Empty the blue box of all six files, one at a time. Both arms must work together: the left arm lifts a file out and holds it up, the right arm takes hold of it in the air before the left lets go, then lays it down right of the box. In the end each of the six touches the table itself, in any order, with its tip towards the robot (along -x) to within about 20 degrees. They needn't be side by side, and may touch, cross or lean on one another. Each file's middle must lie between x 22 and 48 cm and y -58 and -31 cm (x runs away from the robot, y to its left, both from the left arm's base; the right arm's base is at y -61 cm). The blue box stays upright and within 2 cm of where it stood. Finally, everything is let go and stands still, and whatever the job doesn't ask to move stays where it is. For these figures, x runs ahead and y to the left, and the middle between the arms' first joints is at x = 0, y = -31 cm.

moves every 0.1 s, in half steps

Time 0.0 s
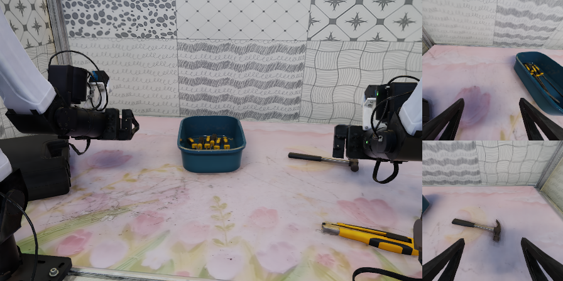C523 R583577424510541591599500489092 L446572440526540588596490475093

R486488504490498507486 L525486505489498502483
R471478507480494513486 L550474510482494505483
R463464513475494517492 L569456517477494506491
R456458513473492521484 L568444519476488507483
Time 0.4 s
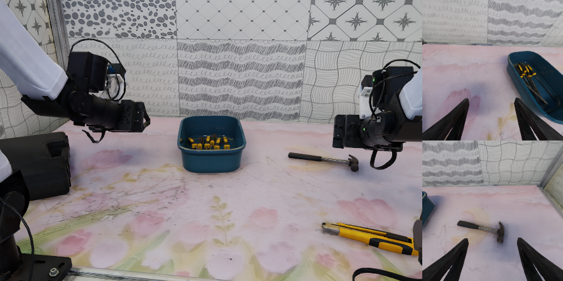C523 R581572427507546589599504490076 L456568442528546584596490474073

R452476503463492524484 L558458514468484509483
R452492493457492526492 L552472506464482512490
R450492490455492525485 L551488504459482515482
R449484488457492526485 L554504502455482516483
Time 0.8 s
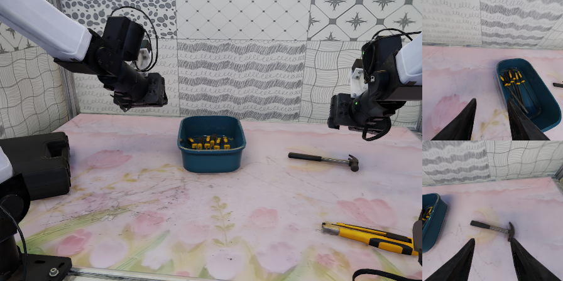C523 R574566429498559580599513493054 L469558446523556579597490479048

R449480488459492525492 L550508500456482517491
R447480489459492525484 L554510498458482516483
R445484489456490527484 L557514498458482516483
R449494488456490524492 L551518497461484517490
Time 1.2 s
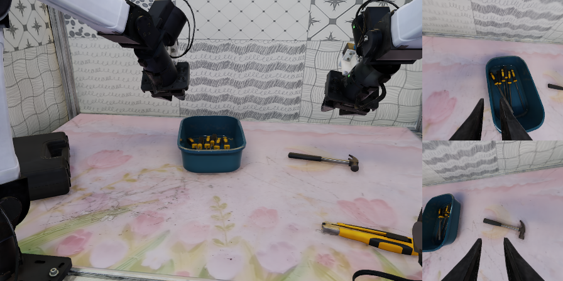C523 R568559432488569571597522494035 L482557449516571569599491486027

R450494486455490525500 L551530497461484517500
R449492481456490524500 L546536493461484517500
R448486484458492523500 L546538493462486516500
R460492479467494519500 L526532488471488514500
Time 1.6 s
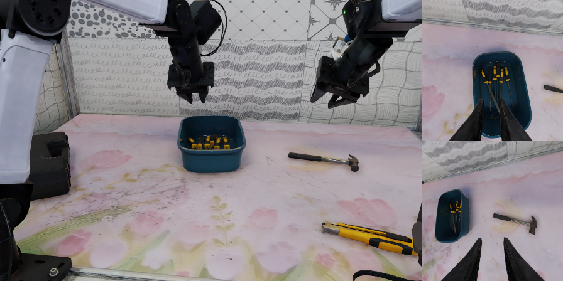C523 R562555433478578559595531494035 L493560452510581557599494491027

R464496478471494517500 L518530483476490514500
R468500478471494514500 L514524486477492513500
R469496487476494514500 L520520494481492511500
R472492490479494512500 L520520494482494509500
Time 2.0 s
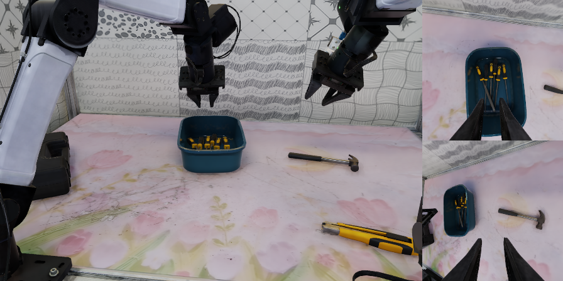C523 R559554433473582551593535492035 L497563452506586551600496495027

R475494488481496511500 L513522487482494509500
R476494489482496509500 L510520486485496510500
R479496490485496510500 L511518488487496509500
R479496490487496509500 L511516488486498507500
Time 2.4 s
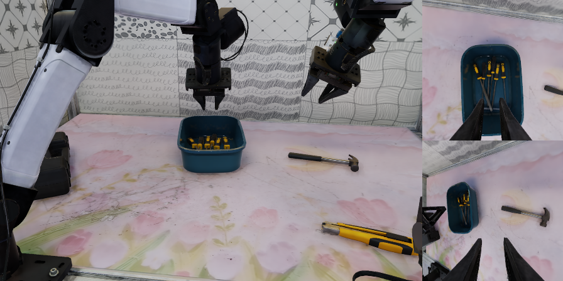C523 R556553433469584545592538491035 L500565452503588547600498498027

R479496490487496509500 L512516489486498507500
R481494493488496508500 L509516489487498506500
R483496492490498507500 L503516486490498507500
R486498493492498506500 L499516484490500507500
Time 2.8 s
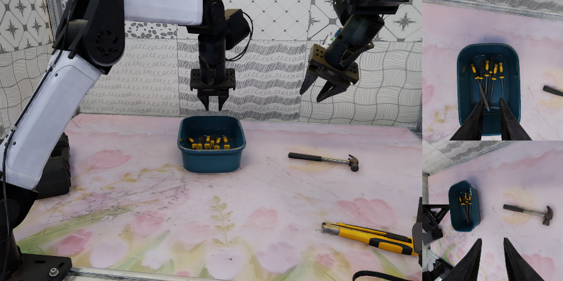C523 R555552432468584543591540491035 L502565453502590544600499499027

R487500492493498504500 L497512485492500506500
R488500493493498504500 L499510488493500504500
R489498495495498503500 L501510490495500503500
R489498495495498503500 L500508493496500505500
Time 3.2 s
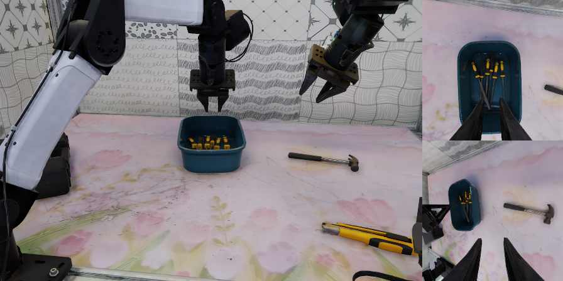C523 R555552432467585541591540490035 L502566452501590543600500499027

R491498497 L500508493
R493500497 L501506494
R498502497 L498504497
hold
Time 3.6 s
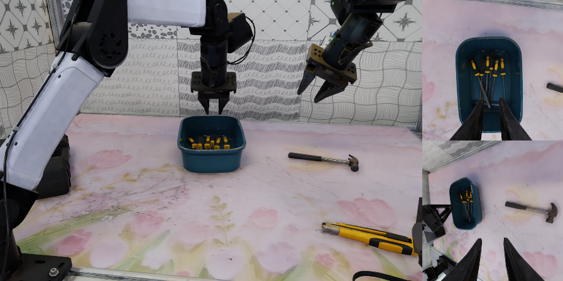C523 R554552432466585540591541490035 L502567451499591541600501498027

hold
L499498503
L499498503
L499498503
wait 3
L516516502491496489494
L532532501480494477494
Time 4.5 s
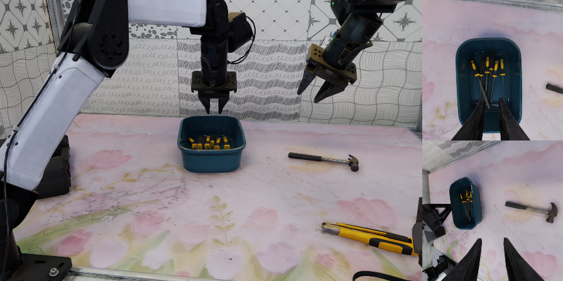C523 R554552431466585540591541490035 L503567451501591541600499499023

L546556501472492468500
L549572494468494466500
L532556493473494474500
L524548503482496481500
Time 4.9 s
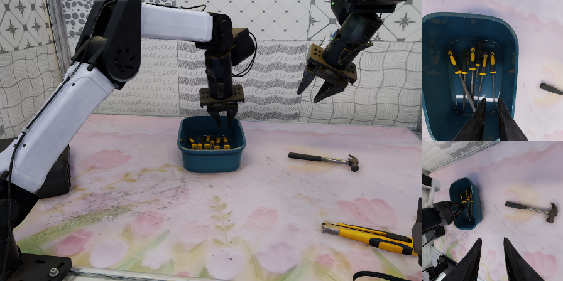C523 R554552431466585540591541490035 L509577450510595529599489503021

L522538512492498484500
L521536517496498486500
L514528514497498488500
L511528512496498491500
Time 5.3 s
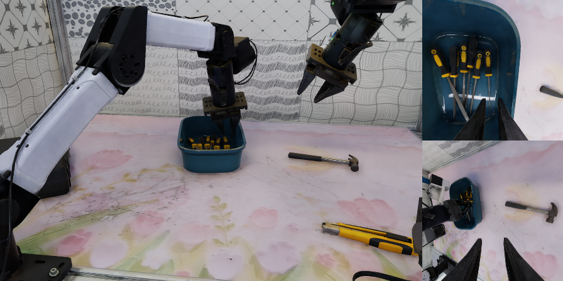C523 R554552431466585540591541490035 L512582451513595527599485504021

L506526513497498492500
L504530509497500495500
L503532508
L501532509
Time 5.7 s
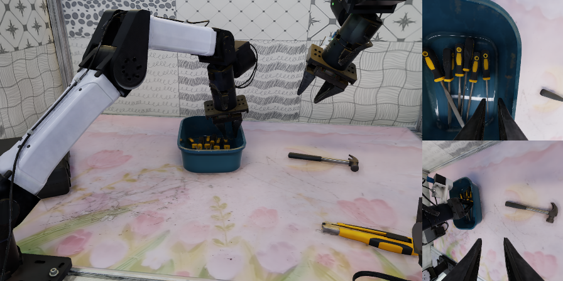C523 R554552431466585540591541490035 L513584453514595527599484505021

L500530507
L501528509
L500524507
L499518506
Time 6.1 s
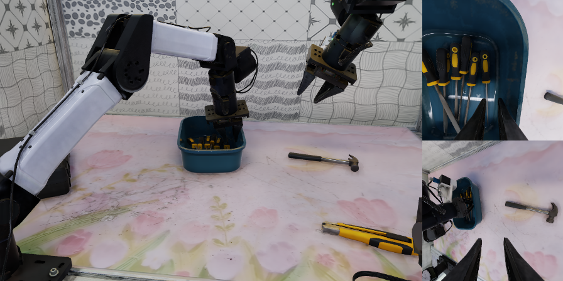C523 R554552431466585540591541490035 L513588453514595527599484505021

L499512506
L498512504
L497512502
L497512502
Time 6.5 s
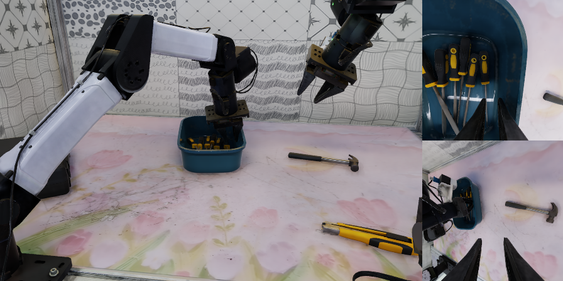C523 R554552431466585540591541490035 L513588454515595527598483505021

L496512501
L496512498
L498510497
L502504496
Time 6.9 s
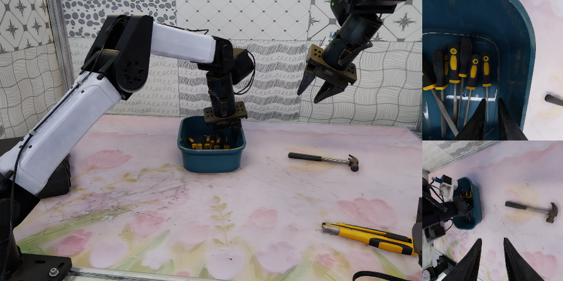C523 R554552431466585540591541490035 L513589454516595526598482506021

hold
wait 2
R498498501500500500506 L501508497498500501506
R498498501500500500506 L498520497498500504506
R497498502499500503500 L497530495496500505500
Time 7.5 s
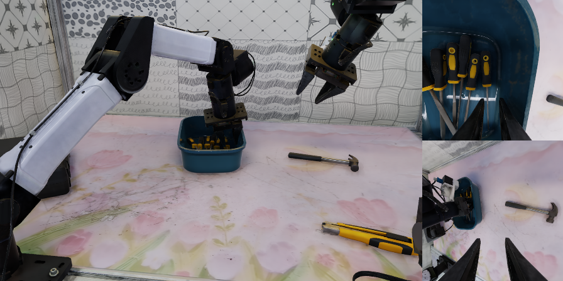C523 R554552431466585540591541490039 L513590454515596525598483505026

R492498503 L496536493494500506500
R489496505501498504500 L496536493494500506500
R484494508499498506500 L496534493494500506500
R478492510498496508500 L496532493496500505500
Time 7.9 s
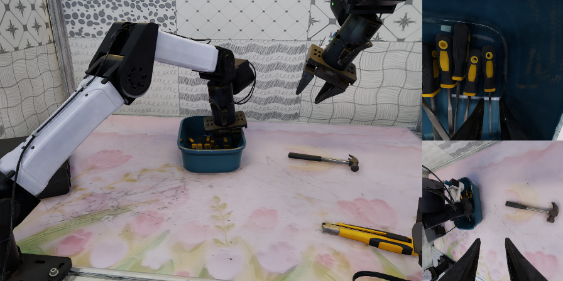C523 R553552432465585540590542490039 L512595453513597522599485506026

R473490513499496510500 L494536494494500506500
R467490515499494513500 L493538493494500506496
R462492516497494514500 L493540493494500506500
R457490519496494515500 L494540492494500506475
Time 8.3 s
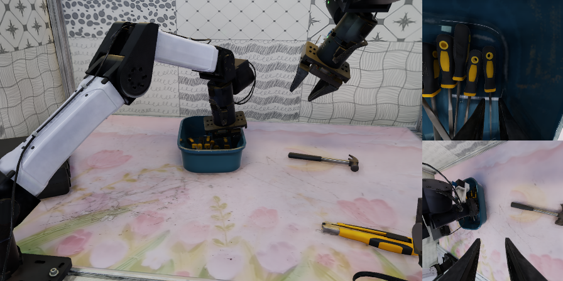C523 R550551433461583539589546492039 L512595453513597523599486506016

R454488521497494517500 L494538492493500504477
R451486520495492518500 L498520494497500502492
R447488518494492521500 L501504497498500501500
R447488518494492521500 L502474496501500494500
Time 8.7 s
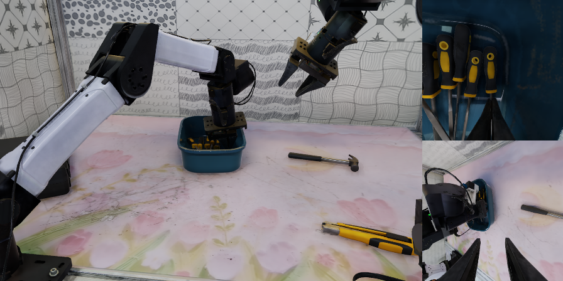C523 R543549437454580538585552493039 L512595453513597523599486506003

R448490516493492522500 L502444499503500491500
R451490516493492519500 L503420501504500485498
R449490517493492519500 L502392496504500481498
R447490518494492521500 L498364494505500475498
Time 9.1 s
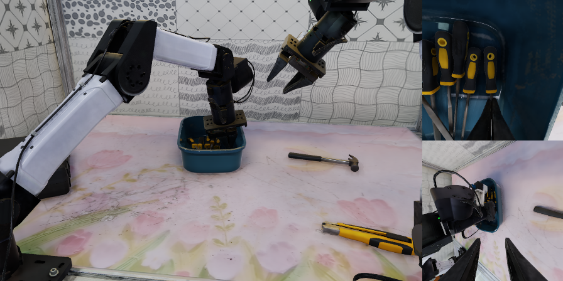C523 R537547440447577535581558495039 L513593452516596521598482505003

R446490517494492521500 L497348495506498472498
R437490520494492523500 L489352483504500463498
R427488527494490528500 L484368469503502455498
R422496530495490525500 L483394456503504450498
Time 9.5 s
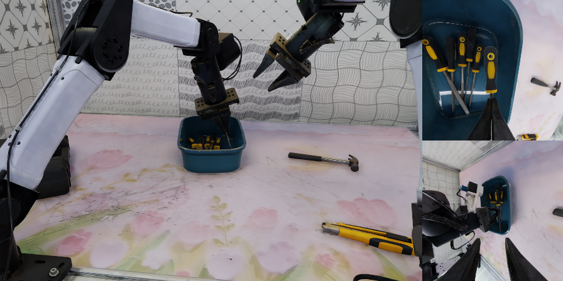C523 R529547442438572531575566496039 L509579448529594518595469506003

R423504532497492524500 L493400464509506441498
R445506522497494517500 L511412488513504451498
R456510520499496513500 L517412493516504451498
R462510523501498509500 L519412497518504452498
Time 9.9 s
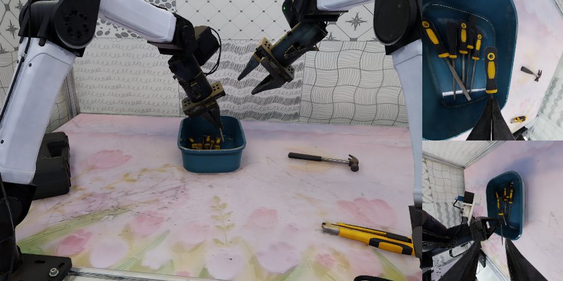C523 R521549445433569528571570496039 L506575442546587517588453505003

R462512523503498508500 L509418484513504455498
R464516522502498506500 L508414490514502457498
R469516518 L513412501515502461498
R476514518 L512420499516502466498
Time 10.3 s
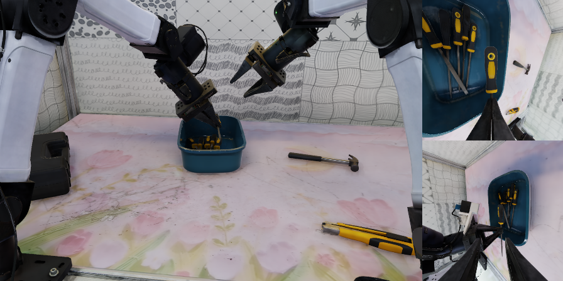C523 R517551446432568528570571496039 L505572438558580517581441504003

R478514517 L512426499513502469498
R479516516 L507430496512500471498
R477518516 L505428497510500472498
R478518514 L506428498511500473498
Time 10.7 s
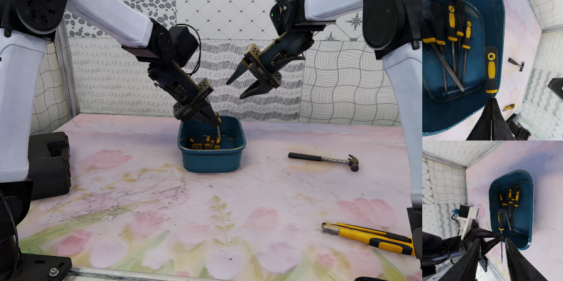C523 R514552447431567528569572496039 L505570436564575517576435504003

R484514513 L507430503512500478498
R491512511 L509434506512500482498
R493510512 L507438507512500485498
R495510511 L506442506510498486498
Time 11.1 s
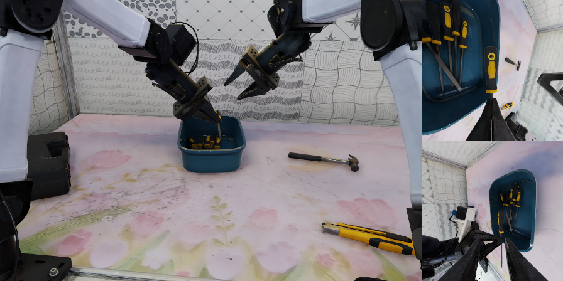C523 R513553448431567528569572496039 L505569436566573517574432503003

R495510511 L504442507510498486498
R494508509 L504444507510498486498
R496502508 L504450507509500489498
R498494504 L503468505507500493498
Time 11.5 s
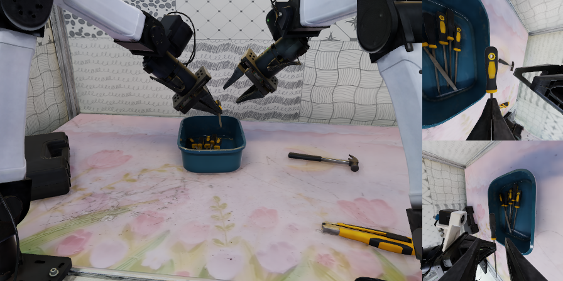C523 R513555449431567528569572496039 L506562437570568520570428500003

R499492503 L501490502
R500496500
hold
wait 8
R478518507
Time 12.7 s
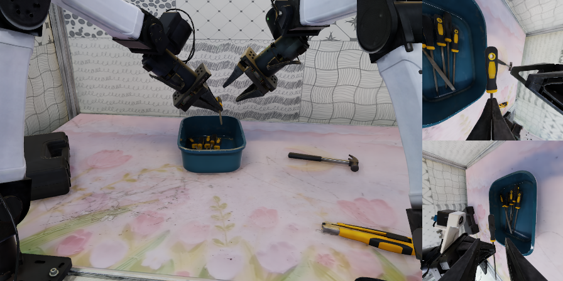C523 R513554449431567528569572497039 L506561437571568521569428500003

R456538513
R442552517
R444562520
R455558525
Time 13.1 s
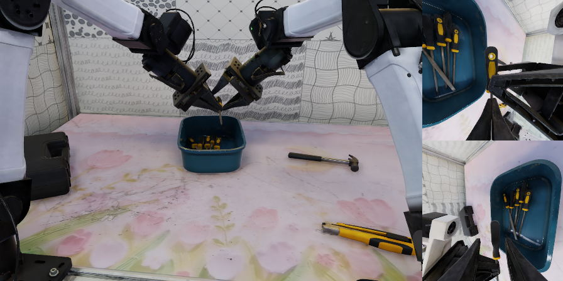C523 R504561450431567526569572498039 L506561437571568521569428500003

R474536527
R486516526
R493502519503504501460
R498498516503502501460
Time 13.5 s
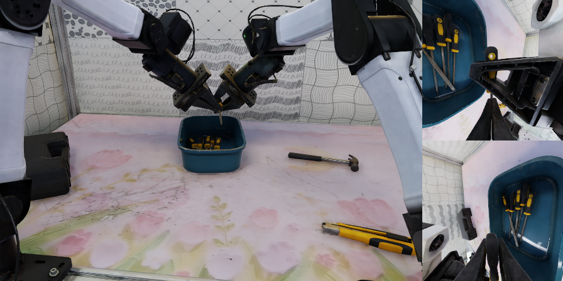C523 R501564452431567527569572497015 L506561437571567521569428500003

R498502511501502502483
R498504508500502500488
R498504508500502500488 L502504499
R498504508500502500488
R498504508 L501502497498500501533
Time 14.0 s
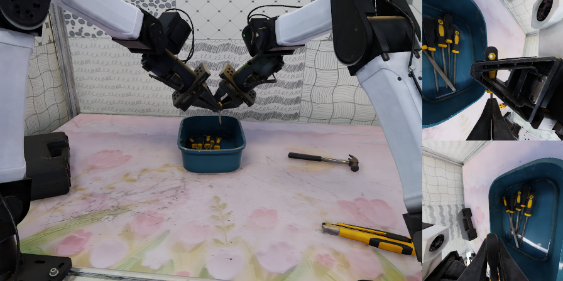C523 R501564452431567528569572498013 L505561437571567521569428500003

R500504507 L501502497498500501533
R529516500500502493490 L487496499499502510522
R557524491499502484490 L474490498502504521500
R574532485498502479490 L469482501503504527500
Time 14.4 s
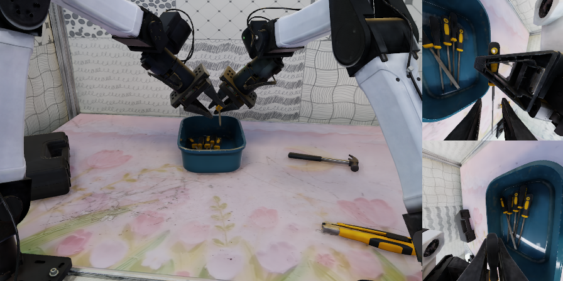C523 R503567453434569528571570496013 L504561437567571520573431500035

R591528471498502475490 L481490511506506530500
R599512458498502472490 L487508516506508534500
R597490450502500470490 L492530517502508539500
R594472450504498471490 L493542514502508542500
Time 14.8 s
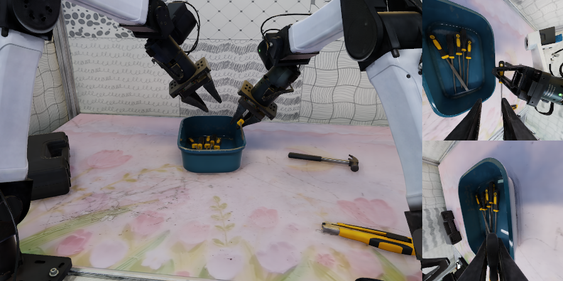C523 R517575449445579527580559491013 L502561441557579522582442496035

R594472450506498469490 L497540509502508542500
R596484446502498470490 L498534511503508541500
R600498441499500469490 L496530515504508543500
R600500441498500468490 L494530516504508543500
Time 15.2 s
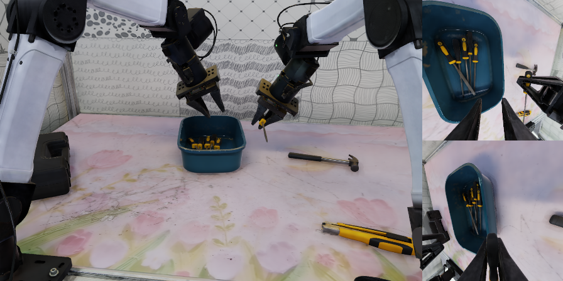C523 R530574444456585529587548490013 L504566444543588521590458492035

R597498440498500468490 L493532514504508543500
R597494443498498468490 L490534514503508544500
R597494440498498468490 L489536512503508544500
R599496439498498468490 L489534512503508544500
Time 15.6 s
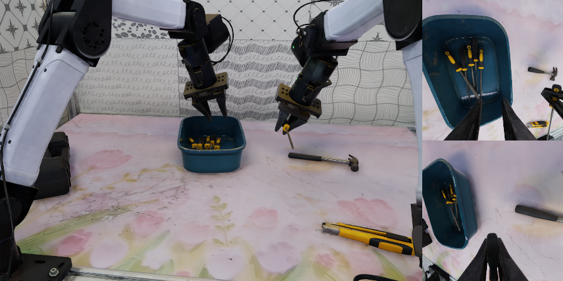C523 R544575438469591529593535488013 L505570448527594522596475487035

R598502437498498468490 L488542511502508542500
R595504437498498468490 L489546512502506542500
R593506438496498469490 L487552513501506540500
R585520443496498469490 L486558512499504532500
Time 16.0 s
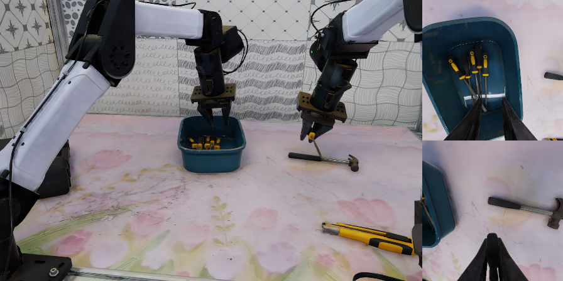C523 R558578431483595528597521486013 L506577452513596524598491484035

R577536449497498471490 L486560507499504524500
R566544451498496472490 L486556504499502517500
R548530463500496478490 L491540504501502512500
R537520476502496482490 L494542506500502507500
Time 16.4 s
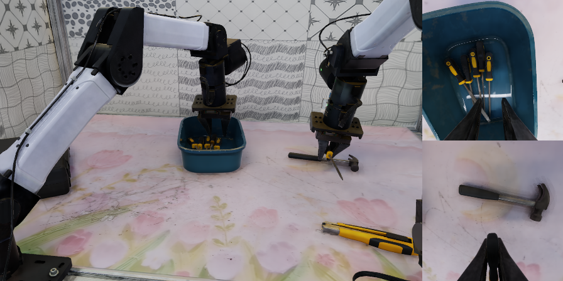C523 R566587425494597524599509486013 L505583453507597523598497483035

R529514486504496485490 L496542505500502507500
R527518482504496488490 L496542508500500507500
R524520479501498490490 L494542506499500506500
R522518478501498490490 L494538506
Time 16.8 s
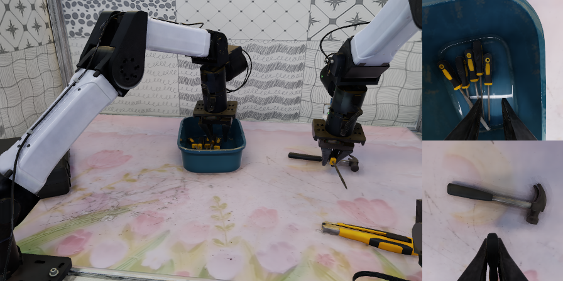C523 R568590425498596526599505486013 L505587453507597523598497482035

R520514479499498491490 L493532504
R519516478497498492490 L496528505
R518516476497498492490 L495528503
R518520476496498493490 L494530502499500506500
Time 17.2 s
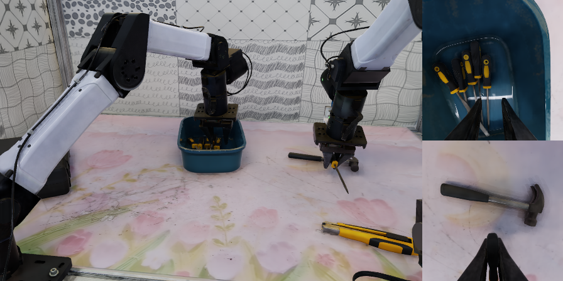C523 R570592425501596528599503486013 L506589454507597524598497482035

R517522474494498492490 L493530500499500506500
R515516476494498494490 L494528499499500506500
R513514477494498494490 L494522499499500506500
R511514473492498496490 L494516502
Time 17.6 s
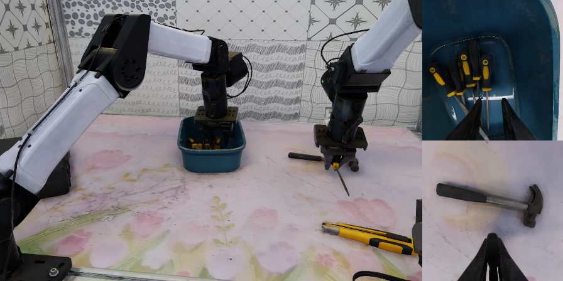C523 R570593425503596529599501487013 L506591454507597524598497482035

R511514473492498496490 L493516500499500506500
R510514472491498497490 L493516500497500507500
R510514472491498497490 L493516500497500507500
R509510477492498498490 L493514500
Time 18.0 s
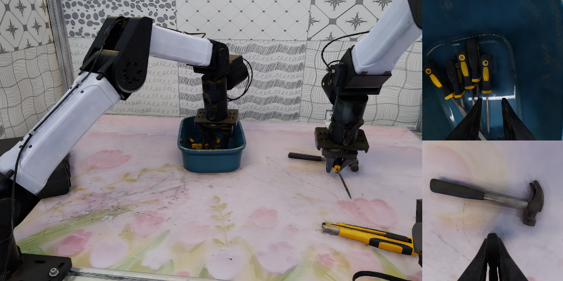C523 R571594423503596528599500487013 L505593454506597523598498482035

R505504482494498499490 L494504499
R502500489 L497492499
R500498493 L498490501
R499496498 L498492501
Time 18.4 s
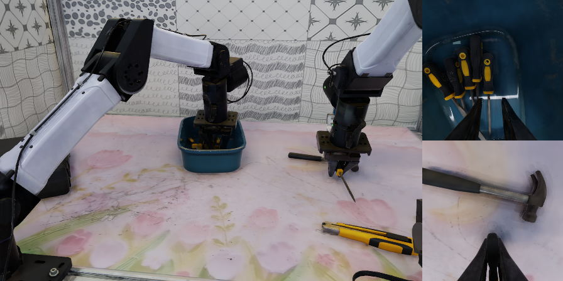C523 R572595421504597525599499488013 L505593454504597522598500482035

R498494501 L501492502
R499494503 L500496500
R499494503 L501496502
R499494503
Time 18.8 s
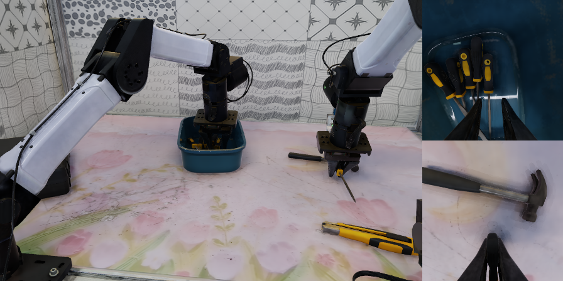C523 R572595421504597525599499488013 L505593454504597523598500482035

R499494503
R499494503
R499494503
R499496503
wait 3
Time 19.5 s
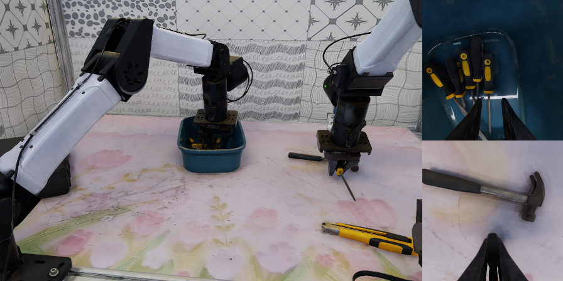C523 R572595421504597526599499488013 L505593454504597523598500482035

R500504500500500500514 L500498500502500499484
R500510500500500500513 L500500500500500500484
R499502498500500500511 L499508498500500500491
R499494496 L498514497498500501500
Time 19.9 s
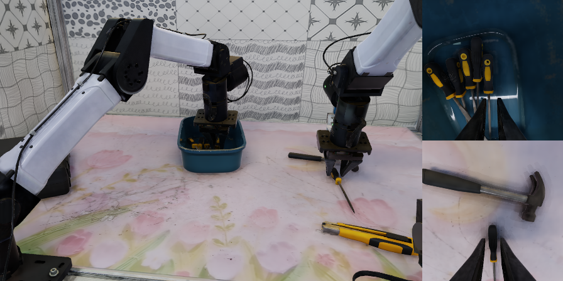C523 R572595421504597526599499488024 L505593454505597523598500482020

R498464489 L497524495497500502500
R497436481 L496532493495500503500
R490438485499502503516 L494542492492500506500
R484452498500502507516 L492554488491500508500
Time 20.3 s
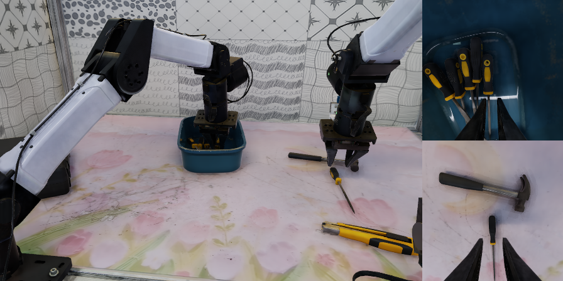C523 R572586420503596527599500488035 L505594454504597522598500482020

R472466509501502512509 L492554488491500508495
R463472513498502516500 L493544490492500506495
R449462517498502523500 L493538490493500504483
R439452524501500526500 L493538490493500504485
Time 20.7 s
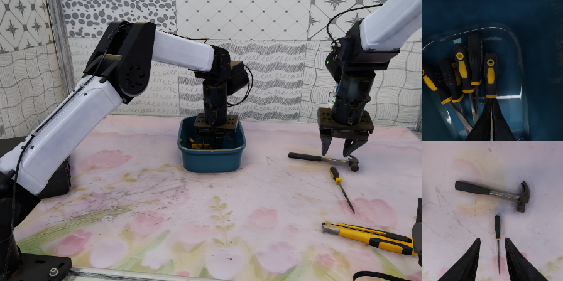C523 R569582421500596528599504487039 L504596454503598522598501482004

R433448525501502531500 L497522492495500503500
R429448523501502533500 L499506496498500501500
R430452520498502533500 L501476497499500496500
R430456520498502533500 L503446498502500489500
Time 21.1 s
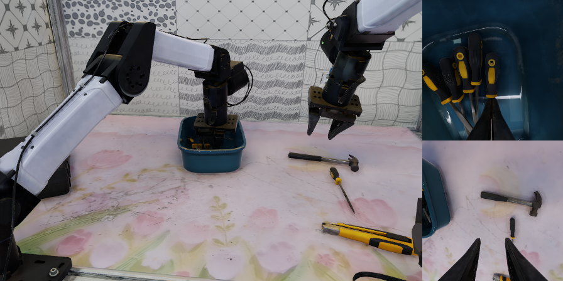C523 R561572426488594531598517487039 L504596454503598522598501482003

R433464518497500531500 L503424498502500484498
R425462521496500534500 L503384493498500472498
R414456526497500538500 L501350490494500463498
R408454532496500541500 L501358483493500457498
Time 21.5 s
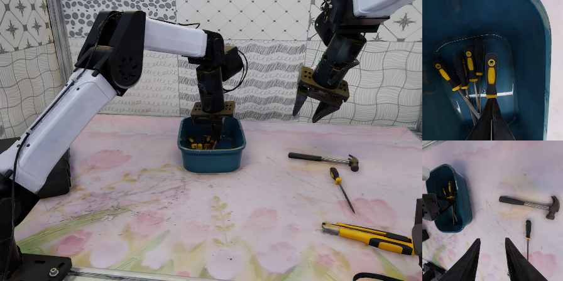C523 R551562430473590535594533488039 L504584453513597520598490483003

R406458532497500543500 L503378476492500455498
R421472526494502538500 L506418469491502461498
R421474526494502538500 L511448466491504461498
R416470532495500539500 L515464468492502460498
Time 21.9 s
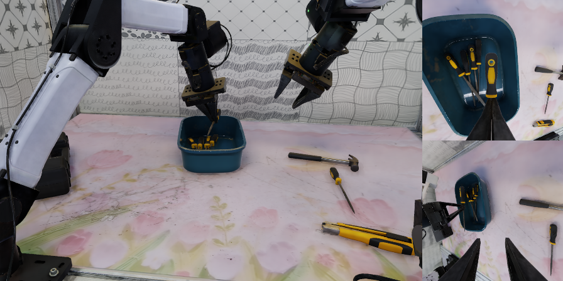C523 R541554434459584536587548487039 L503574449528595515595474484003

R418472533497500535500 L516464473495500460498
R413468536499500539500 L519448482500498457498
R411466540501500540500 L523438487502498453498
R413464543502500539500 L522438486502498453498
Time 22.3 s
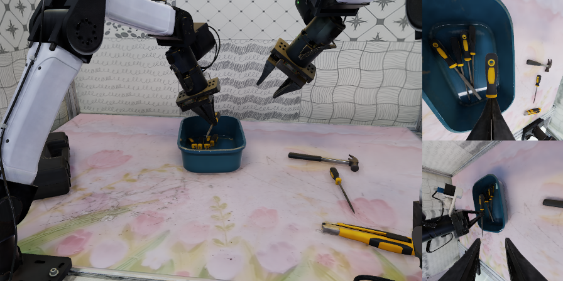C523 R531549438447576537578561486039 L502572445542590511590459486003

R416484547502498532500 L521440484501498451498
R420504546501498526500 L519444482501498454498
R428518543500498522500 L521446484500498457498
R446518534501498516500 L521448491503500465498
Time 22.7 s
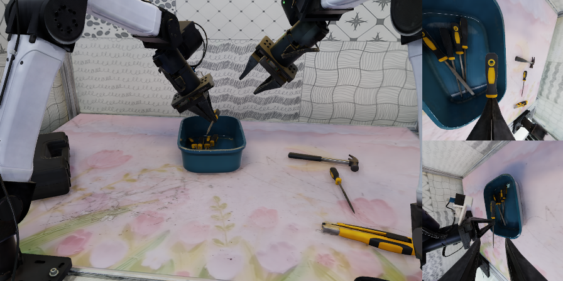C523 R522548442440571537572568487039 L502570442554583510584447489003

R455516530501500512500 L520450494504500466498
R461516528504498509500 L517454493503500469498
R461522528503498508500 L512456489503500472498
R463526527502498506500 L512456492502500474498
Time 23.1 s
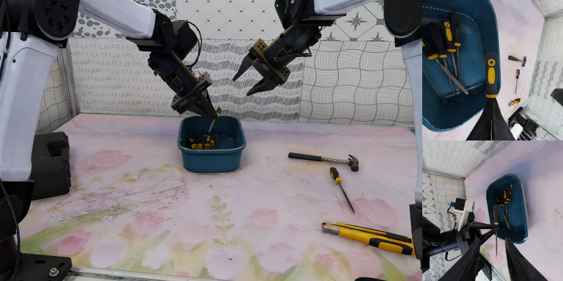C523 R519549444438568538570571487039 L503568440562578509578439490003

R466526525 L510454493502500474498
R468524524 L510456493503500476498
R471522524 L509458492502500477498
R471522524 L509460492502500477498
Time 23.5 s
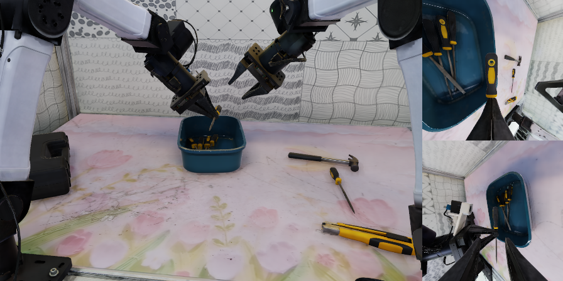C523 R516552445437568538569571486039 L504566439567573509574433492003

R474518522 L508462494504500481498
R478514522 L507464496503502483498
R482510519 L508464497504502485498
R484510520 L508464497506502487498
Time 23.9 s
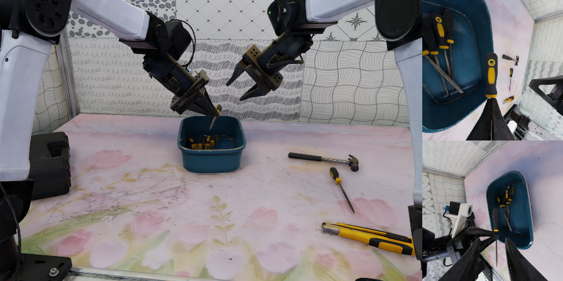C523 R515552445437568538569571486039 L504566439570571509572431492003

R483512518 L506466498504502488498
R483512518 L506470498503500491498
R486512514 L504482499503500493498
R491508508 L502494499
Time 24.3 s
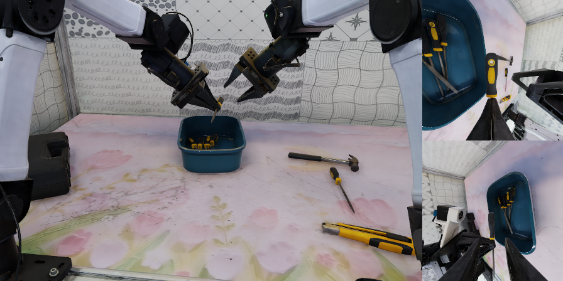C523 R513554447436567538568572487039 L505561439573568510568428490003

R496500505
R499494503 L499506498
R498496501 L500504500
hold
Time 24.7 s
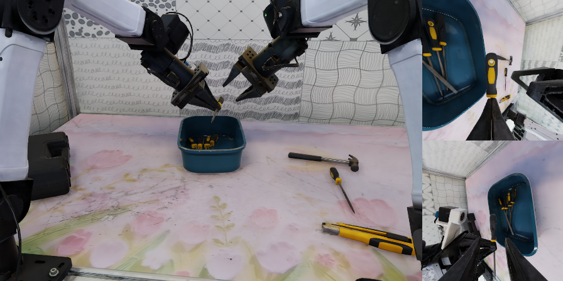C523 R513554448436567538568572488039 L505561439573567510568427490003

hold
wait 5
R482522509
R461540521
R448554530
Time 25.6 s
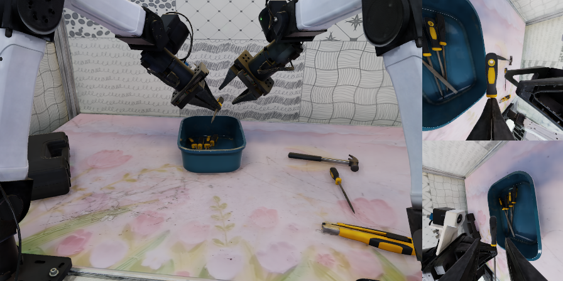C523 R509557449436567537568572487039 L505561439573567510568427490003

R449552532
R461540531
R477516527
R488500525506504501500
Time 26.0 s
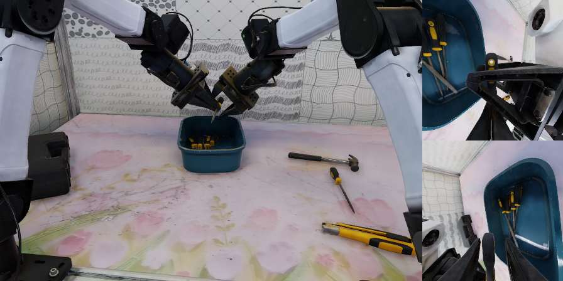C523 R503566452436568536569571486039 L505561439573567510568427490003

R495494518506502501460
R498494511504502502460
R499498506503500501483
R499498506503502501489
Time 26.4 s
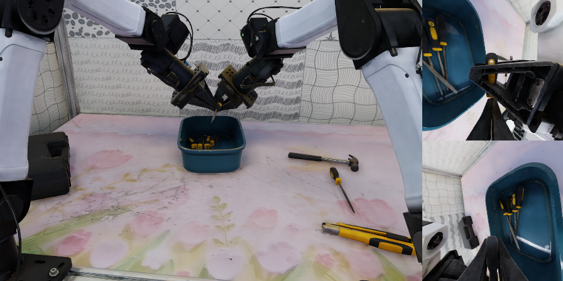C523 R502565453436568537568572487013 L505561439573567510568427490003

R499498506503502501489
R499498506503502501489
R499498506 L498502501500500500530
R499498506 L497500499500500500530
R527512497499500491490 L487494502501500509521
R553528482495498482490 L476486504507502517500
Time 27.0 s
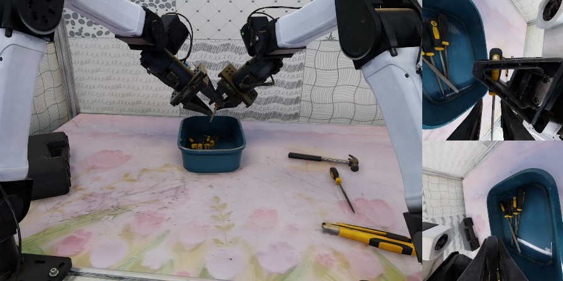C523 R502565454437567539569572488013 L504562439572569510570429491032

R579540474493496476490 L466480506508502523500
R595540458492496469490 L471490514512502528500
R605522452492498467490 L478508517509502532500
R604496447496496464490 L486524519509502535500
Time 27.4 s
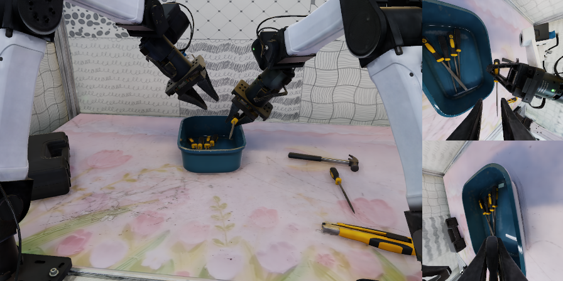C523 R514575450447577534578561483013 L501558442563576516577438487032

R574474456502494474490 L490532514504502528500
R573474454501492473490 L494542509504502531500
R581488448497494471490 L496540508505502533500
R595498441494494466490 L499536517509502535500
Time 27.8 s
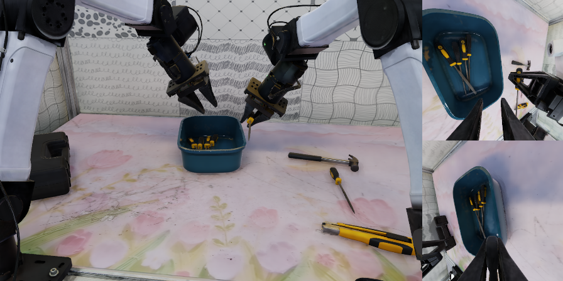C523 R524573446455583534585551486012 L500563444552583518585450485032

R581498448494496473490 L499528513506504527500
R581494448496496472490 L494530513506502530500
R583492445497494471490 L491534516507502532500
R595496437495494467490 L495536518507502536500
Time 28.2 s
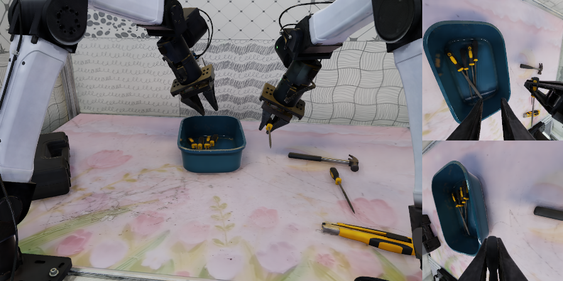C523 R534576440466588532591540486012 L500566447541588522591462483032

R579490450494496473490 L498532511504504528500
R580494451496496472490 L495532511506502530500
R582498446494494470490 L492534513505502533500
R593504433492494467490 L493536519507502536500
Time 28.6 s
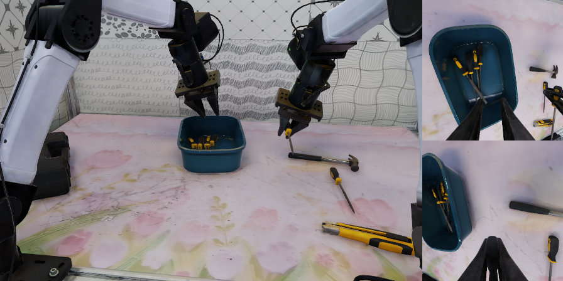C523 R543577436476592531594530486012 L500568449532591525594472481032

R575496447494496473490 L494532513506502530500
R572512452494496473490 L489540509504502531500
R566530451494496473490 L489544512505502533500
R572548445492496469490 L493548522506502534500
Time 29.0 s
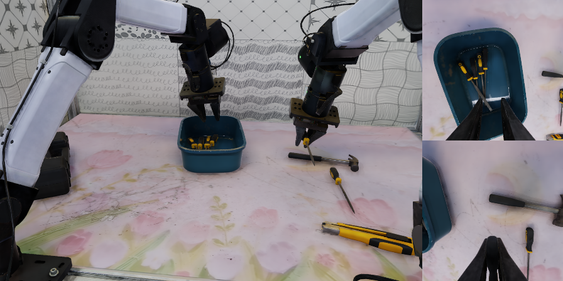C523 R554582429489595528598515486012 L501573453519594529597486480032

R557530460494496477490 L494542513504502528500
R550528471500498478490 L492548510501502523500
R543532481502496482490 L491546508499500517500
R541542475501498483490 L494546513501500512500
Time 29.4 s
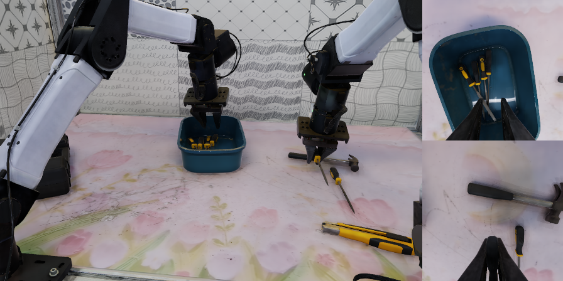C523 R560589426497596526599507486012 L501578455512595530598495480032

R538540477499498484490 L499544513501502509500
R532528483500498486490 L501536512500502507500
R524516486498498489490 L499538513502502506500
R519510485496498493490 L498542511500500507500
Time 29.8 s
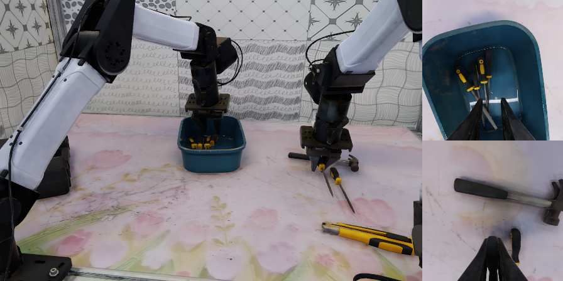C523 R562593425502596529599502487012 L501583456510595531598497479032

R517508482494498494490 L499540513
R516508480492500496490 L497540509
R516510477491500494490 L497540509
R517510474491500494490 L498534511
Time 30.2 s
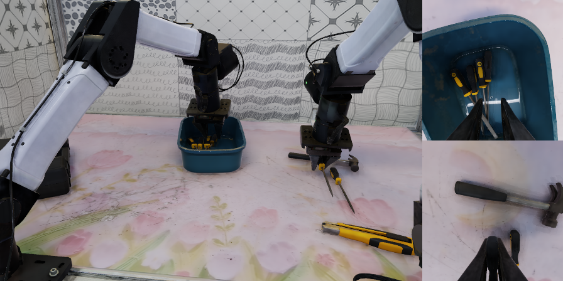C523 R563594425502596529599502487012 L502586457509595531598497479032

R513510477489500495490 L498534511
R509506482493500497490 L498534508
R505500489 L497528507
R501498494 L496522505
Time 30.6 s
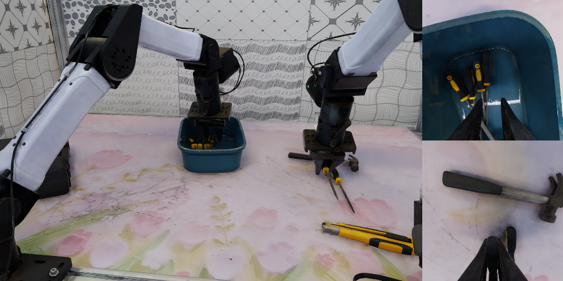C523 R565595423504596526599499487012 L502588458509595531598497479032

R501498497 L495520503
R500496500 L495520503
R498494501 L494520502
R499494503 L496518501
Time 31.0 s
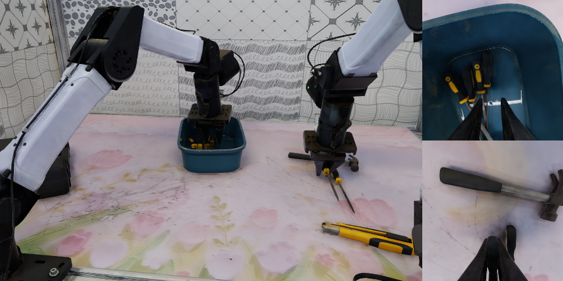C523 R565595422504597525599499487012 L502590458508595530598498479032

R499494503 L497508502
R499494503
R499494503 L499494503
R499494503 L501494502
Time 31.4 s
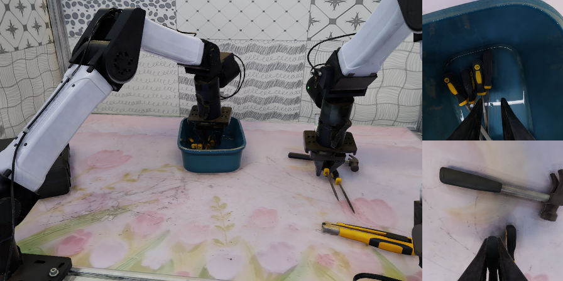C523 R565595422504597525599499487012 L502591458507595530598499479032

R499494503
R499496503
hold
hold
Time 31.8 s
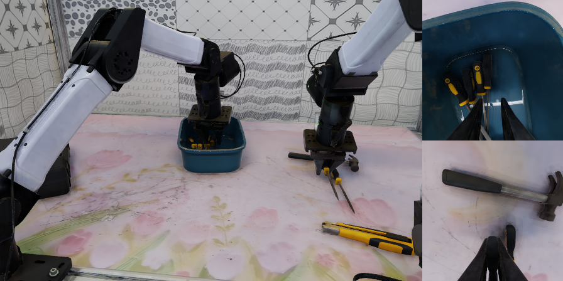C523 R565595422504596526599499487012 L502591458507595531598499479032

hold
hold
L499502498499500498485
L499502498499500498485
L498510497498500501492
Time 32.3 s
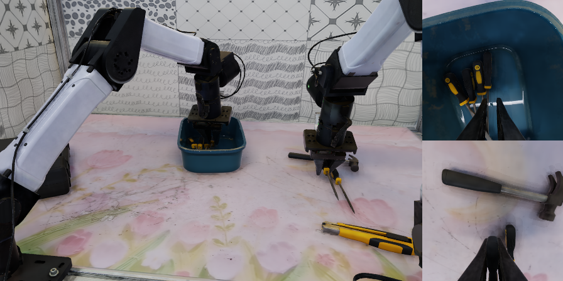C523 R565595422504596526599499487012 L502591458507595531598499479018

L498516497
L497520495497500502500
L497526495
L497532492495500503500
L496536493493500504500
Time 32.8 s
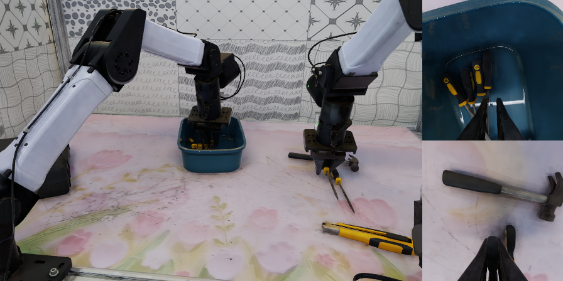C523 R565595423504596526599499487012 L502592458507595530598500479018

L496534493493500504500
L497526495
L498512497
L499508498
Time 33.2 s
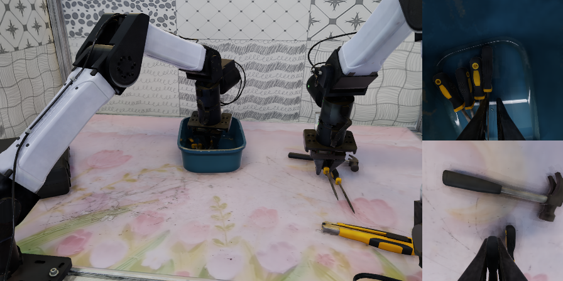C523 R565595423504596526599499487012 L501595457505596528598501479018

L499504498
L499506498
L499504498
L499504498
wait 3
R500504500498500501514 L499510498
R500510500498500501513 L498516497498500501500
R499502498498500501511 L498518497497500502495
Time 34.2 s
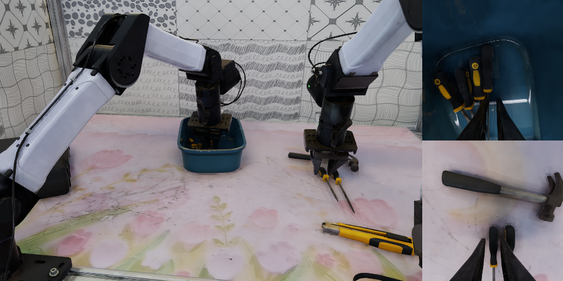C523 R565595423504596526599499487023 L501596457505596528598501479018

R497494495 L498520497497500502495
R496466486 L498520497497500502484
R494438477 L497520495497500502487
R474420491499498510516 L497514495
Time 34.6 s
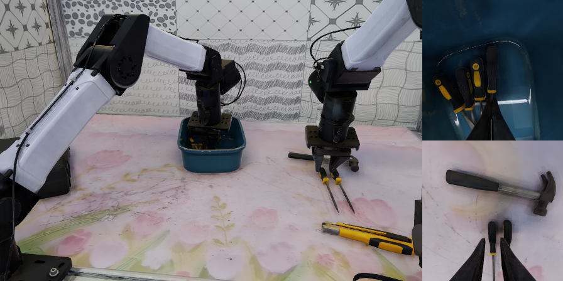C523 R565590421504596526599499487027 L501596458505596528598501479003

R458416509502500521516 L499508496497500499500
R456436517503500522509 L499506496
R438438519501502531500 L501464497502500492500
R423428518498500537500 L503422498503500483498
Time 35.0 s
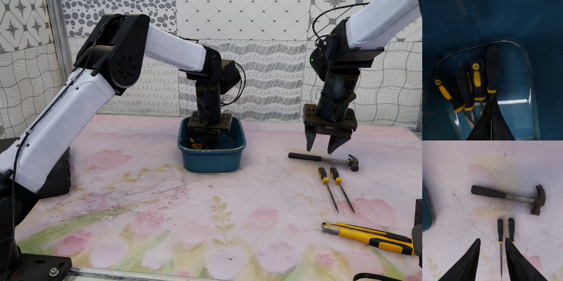C523 R560580424495595529599510486039 L501596458506596528598500479003

R407408530502502547500 L502382492496500472498
R398400539504502550500 L501342487493500461498
R424436519499500539500 L503352493497500466498
R428452512496500537500 L509362489502500463498
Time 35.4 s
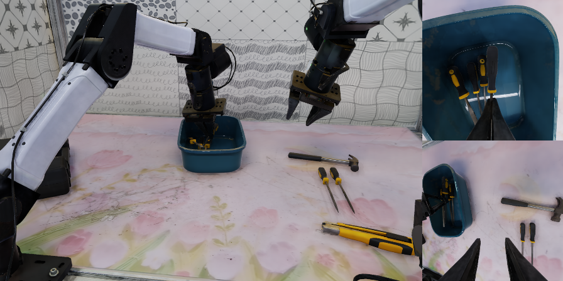C523 R549565431476590536594530486039 L500584457516596523597488480003

R431460512493500536500 L515388476501500461498
R428456519496500537500 L513410465496500462498
R421450529499500539500 L517418465498500458498
R416456529496500541500 L520420472501498454498
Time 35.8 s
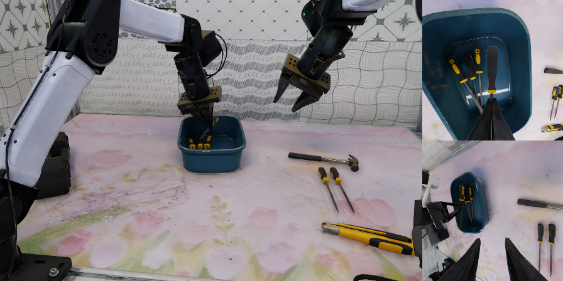C523 R541556434463585537588545486039 L500578451528595516595475481003

R421462529497498538500 L521422477504496456498
R417460534499498542500 L524418479507496452498
R415456535500500543500 L527416479507496450498
R417456538502500542500 L526418481507496452498
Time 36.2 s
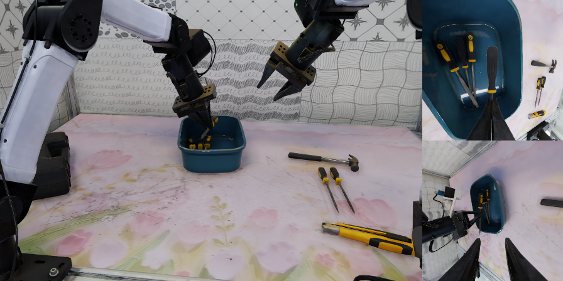C523 R531550437449577538578560485039 L500576445542590513590460486003

R415474542502498535500 L527414482508496451498
R421494543502498528500 L525416483508496451498
R425508543503498522500 L524418482508498454498
R443510533501498516500 L523422492509498460498
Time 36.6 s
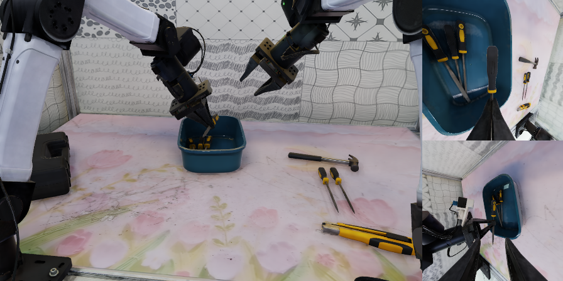C523 R523549441441571539571568484039 L501573441554583512584447489003

R455510530503498512500 L523424494512498463498
R461510528504498509500 L520428494511500466498
R463512527504498507500 L515430490511500469498
R463516524502496506500 L514430496510500472498
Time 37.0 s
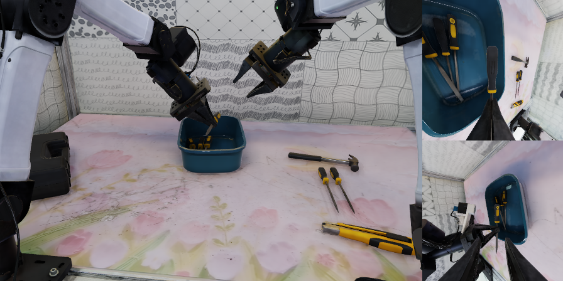C523 R518551444439569539569571484039 L503571439562577512578438491003

R465516523501496504500 L514430496511500473498
R469516523 L513432494511500473498
R469514523 L512434492509500474498
R470514520 L510434493509500474498
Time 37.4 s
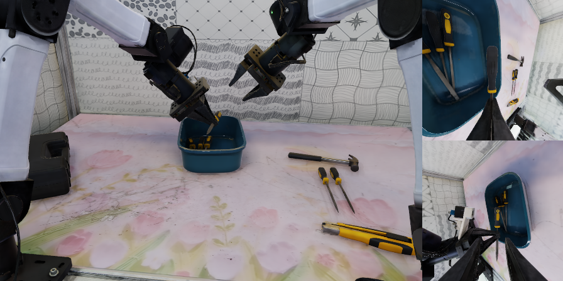C523 R516553445438569539569571484039 L503570437567574512574434493003

R473512521 L511434498512500478498
R478508517 L509438499514500481498
R479504516 L508438502513500484498
R481502515 L508440502513502484498
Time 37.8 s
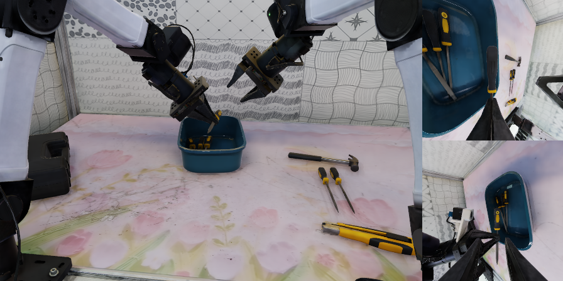C523 R515554446438568538569571484039 L503569437568572512573432493003

R481504515 L507442500512502485498
R481504515 L507442500512502485498
R486506512 L506448501511502488498
R492504506 L504464502509500492498
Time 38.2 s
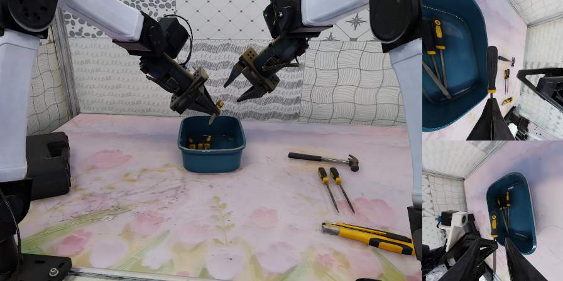C523 R513554447437568539568572485039 L504562437573567515569428489003

R497500502 L501488502
R498496501 L500504500
L499510498
L499508498
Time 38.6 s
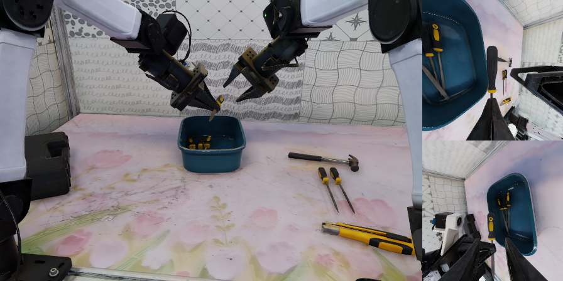C523 R513554448437567539568572486039 L505561437573566516568427489003

L500506500
L500506500
L500504500
L500504500
L500504500
L500504500
L500504500
R479520512 L500504500
R459538525 L500504500
R442554536 L500504500
R458546530 L500504500
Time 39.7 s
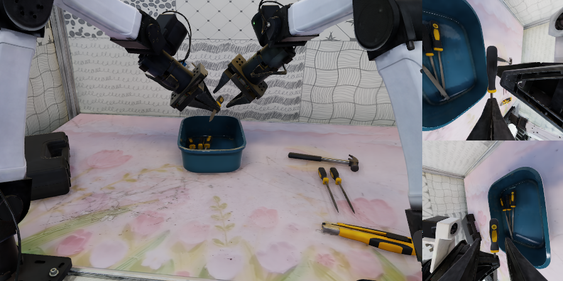C523 R506560450435567536568572486039 L505561437573566516568427489003

R471538529 L500504500
R479524533506506498500
R485512532509506499500
R489512524506506498500
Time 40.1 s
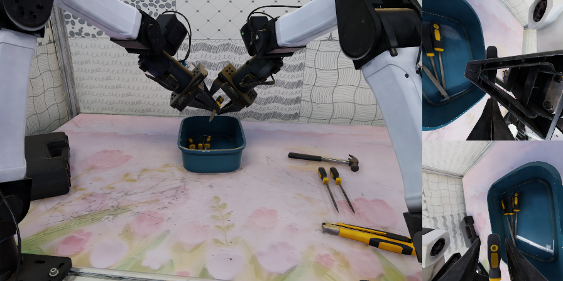C523 R501564453435567537567573486039 L504561437573566516568428489003

R497510514503506498460
R503504512502506496460
R506504513502506496483
R502498511503504498488
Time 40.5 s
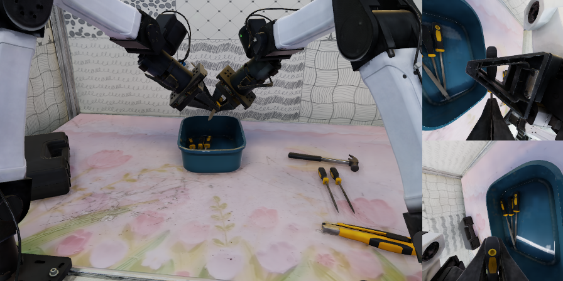C523 R501565454436567537568572486013 L504561438573566517568428489003

R502498511503504498488
R502498511503504498488
R503498508 L499502498498502501533
R503498508 L499502498498502501533
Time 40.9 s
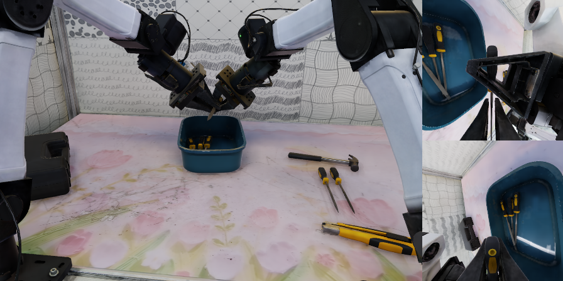C523 R501565454436567537568572486013 L504561438573566517568428489012

R531512499501502490490 L484496501499502510523
R557526488499500481490 L472486502502502518500
R570534480496498476490 L466476506506502523500
R586536460493496468490 L470488513507502529500
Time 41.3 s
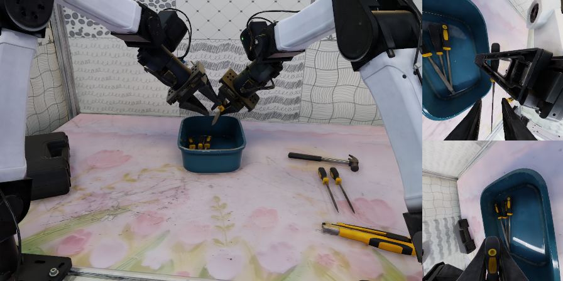C523 R504568455440570539571569486013 L502561437569571515572432489035

R597524447491494465490 L474508519506500534500
R595508437493492464490 L480524521506500537500
R593492433496492464490 L482536519505500540500
R593490431497492463490 L484536516506502542500
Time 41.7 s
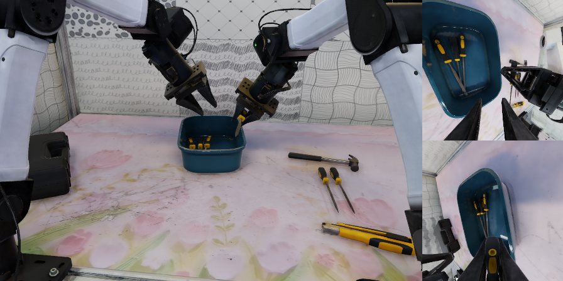C523 R518573449454581535583554484013 L499563442556581518583445489035

R593496431496492464490 L488528515508502540500
R596504431493492461490 L488524518508502540500
R599508429491492461490 L484526520508502540500
R597510428491492461490 L483526521508502540500
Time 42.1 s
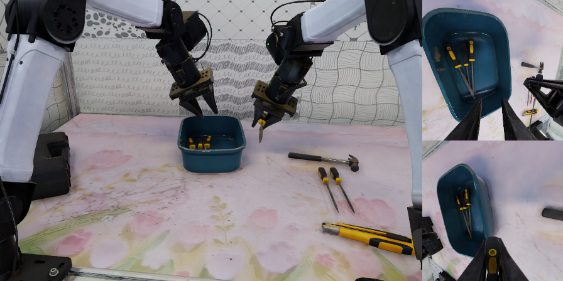C523 R530574442468588533591539485013 L499567445541589520591461486035

R597510426492492462490 L482528519506502542500
R597512426492492462490 L483528518506500542500
R597512428492494462490 L482526517506500542500
R588528434491494465490 L482532517506500542500
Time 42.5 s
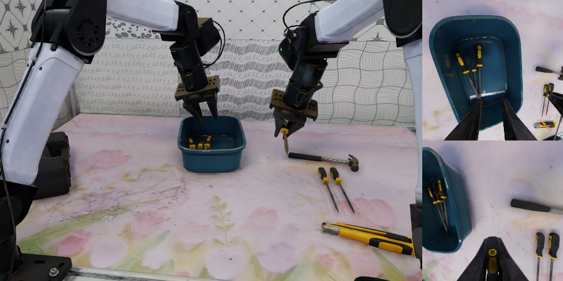C523 R543577434483594531596523485013 L499572449525594522596477485035

R579544438491494465490 L481538518506502542500
R571556441491494468490 L480540521505502540500
R562562452494494473490 L482544517504502531500
R554556462499496477490 L483542514503502522500
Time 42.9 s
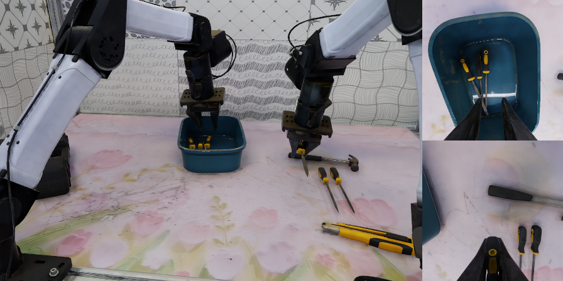C523 R552588427496597526599508486013 L498579452511597523599492485035

R546550472501498480490 L487536509502500518500
R538542477501498483490 L491530511503502512500
R529528483499498488490 L495522511504502509500
R522518483497498492490 L498520511504502507500
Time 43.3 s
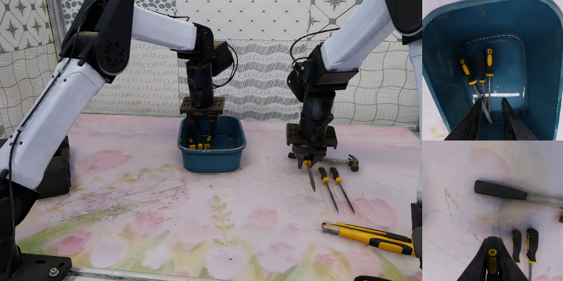C523 R555593426502596529599502486013 L497584453507597523599497485035

R519516478496498493490 L499522513505502504500
R518516473491498494490 L499526513503502505500
R517518472489498495490 L497530509
R516516470489498495490 L494530506502500506500
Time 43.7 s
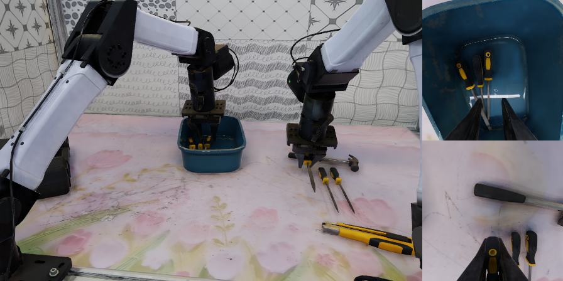C523 R555593427502595530599502487013 L498587454507597523599496484035

R516516470489498495490 L493526507
R514514471491498497490 L494524509
R508508480493498497490 L494524509
R505500489 L492522506502500506500
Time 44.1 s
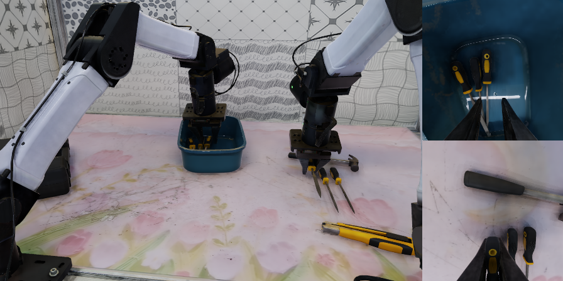C523 R557595424504596526599499487013 L499589455508597524599496484035

R499496496 L491518504502500506500
R499496498 L489512502502500506500
R500494500 L489510502502500506500
R500494500 L489510502502500506500
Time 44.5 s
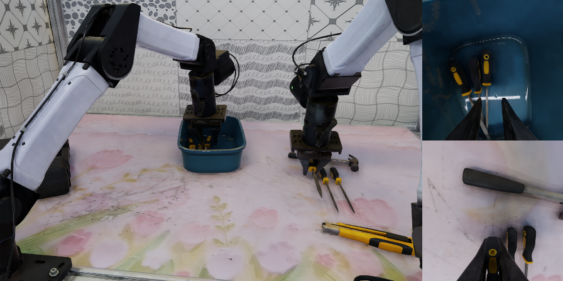C523 R557595423504597525599499488013 L499590455508597524599496484035

R498494501 L488510501500500507500
R498494501 L490508499
R498494501 L493506500
R499494503 L494504499
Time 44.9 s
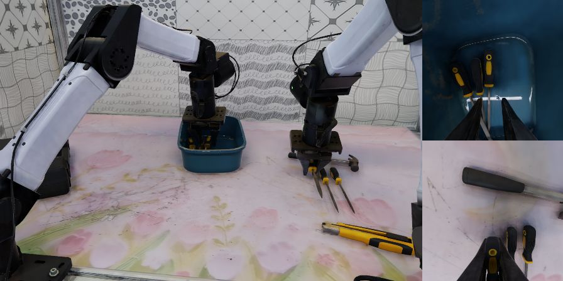C523 R558595423504597525599499488013 L498591455506597525599498484035

R498496501
R498496501
hold
hold
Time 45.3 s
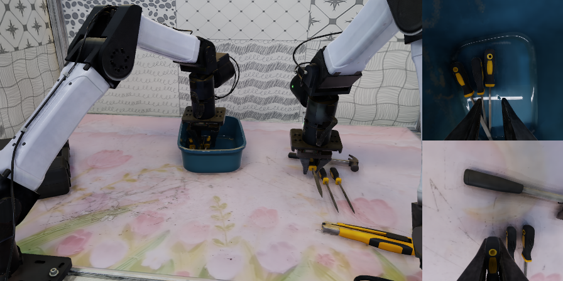C523 R558595423504597526599499488013 L497591455505597525599499484035

hold
hold
hold
L504498502
R501512502 L504498502501500497478
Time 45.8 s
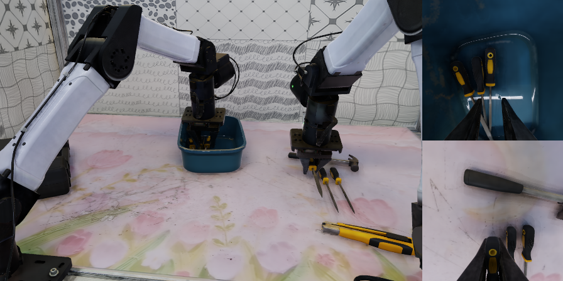C523 R558595423504597526599499488013 L497592455504597524599500484030

R501522502 L502498503501500497478
R499524503500502500514 L503506501499500498488
R498522504500500500513 L503514498497500499500
R499510503500500500511 L502526496497502502500
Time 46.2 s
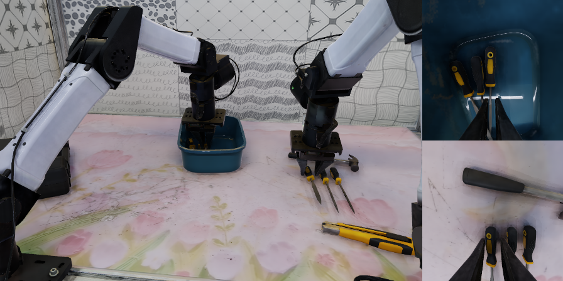C523 R558595423504596527599499488025 L497593455504597523599500484014

R499504498 L499534496495500503500
R499476488 L498538494493500504500
R498446479 L498540494493500504500
R491438487499502506515 L498536494495500503500
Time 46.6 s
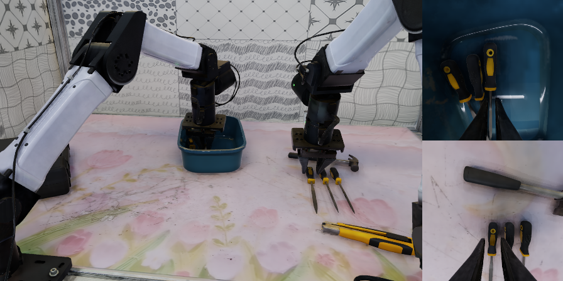C523 R558592421504596526599499488028 L497596454502598521599501484014

R484442501501502509515 L496538493493500504500
R471450514501502516508 L496538493495500503487
R460454519498500523500 L496536493495500503487
R450444522501500531500 L496520493497500502500
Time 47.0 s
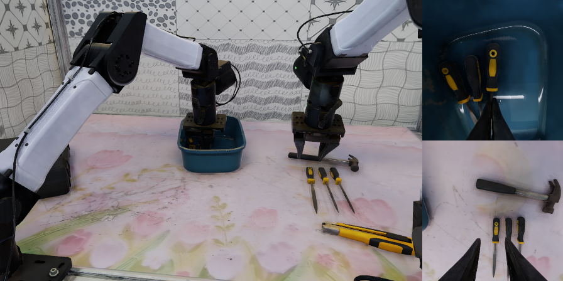C523 R556585423501596528599503487039 L497596455503598522599501484003

R443434526502500535500 L498502497500500500500
R437428528502500539500 L499460498502500492500
R433420530502500542500 L500420500503500483500
R429418530501502545500 L503380493498500472498
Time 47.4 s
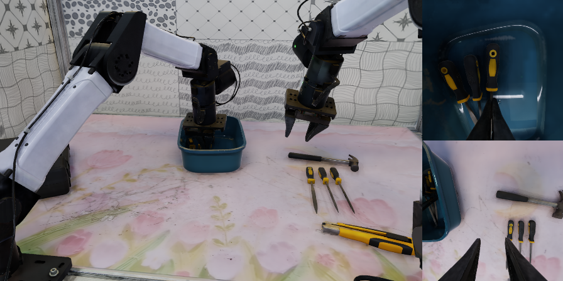C523 R548573428484594531597520487039 L498595454505598520599499483003

R428418529501502548500 L502340489496500462498
R445448518497500535500 L502354496499500467498
R442452517497500538500 L507368486499500460498
R436450523498498540500 L514396467494502456498
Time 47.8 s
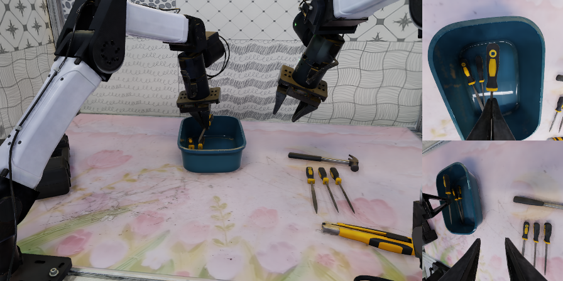C523 R541562432469589534592537487039 L497579454518597519598484485003

R426440533499500546500 L518420452491502451498
R420438542502498549500 L525428455493500447498
R432462531496498541500 L527436472501498454498
R428468533497496543500 L532432479504498452498
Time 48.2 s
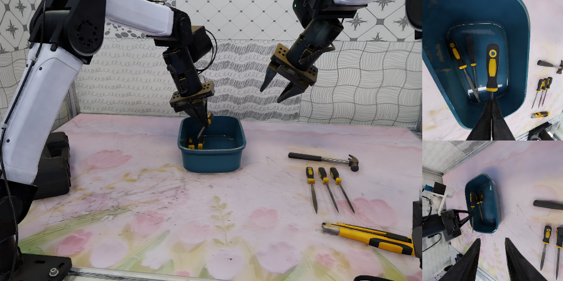C523 R533552436454581537583553487039 L498575446535593511593467487003

R423462537498496544500 L533430481504498449498
R429464538501496540500 L526434481503498455498
R425480543503496534500 L527430482505496453498
R427500542502496528500 L529428483507496452498
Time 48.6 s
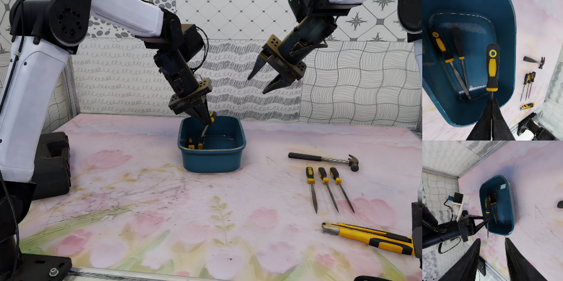C523 R526547440443573538575565487039 L500572441549587509587452490003

R427512542501496523500 L527432479505498453498
R444512535501496519500 L525434491506498462498
R454510533503496515500 L522436497508498466498
R461508531505498511500 L518440495508498468498
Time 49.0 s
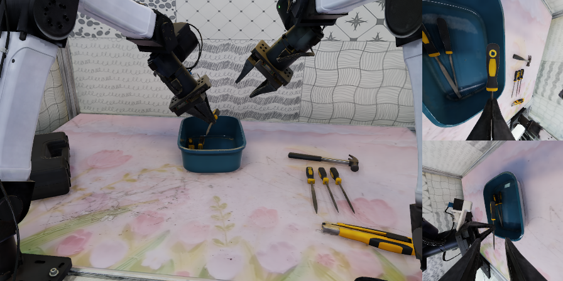C523 R520550443439570537571569486039 L502570439559580509581441492003

R461510531504496509500 L515442490506500469498
R463514527504496509500 L513442491506500472498
R467518527503496508500 L514440496508500473498
R469518525503496508500 L512444492508500476498
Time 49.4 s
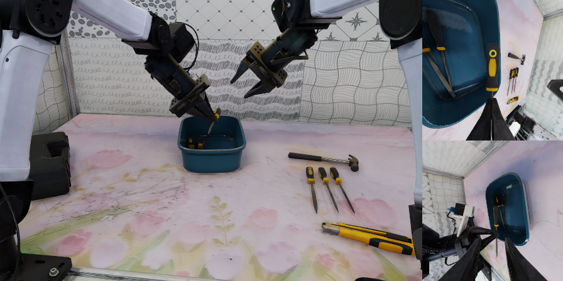C523 R517551445438569538570570486039 L503568437564576508577436493003

R468520524502496506500 L511444491508500476498
R467522522502496506500 L510444493508500476498
R473516521502496506500 L509446496507500478498
R477510520503498505500 L507450500507500481498
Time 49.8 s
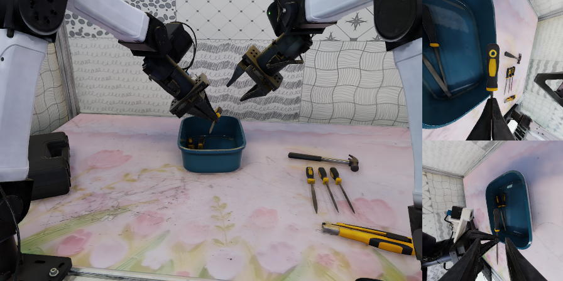C523 R515553445437569537570571487039 L504567436568573508573432493003

R482508519 L507452500508500483498
R483508518 L504454499507500486498
R482510517 L503456498507500486498
R484510516 L503458501508500487498
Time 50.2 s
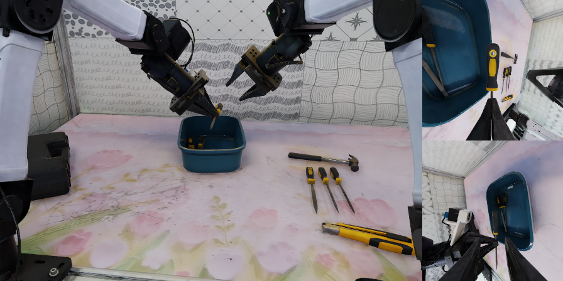C523 R514553446437568538569571487039 L504564436571570510570429493003

R486508514 L503472501506500491498
R489504509 L503490501
R493496504 L502504499
R496492501 L499510498
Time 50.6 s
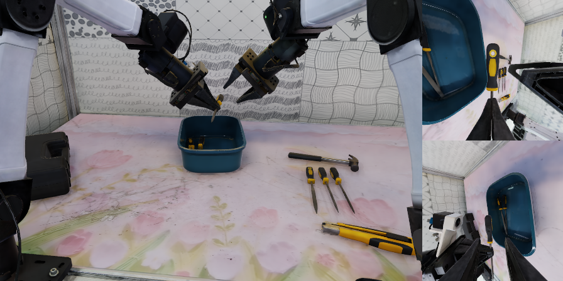C523 R513555448437568538569571487039 L505560436573567511568427491003

R497494499 L499510498
R499496498 L499508498
L500506500
L500506500
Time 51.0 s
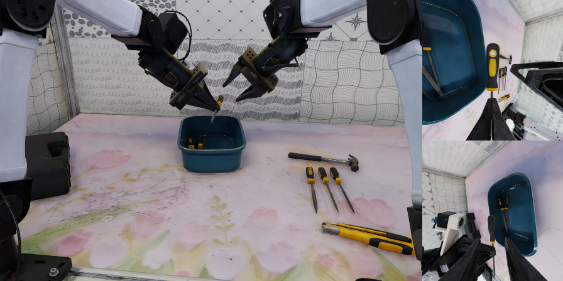C523 R513554448436567538568572488039 L504560436573567511568427491003

L500506500
L500506500
L500506500
L500506500
R478520507 L500506500
R456538517 L500506500
R450546522 L500504500
R452550525 L500504500
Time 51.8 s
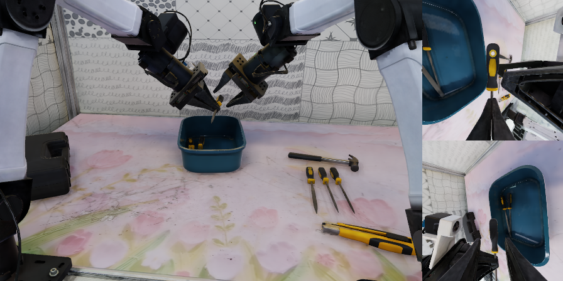C523 R506559449434567535568572489039 L504560436573567511568427491003

R464542529 L500504500
R479522530503506498500 L500504500
R489512527504506499500 L500504500
R498504518503506498461 L500504500
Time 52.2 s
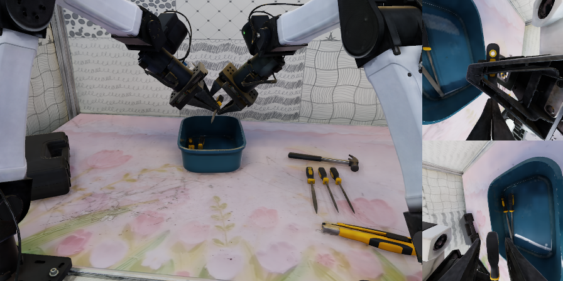C523 R502563451434567535568573488028 L504561436573567511568427491003

R502504513503504498461 L500504500
R502504511503504498483 L500504500
R501500509503504498488
R501500509503504498488
R501500509503504498488
R501500509 L498502501498500501525
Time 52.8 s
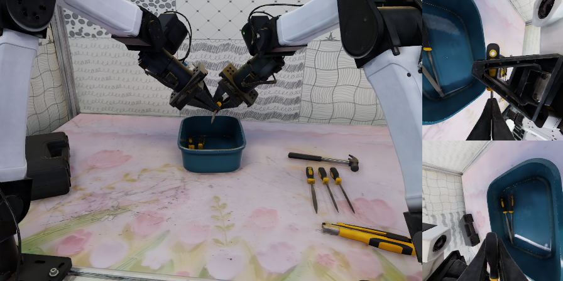C523 R502564452435567535568572488013 L504561436573567511568427491003

R501500509 L498500501498500501525
R526514499502502489490 L482492502501498512517
R553532489498500479490 L466480503503496522500
R564540481496498476490 L461470507505494526500
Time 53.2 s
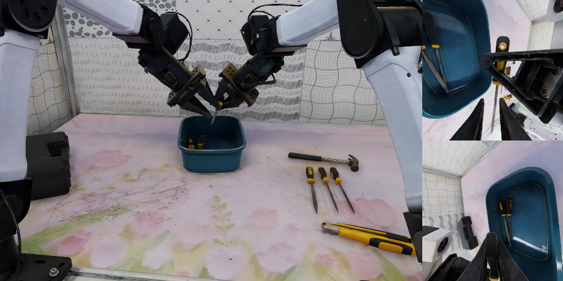C523 R503564453437568538570571489013 L503562436570571511572431493027

R579546460491496468490 L466482513507492532500
R592540446489496462490 L468502517506490537500
R582522443493496464490 L476512514503492534500
R582504438494496463490 L478524517501492538500
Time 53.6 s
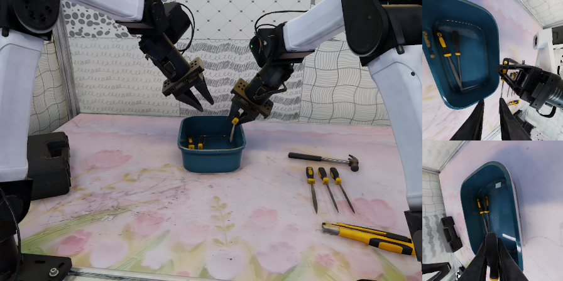C523 R513574449449579534580558485013 L498560440558580517581442495027

R585496436496494462490 L482530512499492542500
R579494442496494464490 L484522513501494538500
R588504437493496461490 L482520512502492539500
R593512433492496460490 L476522514503490541500
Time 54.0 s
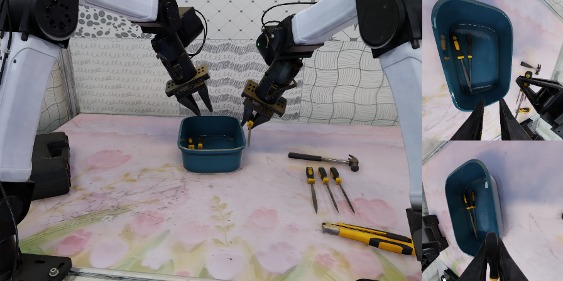C523 R524574443463587533589543486013 L497565442540590518591460498027

R584512435492496462490 L478518514503490537500
R587514435492496462490 L477522513502490539500
R589516436492496460490 L476522514502488542500
R583516437492496462490 L478518514501488538500
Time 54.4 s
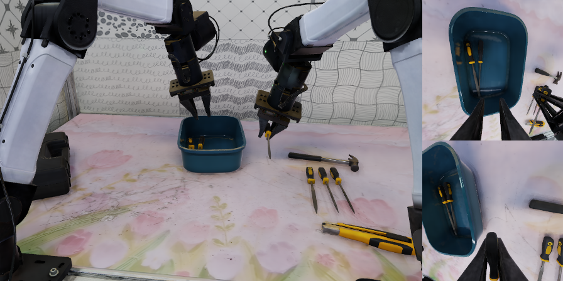C523 R532578437477592531595529486013 L495568445525595520597474500027

R580530440491496465490 L476520511501488538500
R576542445492498467490 L472520509501486538500
R574552446493498468490 L473518511502486539500
R565558454496498472490 L474524512502486539500
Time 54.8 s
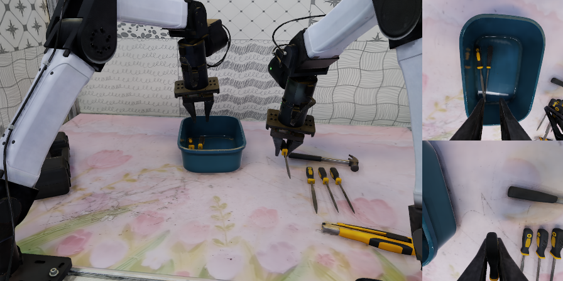C523 R543588429493596526598511486013 L494572449506597523600493505027

R558558464499498474490 L472528512502488542500
R552560473501498476490 L466532511502488542500
R540538481501498483490 L466542511499488534500
R529522486499498488490 L466546506499490527500
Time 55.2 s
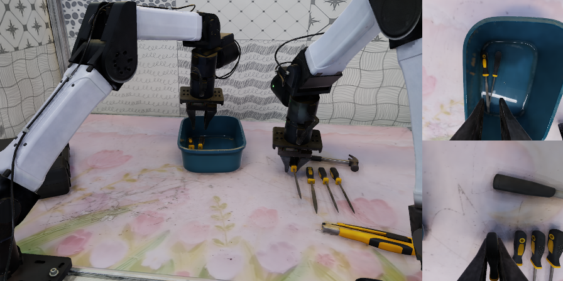C523 R547595427501596528599503487013 L492579452490597523599508508027

R522512486497498492490 L468544507501492519500
R522514478493498493490 L474528505502494513500
R523516473490498492490 L480526506501496509500
R522516471490498492490 L485524510503496505500
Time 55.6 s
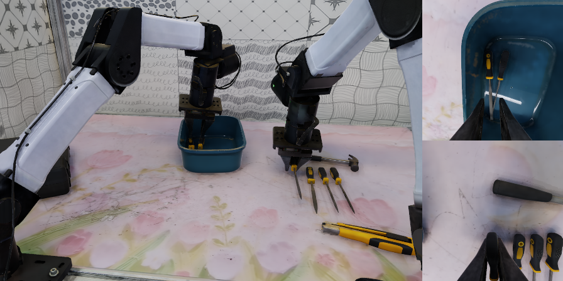C523 R548595428502595530599502487013 L491583452485596522599513509027

R518512473491500494490 L487530509502496506500
R511506481492500496490 L484530508502496506500
R505500489 L482524509502498506500
R503498493 L482524509502498506500
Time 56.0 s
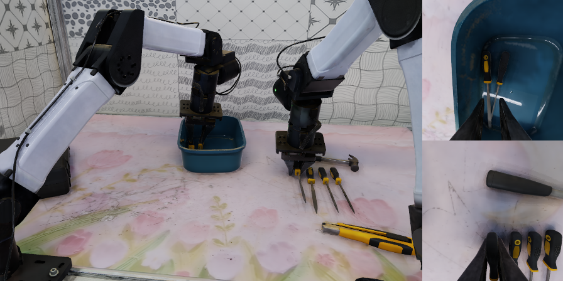C523 R550597425504596527599500488013 L491587453485596523599513509027

R504498495 L482522509
R504498495 L482522509
R504498495 L483520507
R504498495 L483516504499498506500
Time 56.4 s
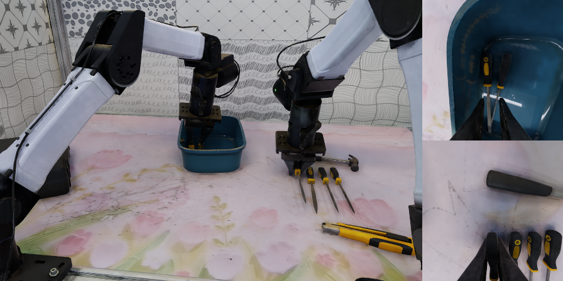C523 R550597425504596527599500488013 L490589454485596523599513510027

R504498495 L483512504499498506500
R502498496 L484510501499498506500
L484510501499498506500
L486510500499498506500
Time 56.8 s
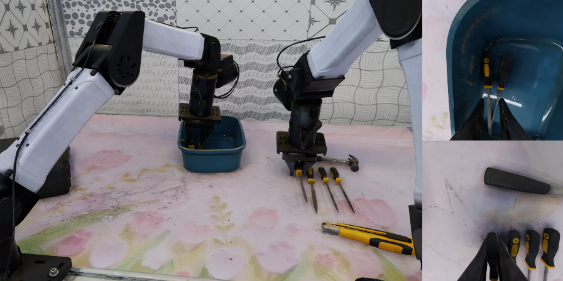C523 R550597425504596526599499488013 L490589454485596523599513510027

L486508500499498506500
L490506499
R497498502 L494504499
R497498502
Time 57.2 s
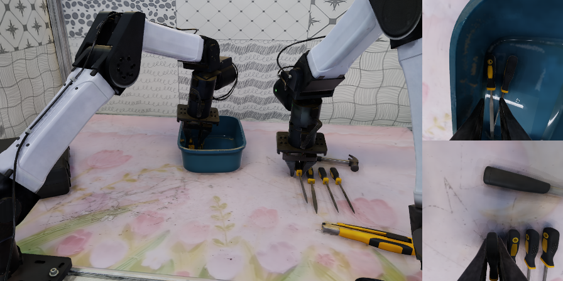C523 R550597424505597526599499488013 L488590454483596523598515511027

R497498502
R497498502
R497498502
R497502502501500502514 L502500499500500500490
R498508504501500502513 L502500499500500500490
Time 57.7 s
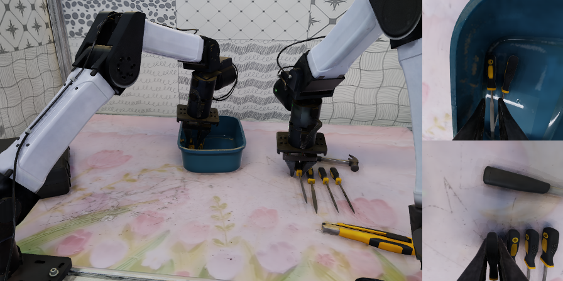C523 R551597424505597526599498487019 L488590454483596523598515511020

R497500499501500502511 L501510497498500501494
R493492500 L499518496497500502500
R492464491 L497530492493502504500
R492436484 L497538492492502506500
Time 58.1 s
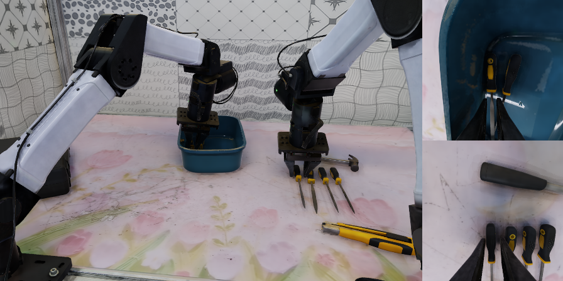C523 R551595423506597524599497487024 L488593454481596522598517511017

R488434493506500506516 L496542491492500506500
R487446506507500507516 L496540491492500506500
R481462518506498513508 L497534492493500504495
R476470521506498516500 L496538491493500504495
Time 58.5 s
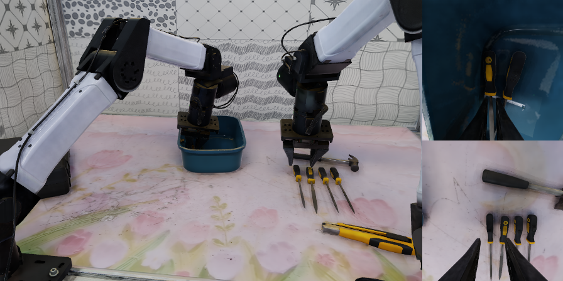C523 R551588422505597524599498487039 L488595453481596521598518510014

R471464524506498520500 L494536492492500506485
R466456528507496524500 L492536491492500506488
R462444533507496529500 L493518493495500503500
R461438535508496531500 L496502498498500501500
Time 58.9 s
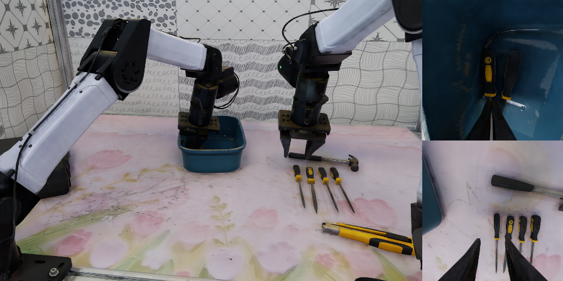C523 R548583424497597524599506488039 L488595454481596521598518510005

R460438534508494531500 L499472498501500494500
R461442531507494529500 L500444500504500488496
R463446527506494527500 L503420501507500481496
R461446528507492529500 L506390498506500472496
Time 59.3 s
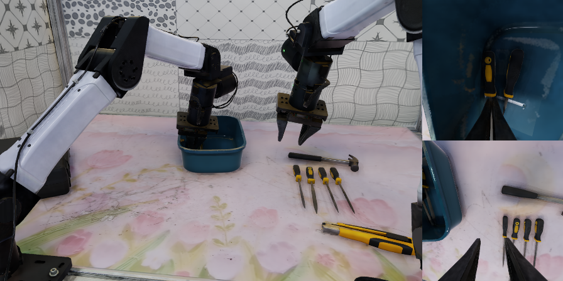C523 R545576427486596525598517489039 L488594453482596520598516510005

R459446529506492530500 L512364499508500461496
R459448529506492530500 L515358497506502458496
R453442534506492534500 L522370486505504453496
R448442537504490538500 L531392477503506447496
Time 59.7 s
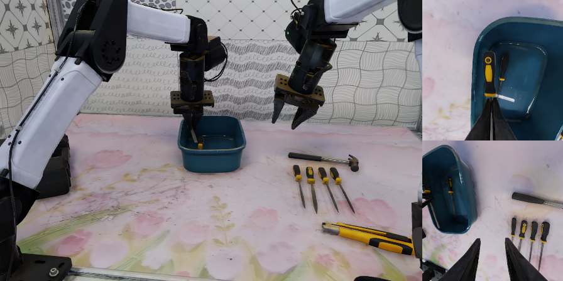C523 R541566431474593528595529491039 L488579452498598521599500512005

R441440542503490544500 L541416468504508445496
R436442545502488547500 L552426473507510438496
R431446544500488550500 L562426481512510435496
R427446542498488552500 L566422487515508432496
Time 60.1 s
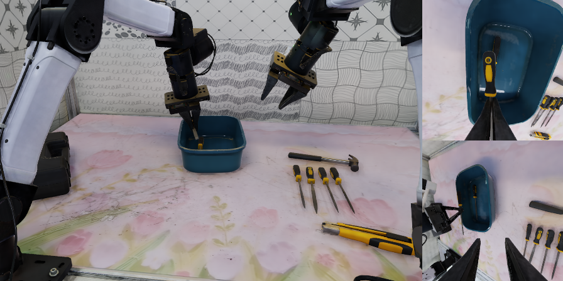C523 R534556437456585529588547495039 L491577445519597517597480510005

R422444545499488553500 L567416492517508431496
R420444546501490555500 L568412493517508431496
R437460535501492545500 L558416500517506443496
R437484532500492536500 L556416501517504446496
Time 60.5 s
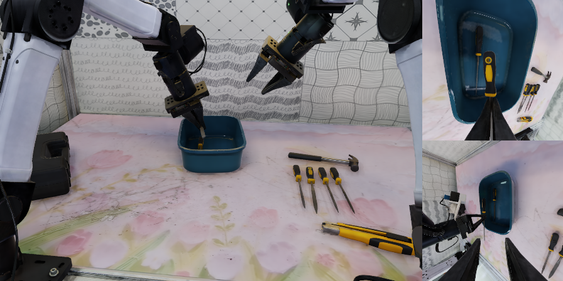C523 R526548442440575527578563497039 L496574441540590518591459509005

R436502533500492529500 L552418499518504447496
R431508541503494527500 L548420497516504448496
R446508534506494520500 L538420503516504458496
R448506527507494517500 L537418509516504463496
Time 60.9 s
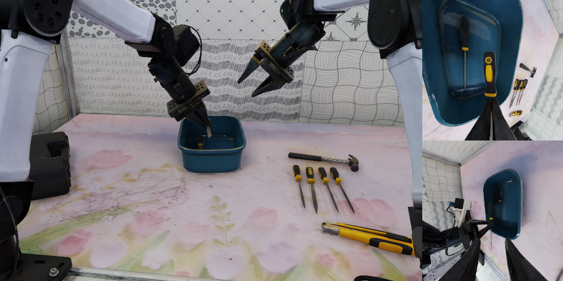C523 R521550445435572525573568495039 L500572439552583519584446508005

R455506525509494513500 L534420508517504465496
R456512527508496512500 L530424502516504466496
R457518526505496511500 L528426498514504467496
R461520524504496509500 L528424503513504469496
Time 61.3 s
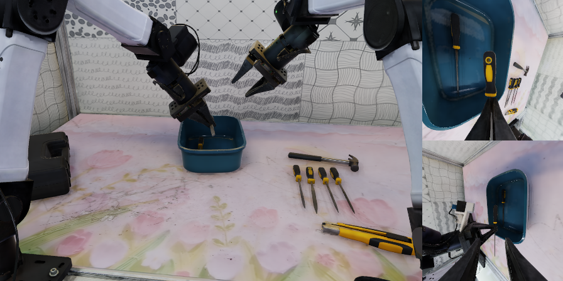C523 R518551446434570526572569496039 L502571438558579519579440508005

R465520523506496508500 L527424504513504469496
R465516523506496508500 L524426503514506471496
R465516523507496507500 L522428500514506471496
R468514521506496508500 L521428503514504474496
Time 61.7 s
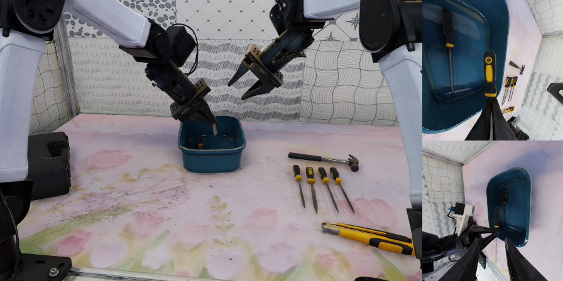C523 R515553447433570525571570496039 L503571438562576519576435507005

R473512521507496507500 L519428504513504477496
R479508519507496507500 L519430507514504478496
R479508519507496507500 L516432506514504481496
R481508518504496507500 L515432504514504481496
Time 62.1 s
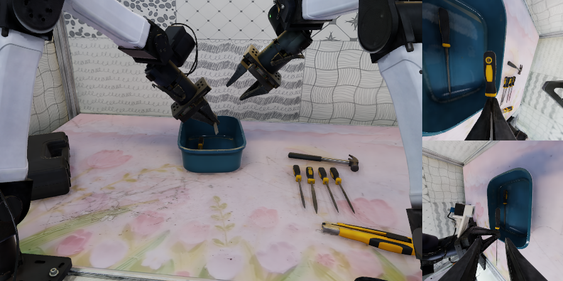C523 R515553447433569526571570497039 L504570438564574520574434507005

R479510516504496507500 L512434504512504482496
R482508512504496507500 L512440504512504485496
R484498508504496507500 L508460504508502490496
R489490505503498505500 L505486504
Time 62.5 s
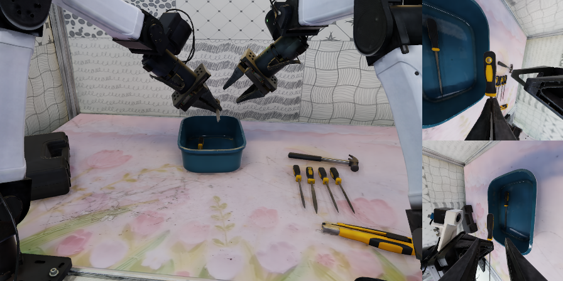C523 R513555449431568526570572498039 L505561438570568523569428502005

R497492502
R498496501 L501504502
L499504503
L499504503
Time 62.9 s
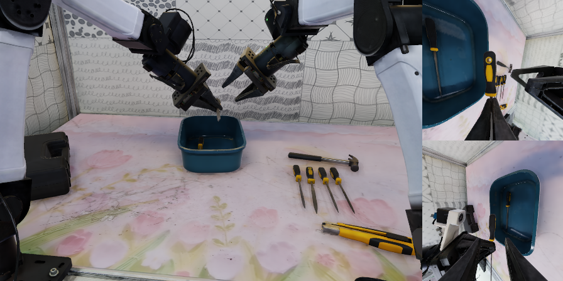C523 R512554449430567526569572499039 L505561438570568523569428502005

L499504503
L501504502
L499504503
L501504502
L499504503
L501504502
R479520504
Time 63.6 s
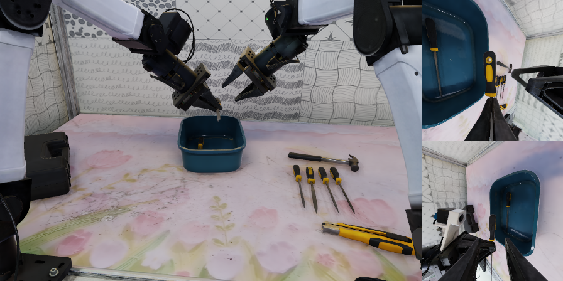C523 R512554449430567526569572499039 L505561438570568523569428502005

R455536511
R442546517
R447548521 L499504503
R460540527506504498500 L501504502
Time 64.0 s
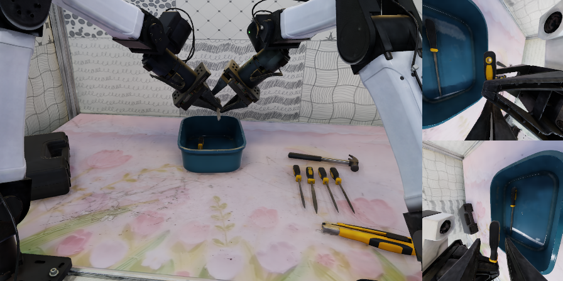C523 R502563449429567522569573498039 L506561439570568523569428502005

R480520528509506499500 L500504500
R491508526509506499500
R496500519506504498461
R500496514506504498461
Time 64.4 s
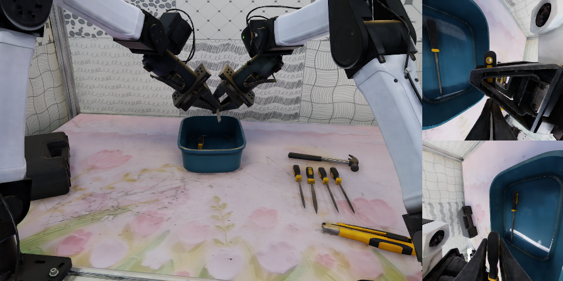C523 R500565452430567524569573498016 L505562439569568523570428503005

R502498511505504497483
R503496508504502499488
R503496508504502499488
R503496508504502499488
R503496508 L501500497500502500516
R503496508 L499498498500502500516
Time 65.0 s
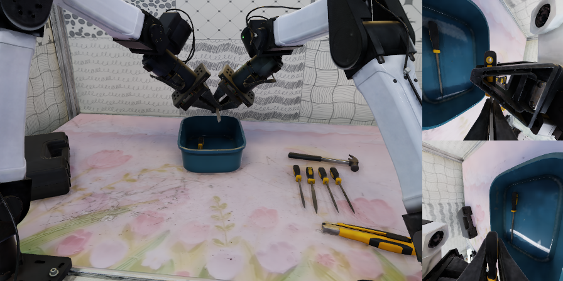C523 R500565453430567525569573499014 L505562439569568523570428503013

R527512501504504488490 L481492496501502512513
R553532489499506477490 L466484496501502523500
R558538483498504475490 L462482497501502526500
R569530463495504467490 L462504504501502538500
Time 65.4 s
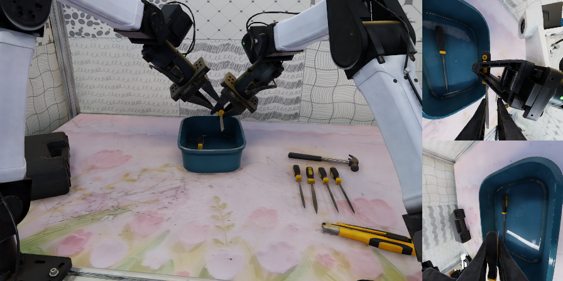C523 R504571453437573527575566497014 L503558439565572523574433501020

R579512450498504461490 L464526512502500547500
R566494451499502467490 L471536510500500543500
R571486448501504466490 L468556509496500548500
R577490446501504461490 L469562504495502554500
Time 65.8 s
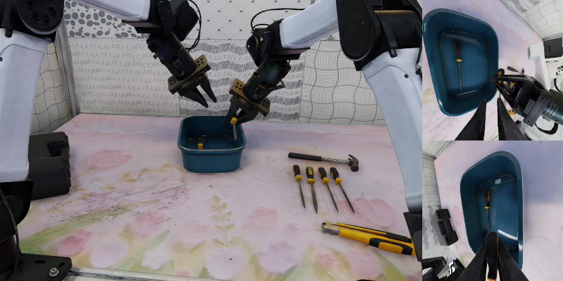C523 R513574447450582528585553494014 L500560444551582525585447501020

R568500447498504465490 L476550504497502545500
R573504444496504462490 L473548503499502549500
R578508441497504459490 L467550505498502552500
R570504446496504464490 L472542504498502544500
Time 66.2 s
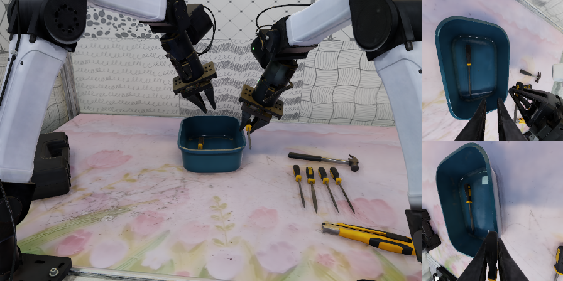C523 R522577441466590529592538490014 L500564447536590526593463499020

R573506444497504463490 L470546506499502549500
R578510443498504461490 L464548504497502553500
R569510445496504464490 L470540506498502547500
R563522453497502466490 L466546503498502547500
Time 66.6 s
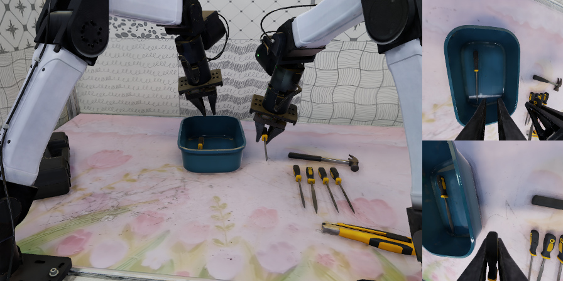C523 R531580435481594528596524487013 L499568450522594527597477498020

R559536456498500468490 L462550501497500550500
R559550451495500467490 L463550506497500550500
R555556456497498471490 L466558506496502544500
R545550470501498476490 L465562502494502538500
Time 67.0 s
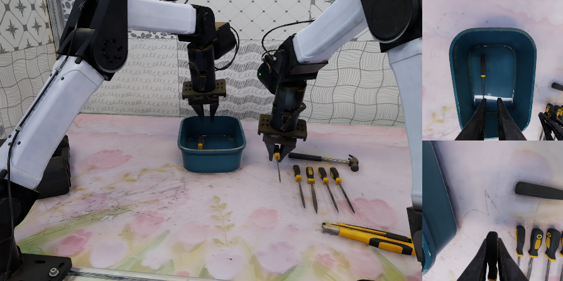C523 R539590428496597525599508485013 L498575453505596527600495498020

R537546476501496480490 L464560500495502532500
R531538482501496483490 L469550501498502526500
R523526484500496486490 L476534499499502520500
R517516486498496489490 L478534500498500516500
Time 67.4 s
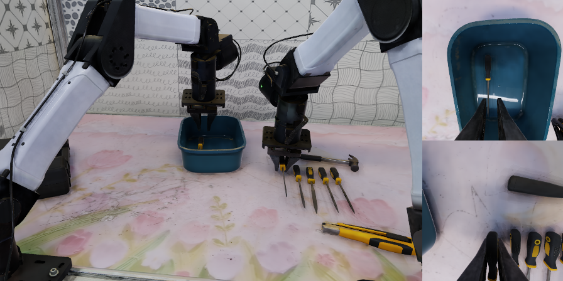C523 R542595428501596528599503485013 L496580454499596527600502498020

R513512484494496492490 L479542502497500514500
R511512481493496493490 L479548502497500514500
R512512478492498491490 L478552500496502515500
R513514477490498492490 L479550497496502515500
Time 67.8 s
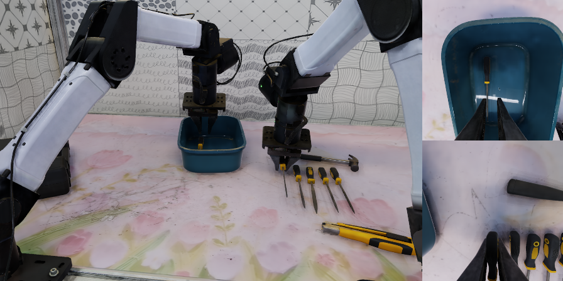C523 R542595428502596529599502486013 L496582455498596528600503497020

R512512478491498494490 L479548497496502512500
R510512479492498496490 L479546497496500512500
R507508486493500497490 L477544498496500512500
R504502492 L477536498496500512500
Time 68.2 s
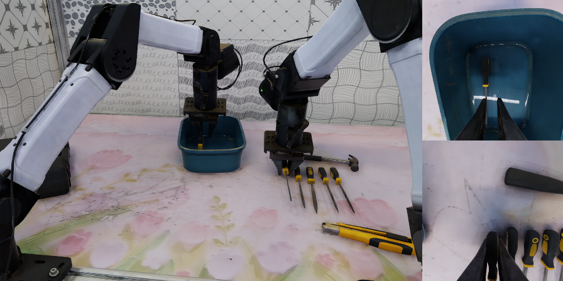C523 R544597426504596526599499487013 L497585455498596528600503497020

L476532497496500512500
L474532493494500513500
R499498503 L474532493494500513500
R499498503 L474530493494498513500
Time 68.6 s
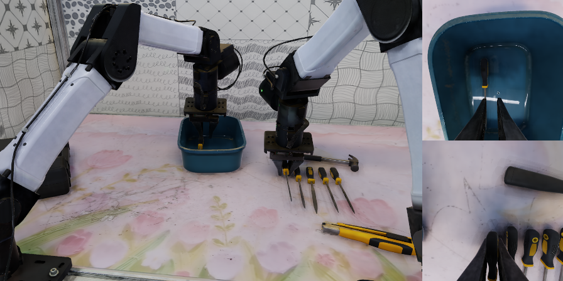C523 R544597425504597526599499487013 L497586456499596528600503496020

R499498503 L473530492494498513500
R499498503 L476528492494498513500
R499498503 L483518492497500509500
L491506497
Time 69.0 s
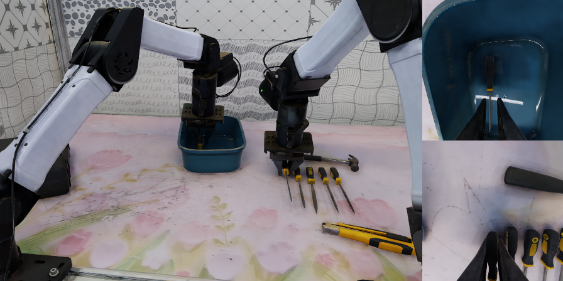C523 R544597425504597526599499487013 L494590455493596526600508497020

L495498496
L499492498
L502492499
L503492501
L503492501
L503492501
L503492501
L503492501
L503492501
L503492501
R499502503500500500514 L502498499500500500500
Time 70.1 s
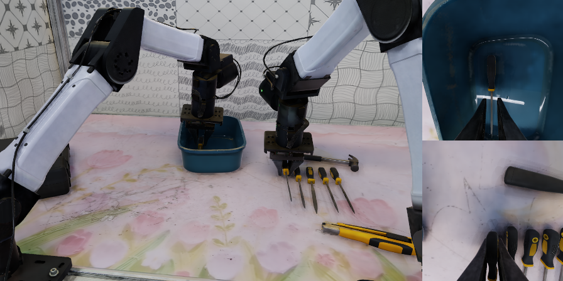C523 R544597425504597526599499487014 L493590455492596526600509497020

R499508503500500500513 L502506499498500501500
R500500500500500500511 L501516497497500502500
R498494497 L499528496495500503500
R497464488 L498538494493500504500
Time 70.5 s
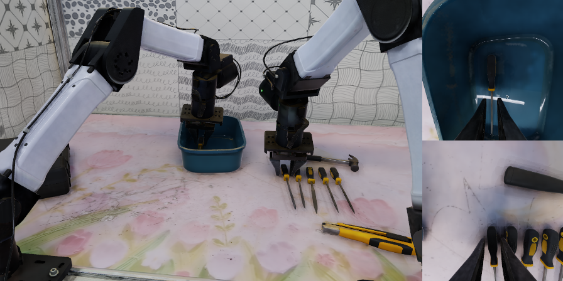C523 R544597425504597526599499487024 L493590455492596526600509497020

R497436481 L497548492490500507500
R494430487502500503515 L495558489488500508500
R490430499507498507515 L495564489488500508500
R488440508506498513508 L496552491490500507496
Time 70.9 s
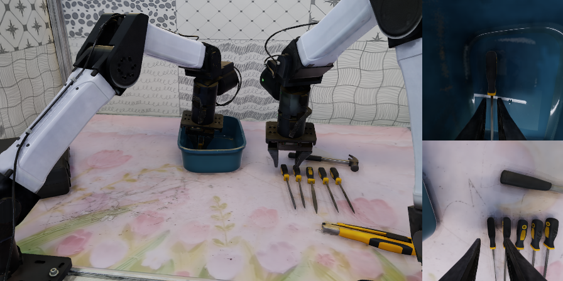C523 R544590424504597525599499487039 L493595454490597523599511496019

R487448509504498517500 L497540492493500504500
R484442513504498524500 L498532494493500504482
R482432517506498527500 L498532494493500504484
R481420522507496532500 L501516497497500502500
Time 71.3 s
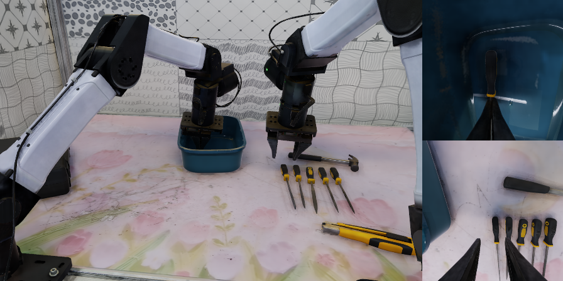C523 R543586425498597525599506486039 L493595454490597523599511496003

R477414523508494533500 L503500501499500498500
R474418519508494533500 L504470502502500492500
R476424514507492532500 L507440503503500486500
R473430511506492530500 L508412504506500479498
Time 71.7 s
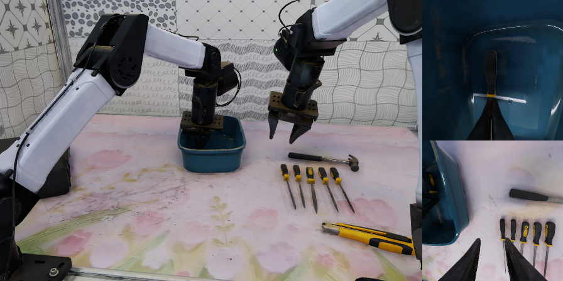C523 R541576430484595527597521486039 L493594454491597522599510496003

R478444507506492523500 L508414504507500481498
R472434512506492527500 L509390499503500469498
R468422517506492534500 L509378489497500459498
R460408527509492542500 L516390477493502450498
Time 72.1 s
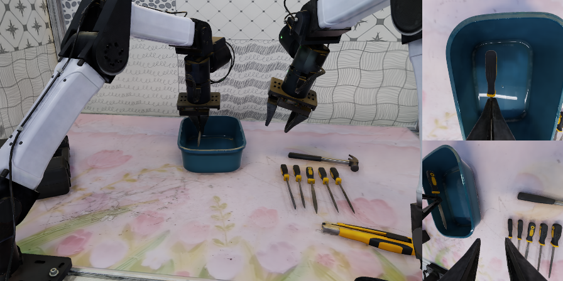C523 R538568433472592528594532487039 L493579454504597524600496497003

R453406531509492547500 L522406468492504445498
R443414530506492549500 L535434462493506442498
R435422529503492551500 L548452463495506438498
R430432532501492552500 L555460471498506436498
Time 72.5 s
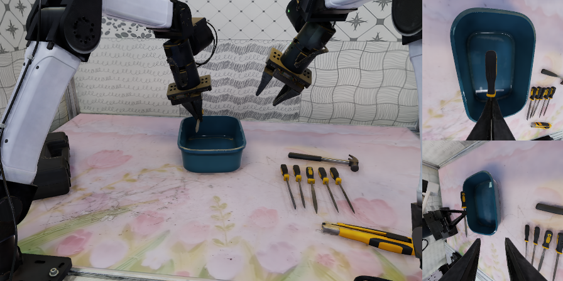C523 R531554439453582533585552492039 L494571446526595518597474497003

R427440532499492553500 L556454480502504434498
R443456523497494543500 L550450496505502446498
R442476524500494536500 L550442500508500447498
R441490527502496528500 L549444498507502450498
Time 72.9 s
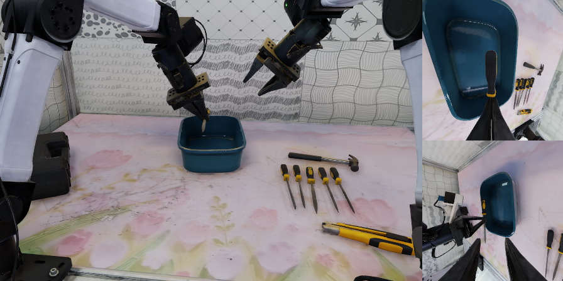C523 R524549443440573531575566491039 L498569442546588516589454498003

R439500531504496524500 L542450491506502451498
R452498525505496518500 L536454500506502462498
R456496520507494514500 L532452505507500464498
R462494518508496512500 L531454506507500467498
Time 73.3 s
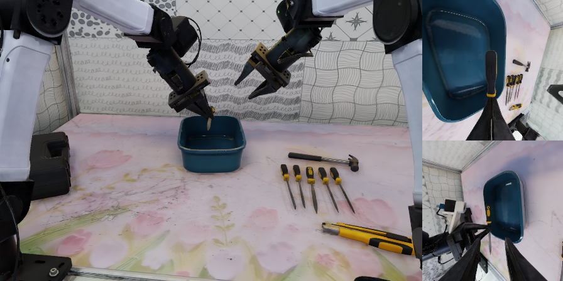C523 R519552445436570531571569490039 L501567440557581515582443498003

R464498519507496510500 L526456499505500468498
R465504516506496508500 L526456502506502472498
R468504514506496508500 L524456503506502472498
R471502514507496507500 L522458504507502474498
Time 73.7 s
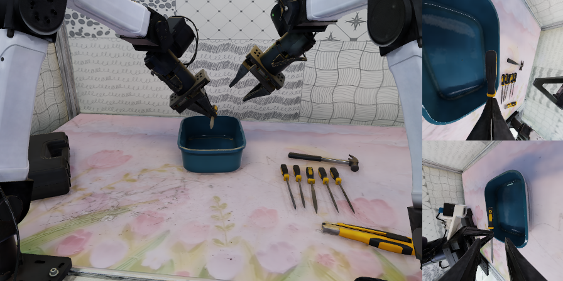C523 R516553447435569531571570490039 L503566439563576515577436498003

R471502514506496506500 L520460501505502475498
R473508513506496506500 L520460501505502475498
R476506511503496505500 L518460502507502478498
R482500512505496504500 L515462504507502481498
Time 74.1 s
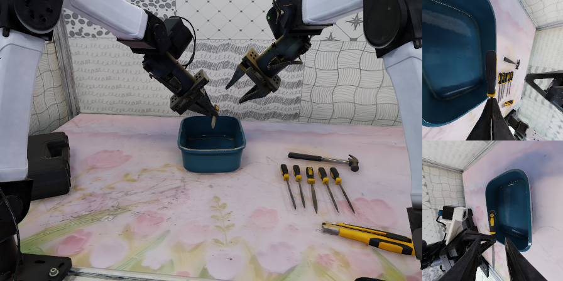C523 R514555447435569531570571491039 L503565438566573515574433499003

R485496510505496504500 L514464507506502484498
R487492509506496506500 L514466507507502486498
R487492506505496504500 L513466508506500487498
R487494506505496504500 L512468507506502487498
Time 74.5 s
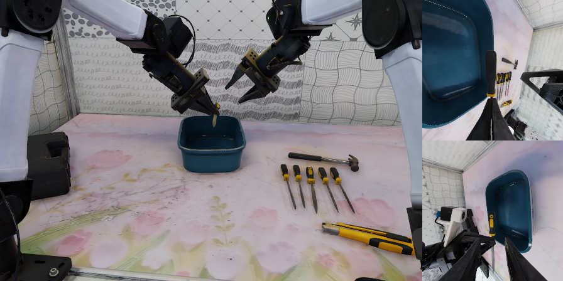C523 R514555448435569531570571491039 L504564438569571515572431498003

R487494506505496504500 L509472506505502489498
R491496504505498504500 L508480504504502492498
R492496503 L504488502
R496498501 L503496501
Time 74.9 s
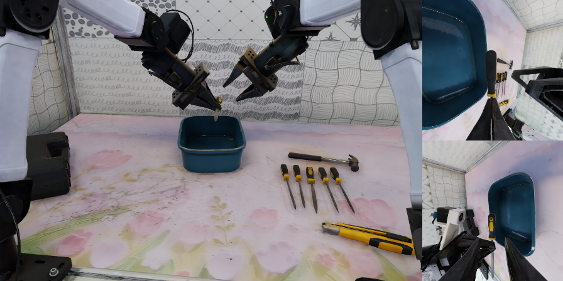C523 R513554449433567533569572494039 L505561439572568516569428496003

hold
R499504496
R501504494
R501506494
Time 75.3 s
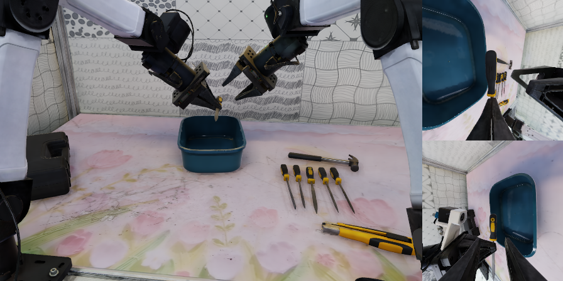C523 R512554449433566533569572494039 L505561439572568516569428496003

R501506494
R502502496
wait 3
R481514511
R459532522
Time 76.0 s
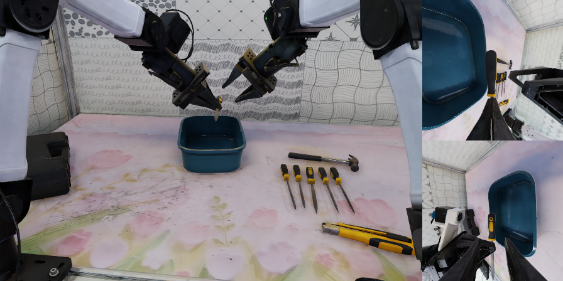C523 R512555449433567532569572493039 L505561439572568516569428496003

R446542531
R447548535
R458542538
R477522537506506498500
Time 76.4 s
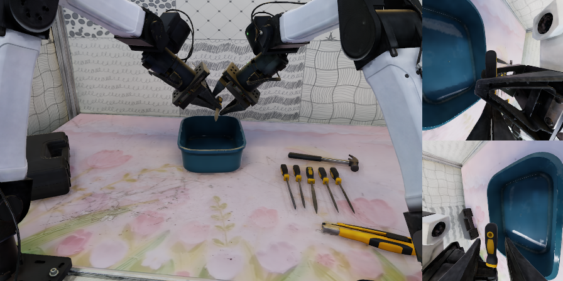C523 R503564450432568528569572492039 L505561439572568516569428496003

R487506535507506500500
R496498527506504498461
R498496523506504498461
R501498519505504497483
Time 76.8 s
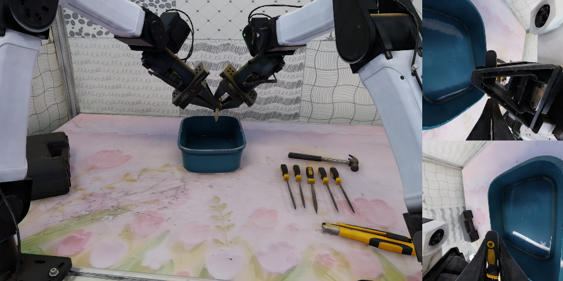C523 R502564452432567529568573492015 L505561439572568517569428496003

R501498519505502497486
R501500519505504497486
R501500519505504497486
R503500515505504497490 L499500498500500500528
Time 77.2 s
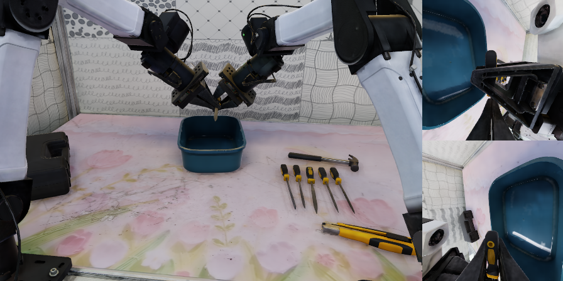C523 R501564453432567530568573493015 L505561440571568517569428496007

R503498512 L499500498497500499528
R530514502503504486490 L485488496497500499520
R553530486499502477490 L473474492
R556534480498500475490 L473472489
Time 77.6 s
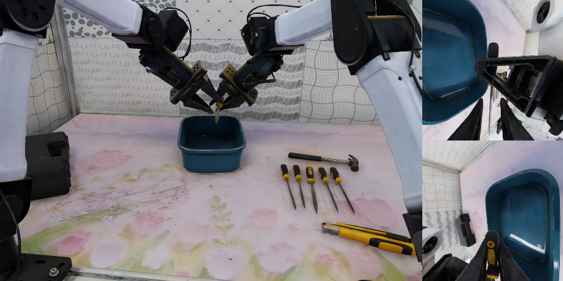C523 R504566454437570533573568493015 L503559439571568517569428497030

R565534454493500464490 L460468491501502502500
R576520437493500457490 L450474490499502506500
R562500442496498464490 L458486492497502507500
R566484437499498462490 L452492496498502511500
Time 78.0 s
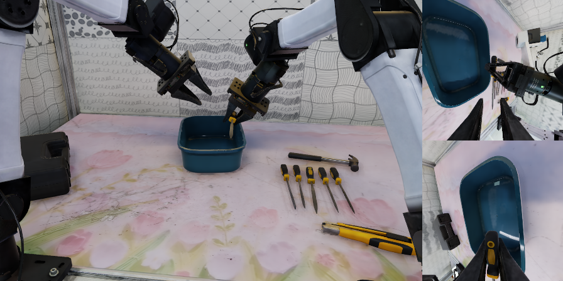C523 R512573449451582530584554489015 L497555438570569518571429497030

R571482433499498460490 L448494498498504516500
R561488440498498465490 L458492502500504514500
R567494434495500460490 L450488507504502517500
R568498428494500456490 L442490507504502521500
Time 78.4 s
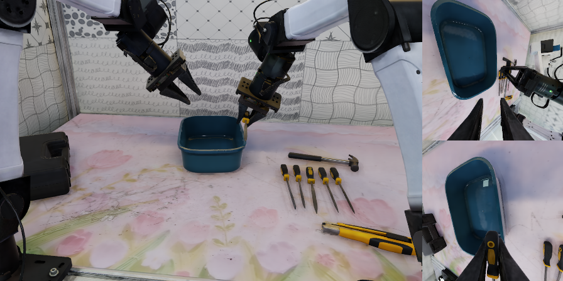C523 R521573443467589531592538487015 L490554438566574517575434497030

R558498432494498463490 L451492506502502518500
R562500430493498461490 L446490509503502519500
R569506430496498457490 L442492507503502522500
R560506436494498463490 L450496504502502518500
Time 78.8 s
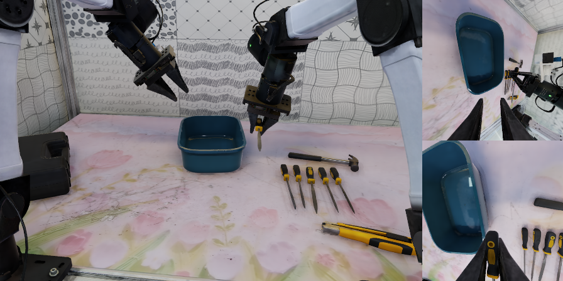C523 R529576435484595529597520486015 L483553440560578518580440496030

R551528442495498467490 L448498506501502519500
R541544453496498472490 L450498504501502519500
R539558455497498473490 L450494507502502521500
R529540468498498479490 L461498507501502516500
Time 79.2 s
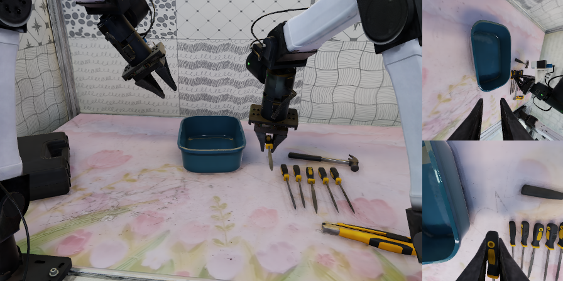C523 R534584429497597525599506485015 L476551440554582519584446495030

R521534481503498486490 L464504504500502514500
R514530488503498491490 L468506502499502513500
R513540484499496491490 L470504506499500513500
R511540481497496492490 L473502506501500512500
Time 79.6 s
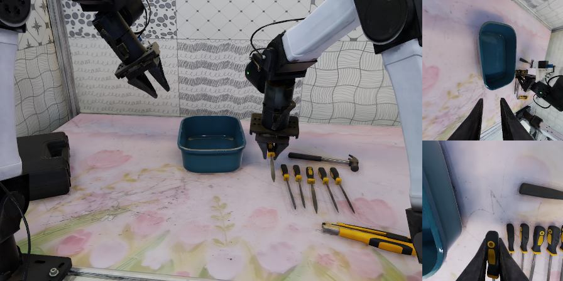C523 R535588429501596528599504485015 L472552440550585519587450494030

R509540482496496493490 L477500508499500510500
R510540479494496492490 L480504506498500508500
R509536477493496493490 L480502506498500508500
R511534476493496493490 L483504507498500508500
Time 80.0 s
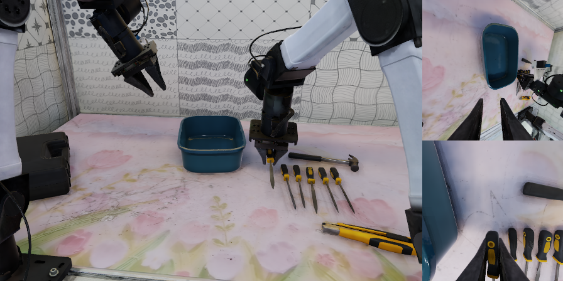C523 R535592430501596529599503486015 L470551440548586519588452494030

R512534475493496493490 L483504507498500508500
R512536475492498491490 L483506507497500507500
R512532475492498491490 L486508507497500507500
R511526473493498493490 L487508506
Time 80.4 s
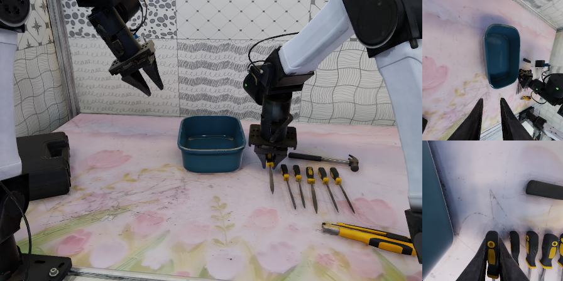C523 R535595430502596529599502486015 L469551441546586519588454494030

R511518473493498493490 L490508507
R511514473491498494490 L493508507
R512512475491498494490 L493508507
R512512475492498496490 L493508507
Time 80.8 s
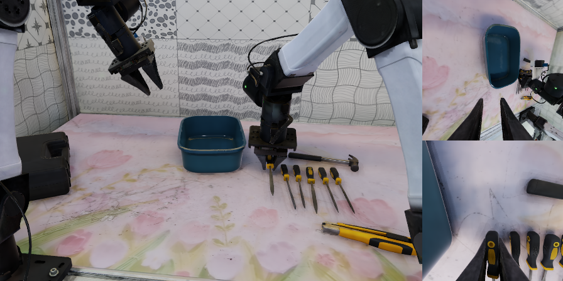C523 R535595429503596529599501486015 L468550441546587520589454493030

R511512476492498496490 L494510506
R508508480492498496490 L495514503
R503498491 L498514501
R503498493 L500508500
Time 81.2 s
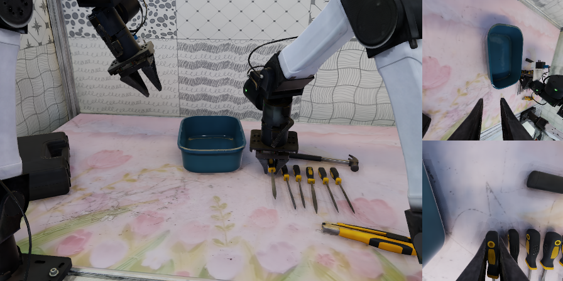C523 R536597428504596527599500486015 L468552441545588518589456494030

R503498493
R503498493
R503498493
R503498493
R503498493
R502498496
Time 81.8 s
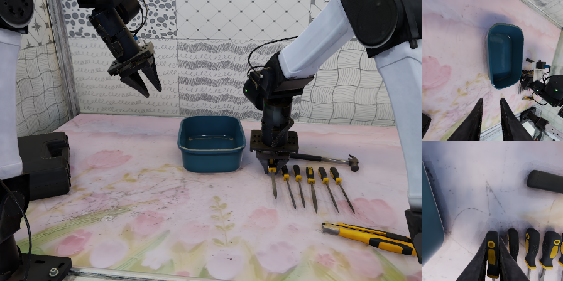C523 R536597427504596527599499487015 L468552441544588518590456495030

hold
hold
hold
hold
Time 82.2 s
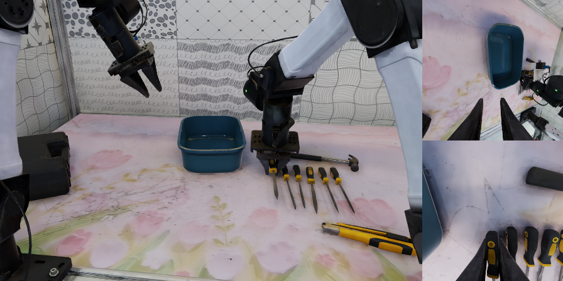C523 R537597426505597525599499487015 L468552441544588518590456495030

R498498504
R498498504
R498498504
R498504504503500501514
R498508504503500501513
R498500501503500501511
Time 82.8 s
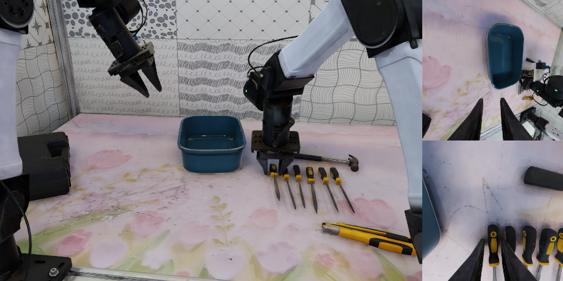C523 R537597426506597525599497487026 L468552441544588518590456495030

R494494502
R493464493
R492436484
R494398487505500504514
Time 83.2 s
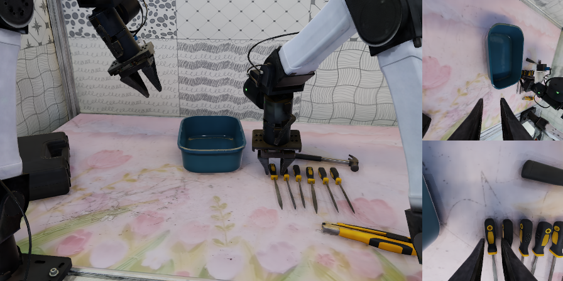C523 R537594423507597522599496488029 L468552441544588518590456495030

R494366499509500506514
R512360492507502507508
R529370476502502506500
R552392448495502503500
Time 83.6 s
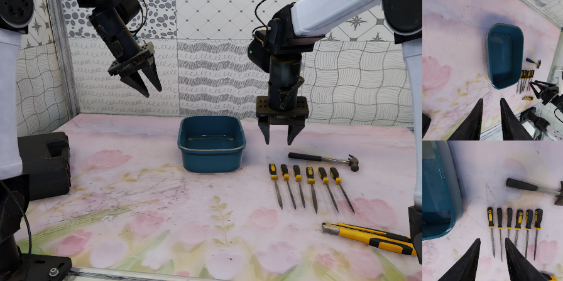C523 R539573421505597525599498488039 L468552441544588518590456494030

R564404438491500504500
R568408436491500504500
R565408435492498506500
R539436457494496506500
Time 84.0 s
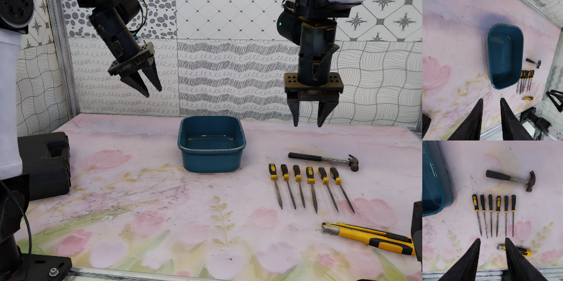C523 R551559411506598520599497486039 L468552441544588518590456494030

R514462478499496506500
R496486498500496507500
R492494506502498506500
R491494511504498507500
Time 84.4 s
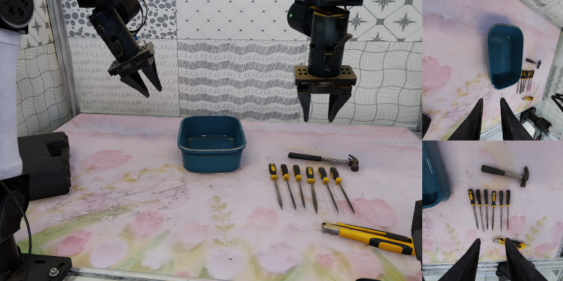C523 R553557407506598517599496487039 L468552441544588518590456494030

R490494514506498506500
R491494516506500506500
R493494514506500506500
R493494512505500504500
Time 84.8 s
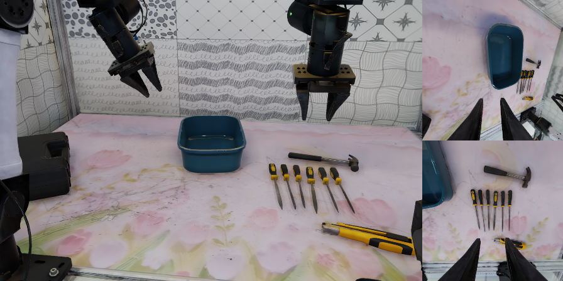C523 R552556408504598518599498487039 L468552441544588518590456494030

R496498508
R498500504
hold
hold
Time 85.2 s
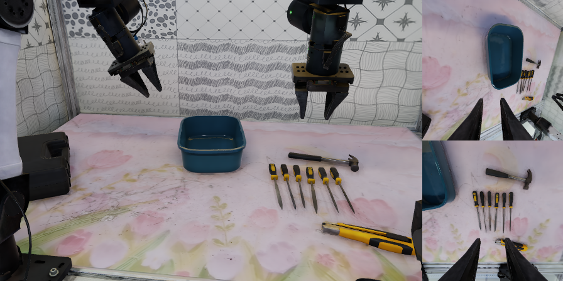C523 R552556409503598519599499487039 L468552441544588518590456494030

hold
hold
hold
hold
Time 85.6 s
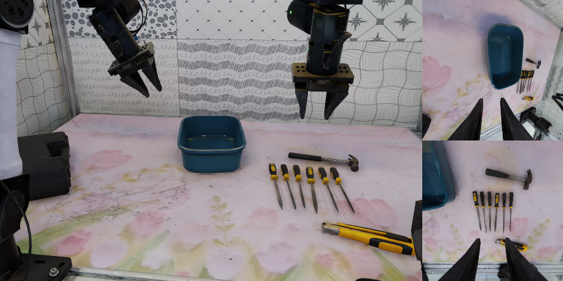C523 R552556409503598520599499487039 L468552441544588518590456494030

hold
hold
hold
hold
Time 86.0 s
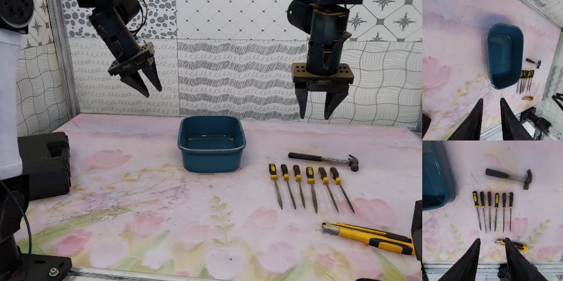C523 R552556409503598520599499487039 L468552441544588518590456494030

hold
hold
hold
hold
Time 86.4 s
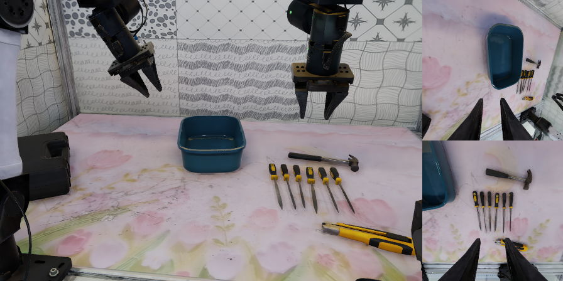C523 R552556409503598520599499487039 L468552441544588518590456494030

done
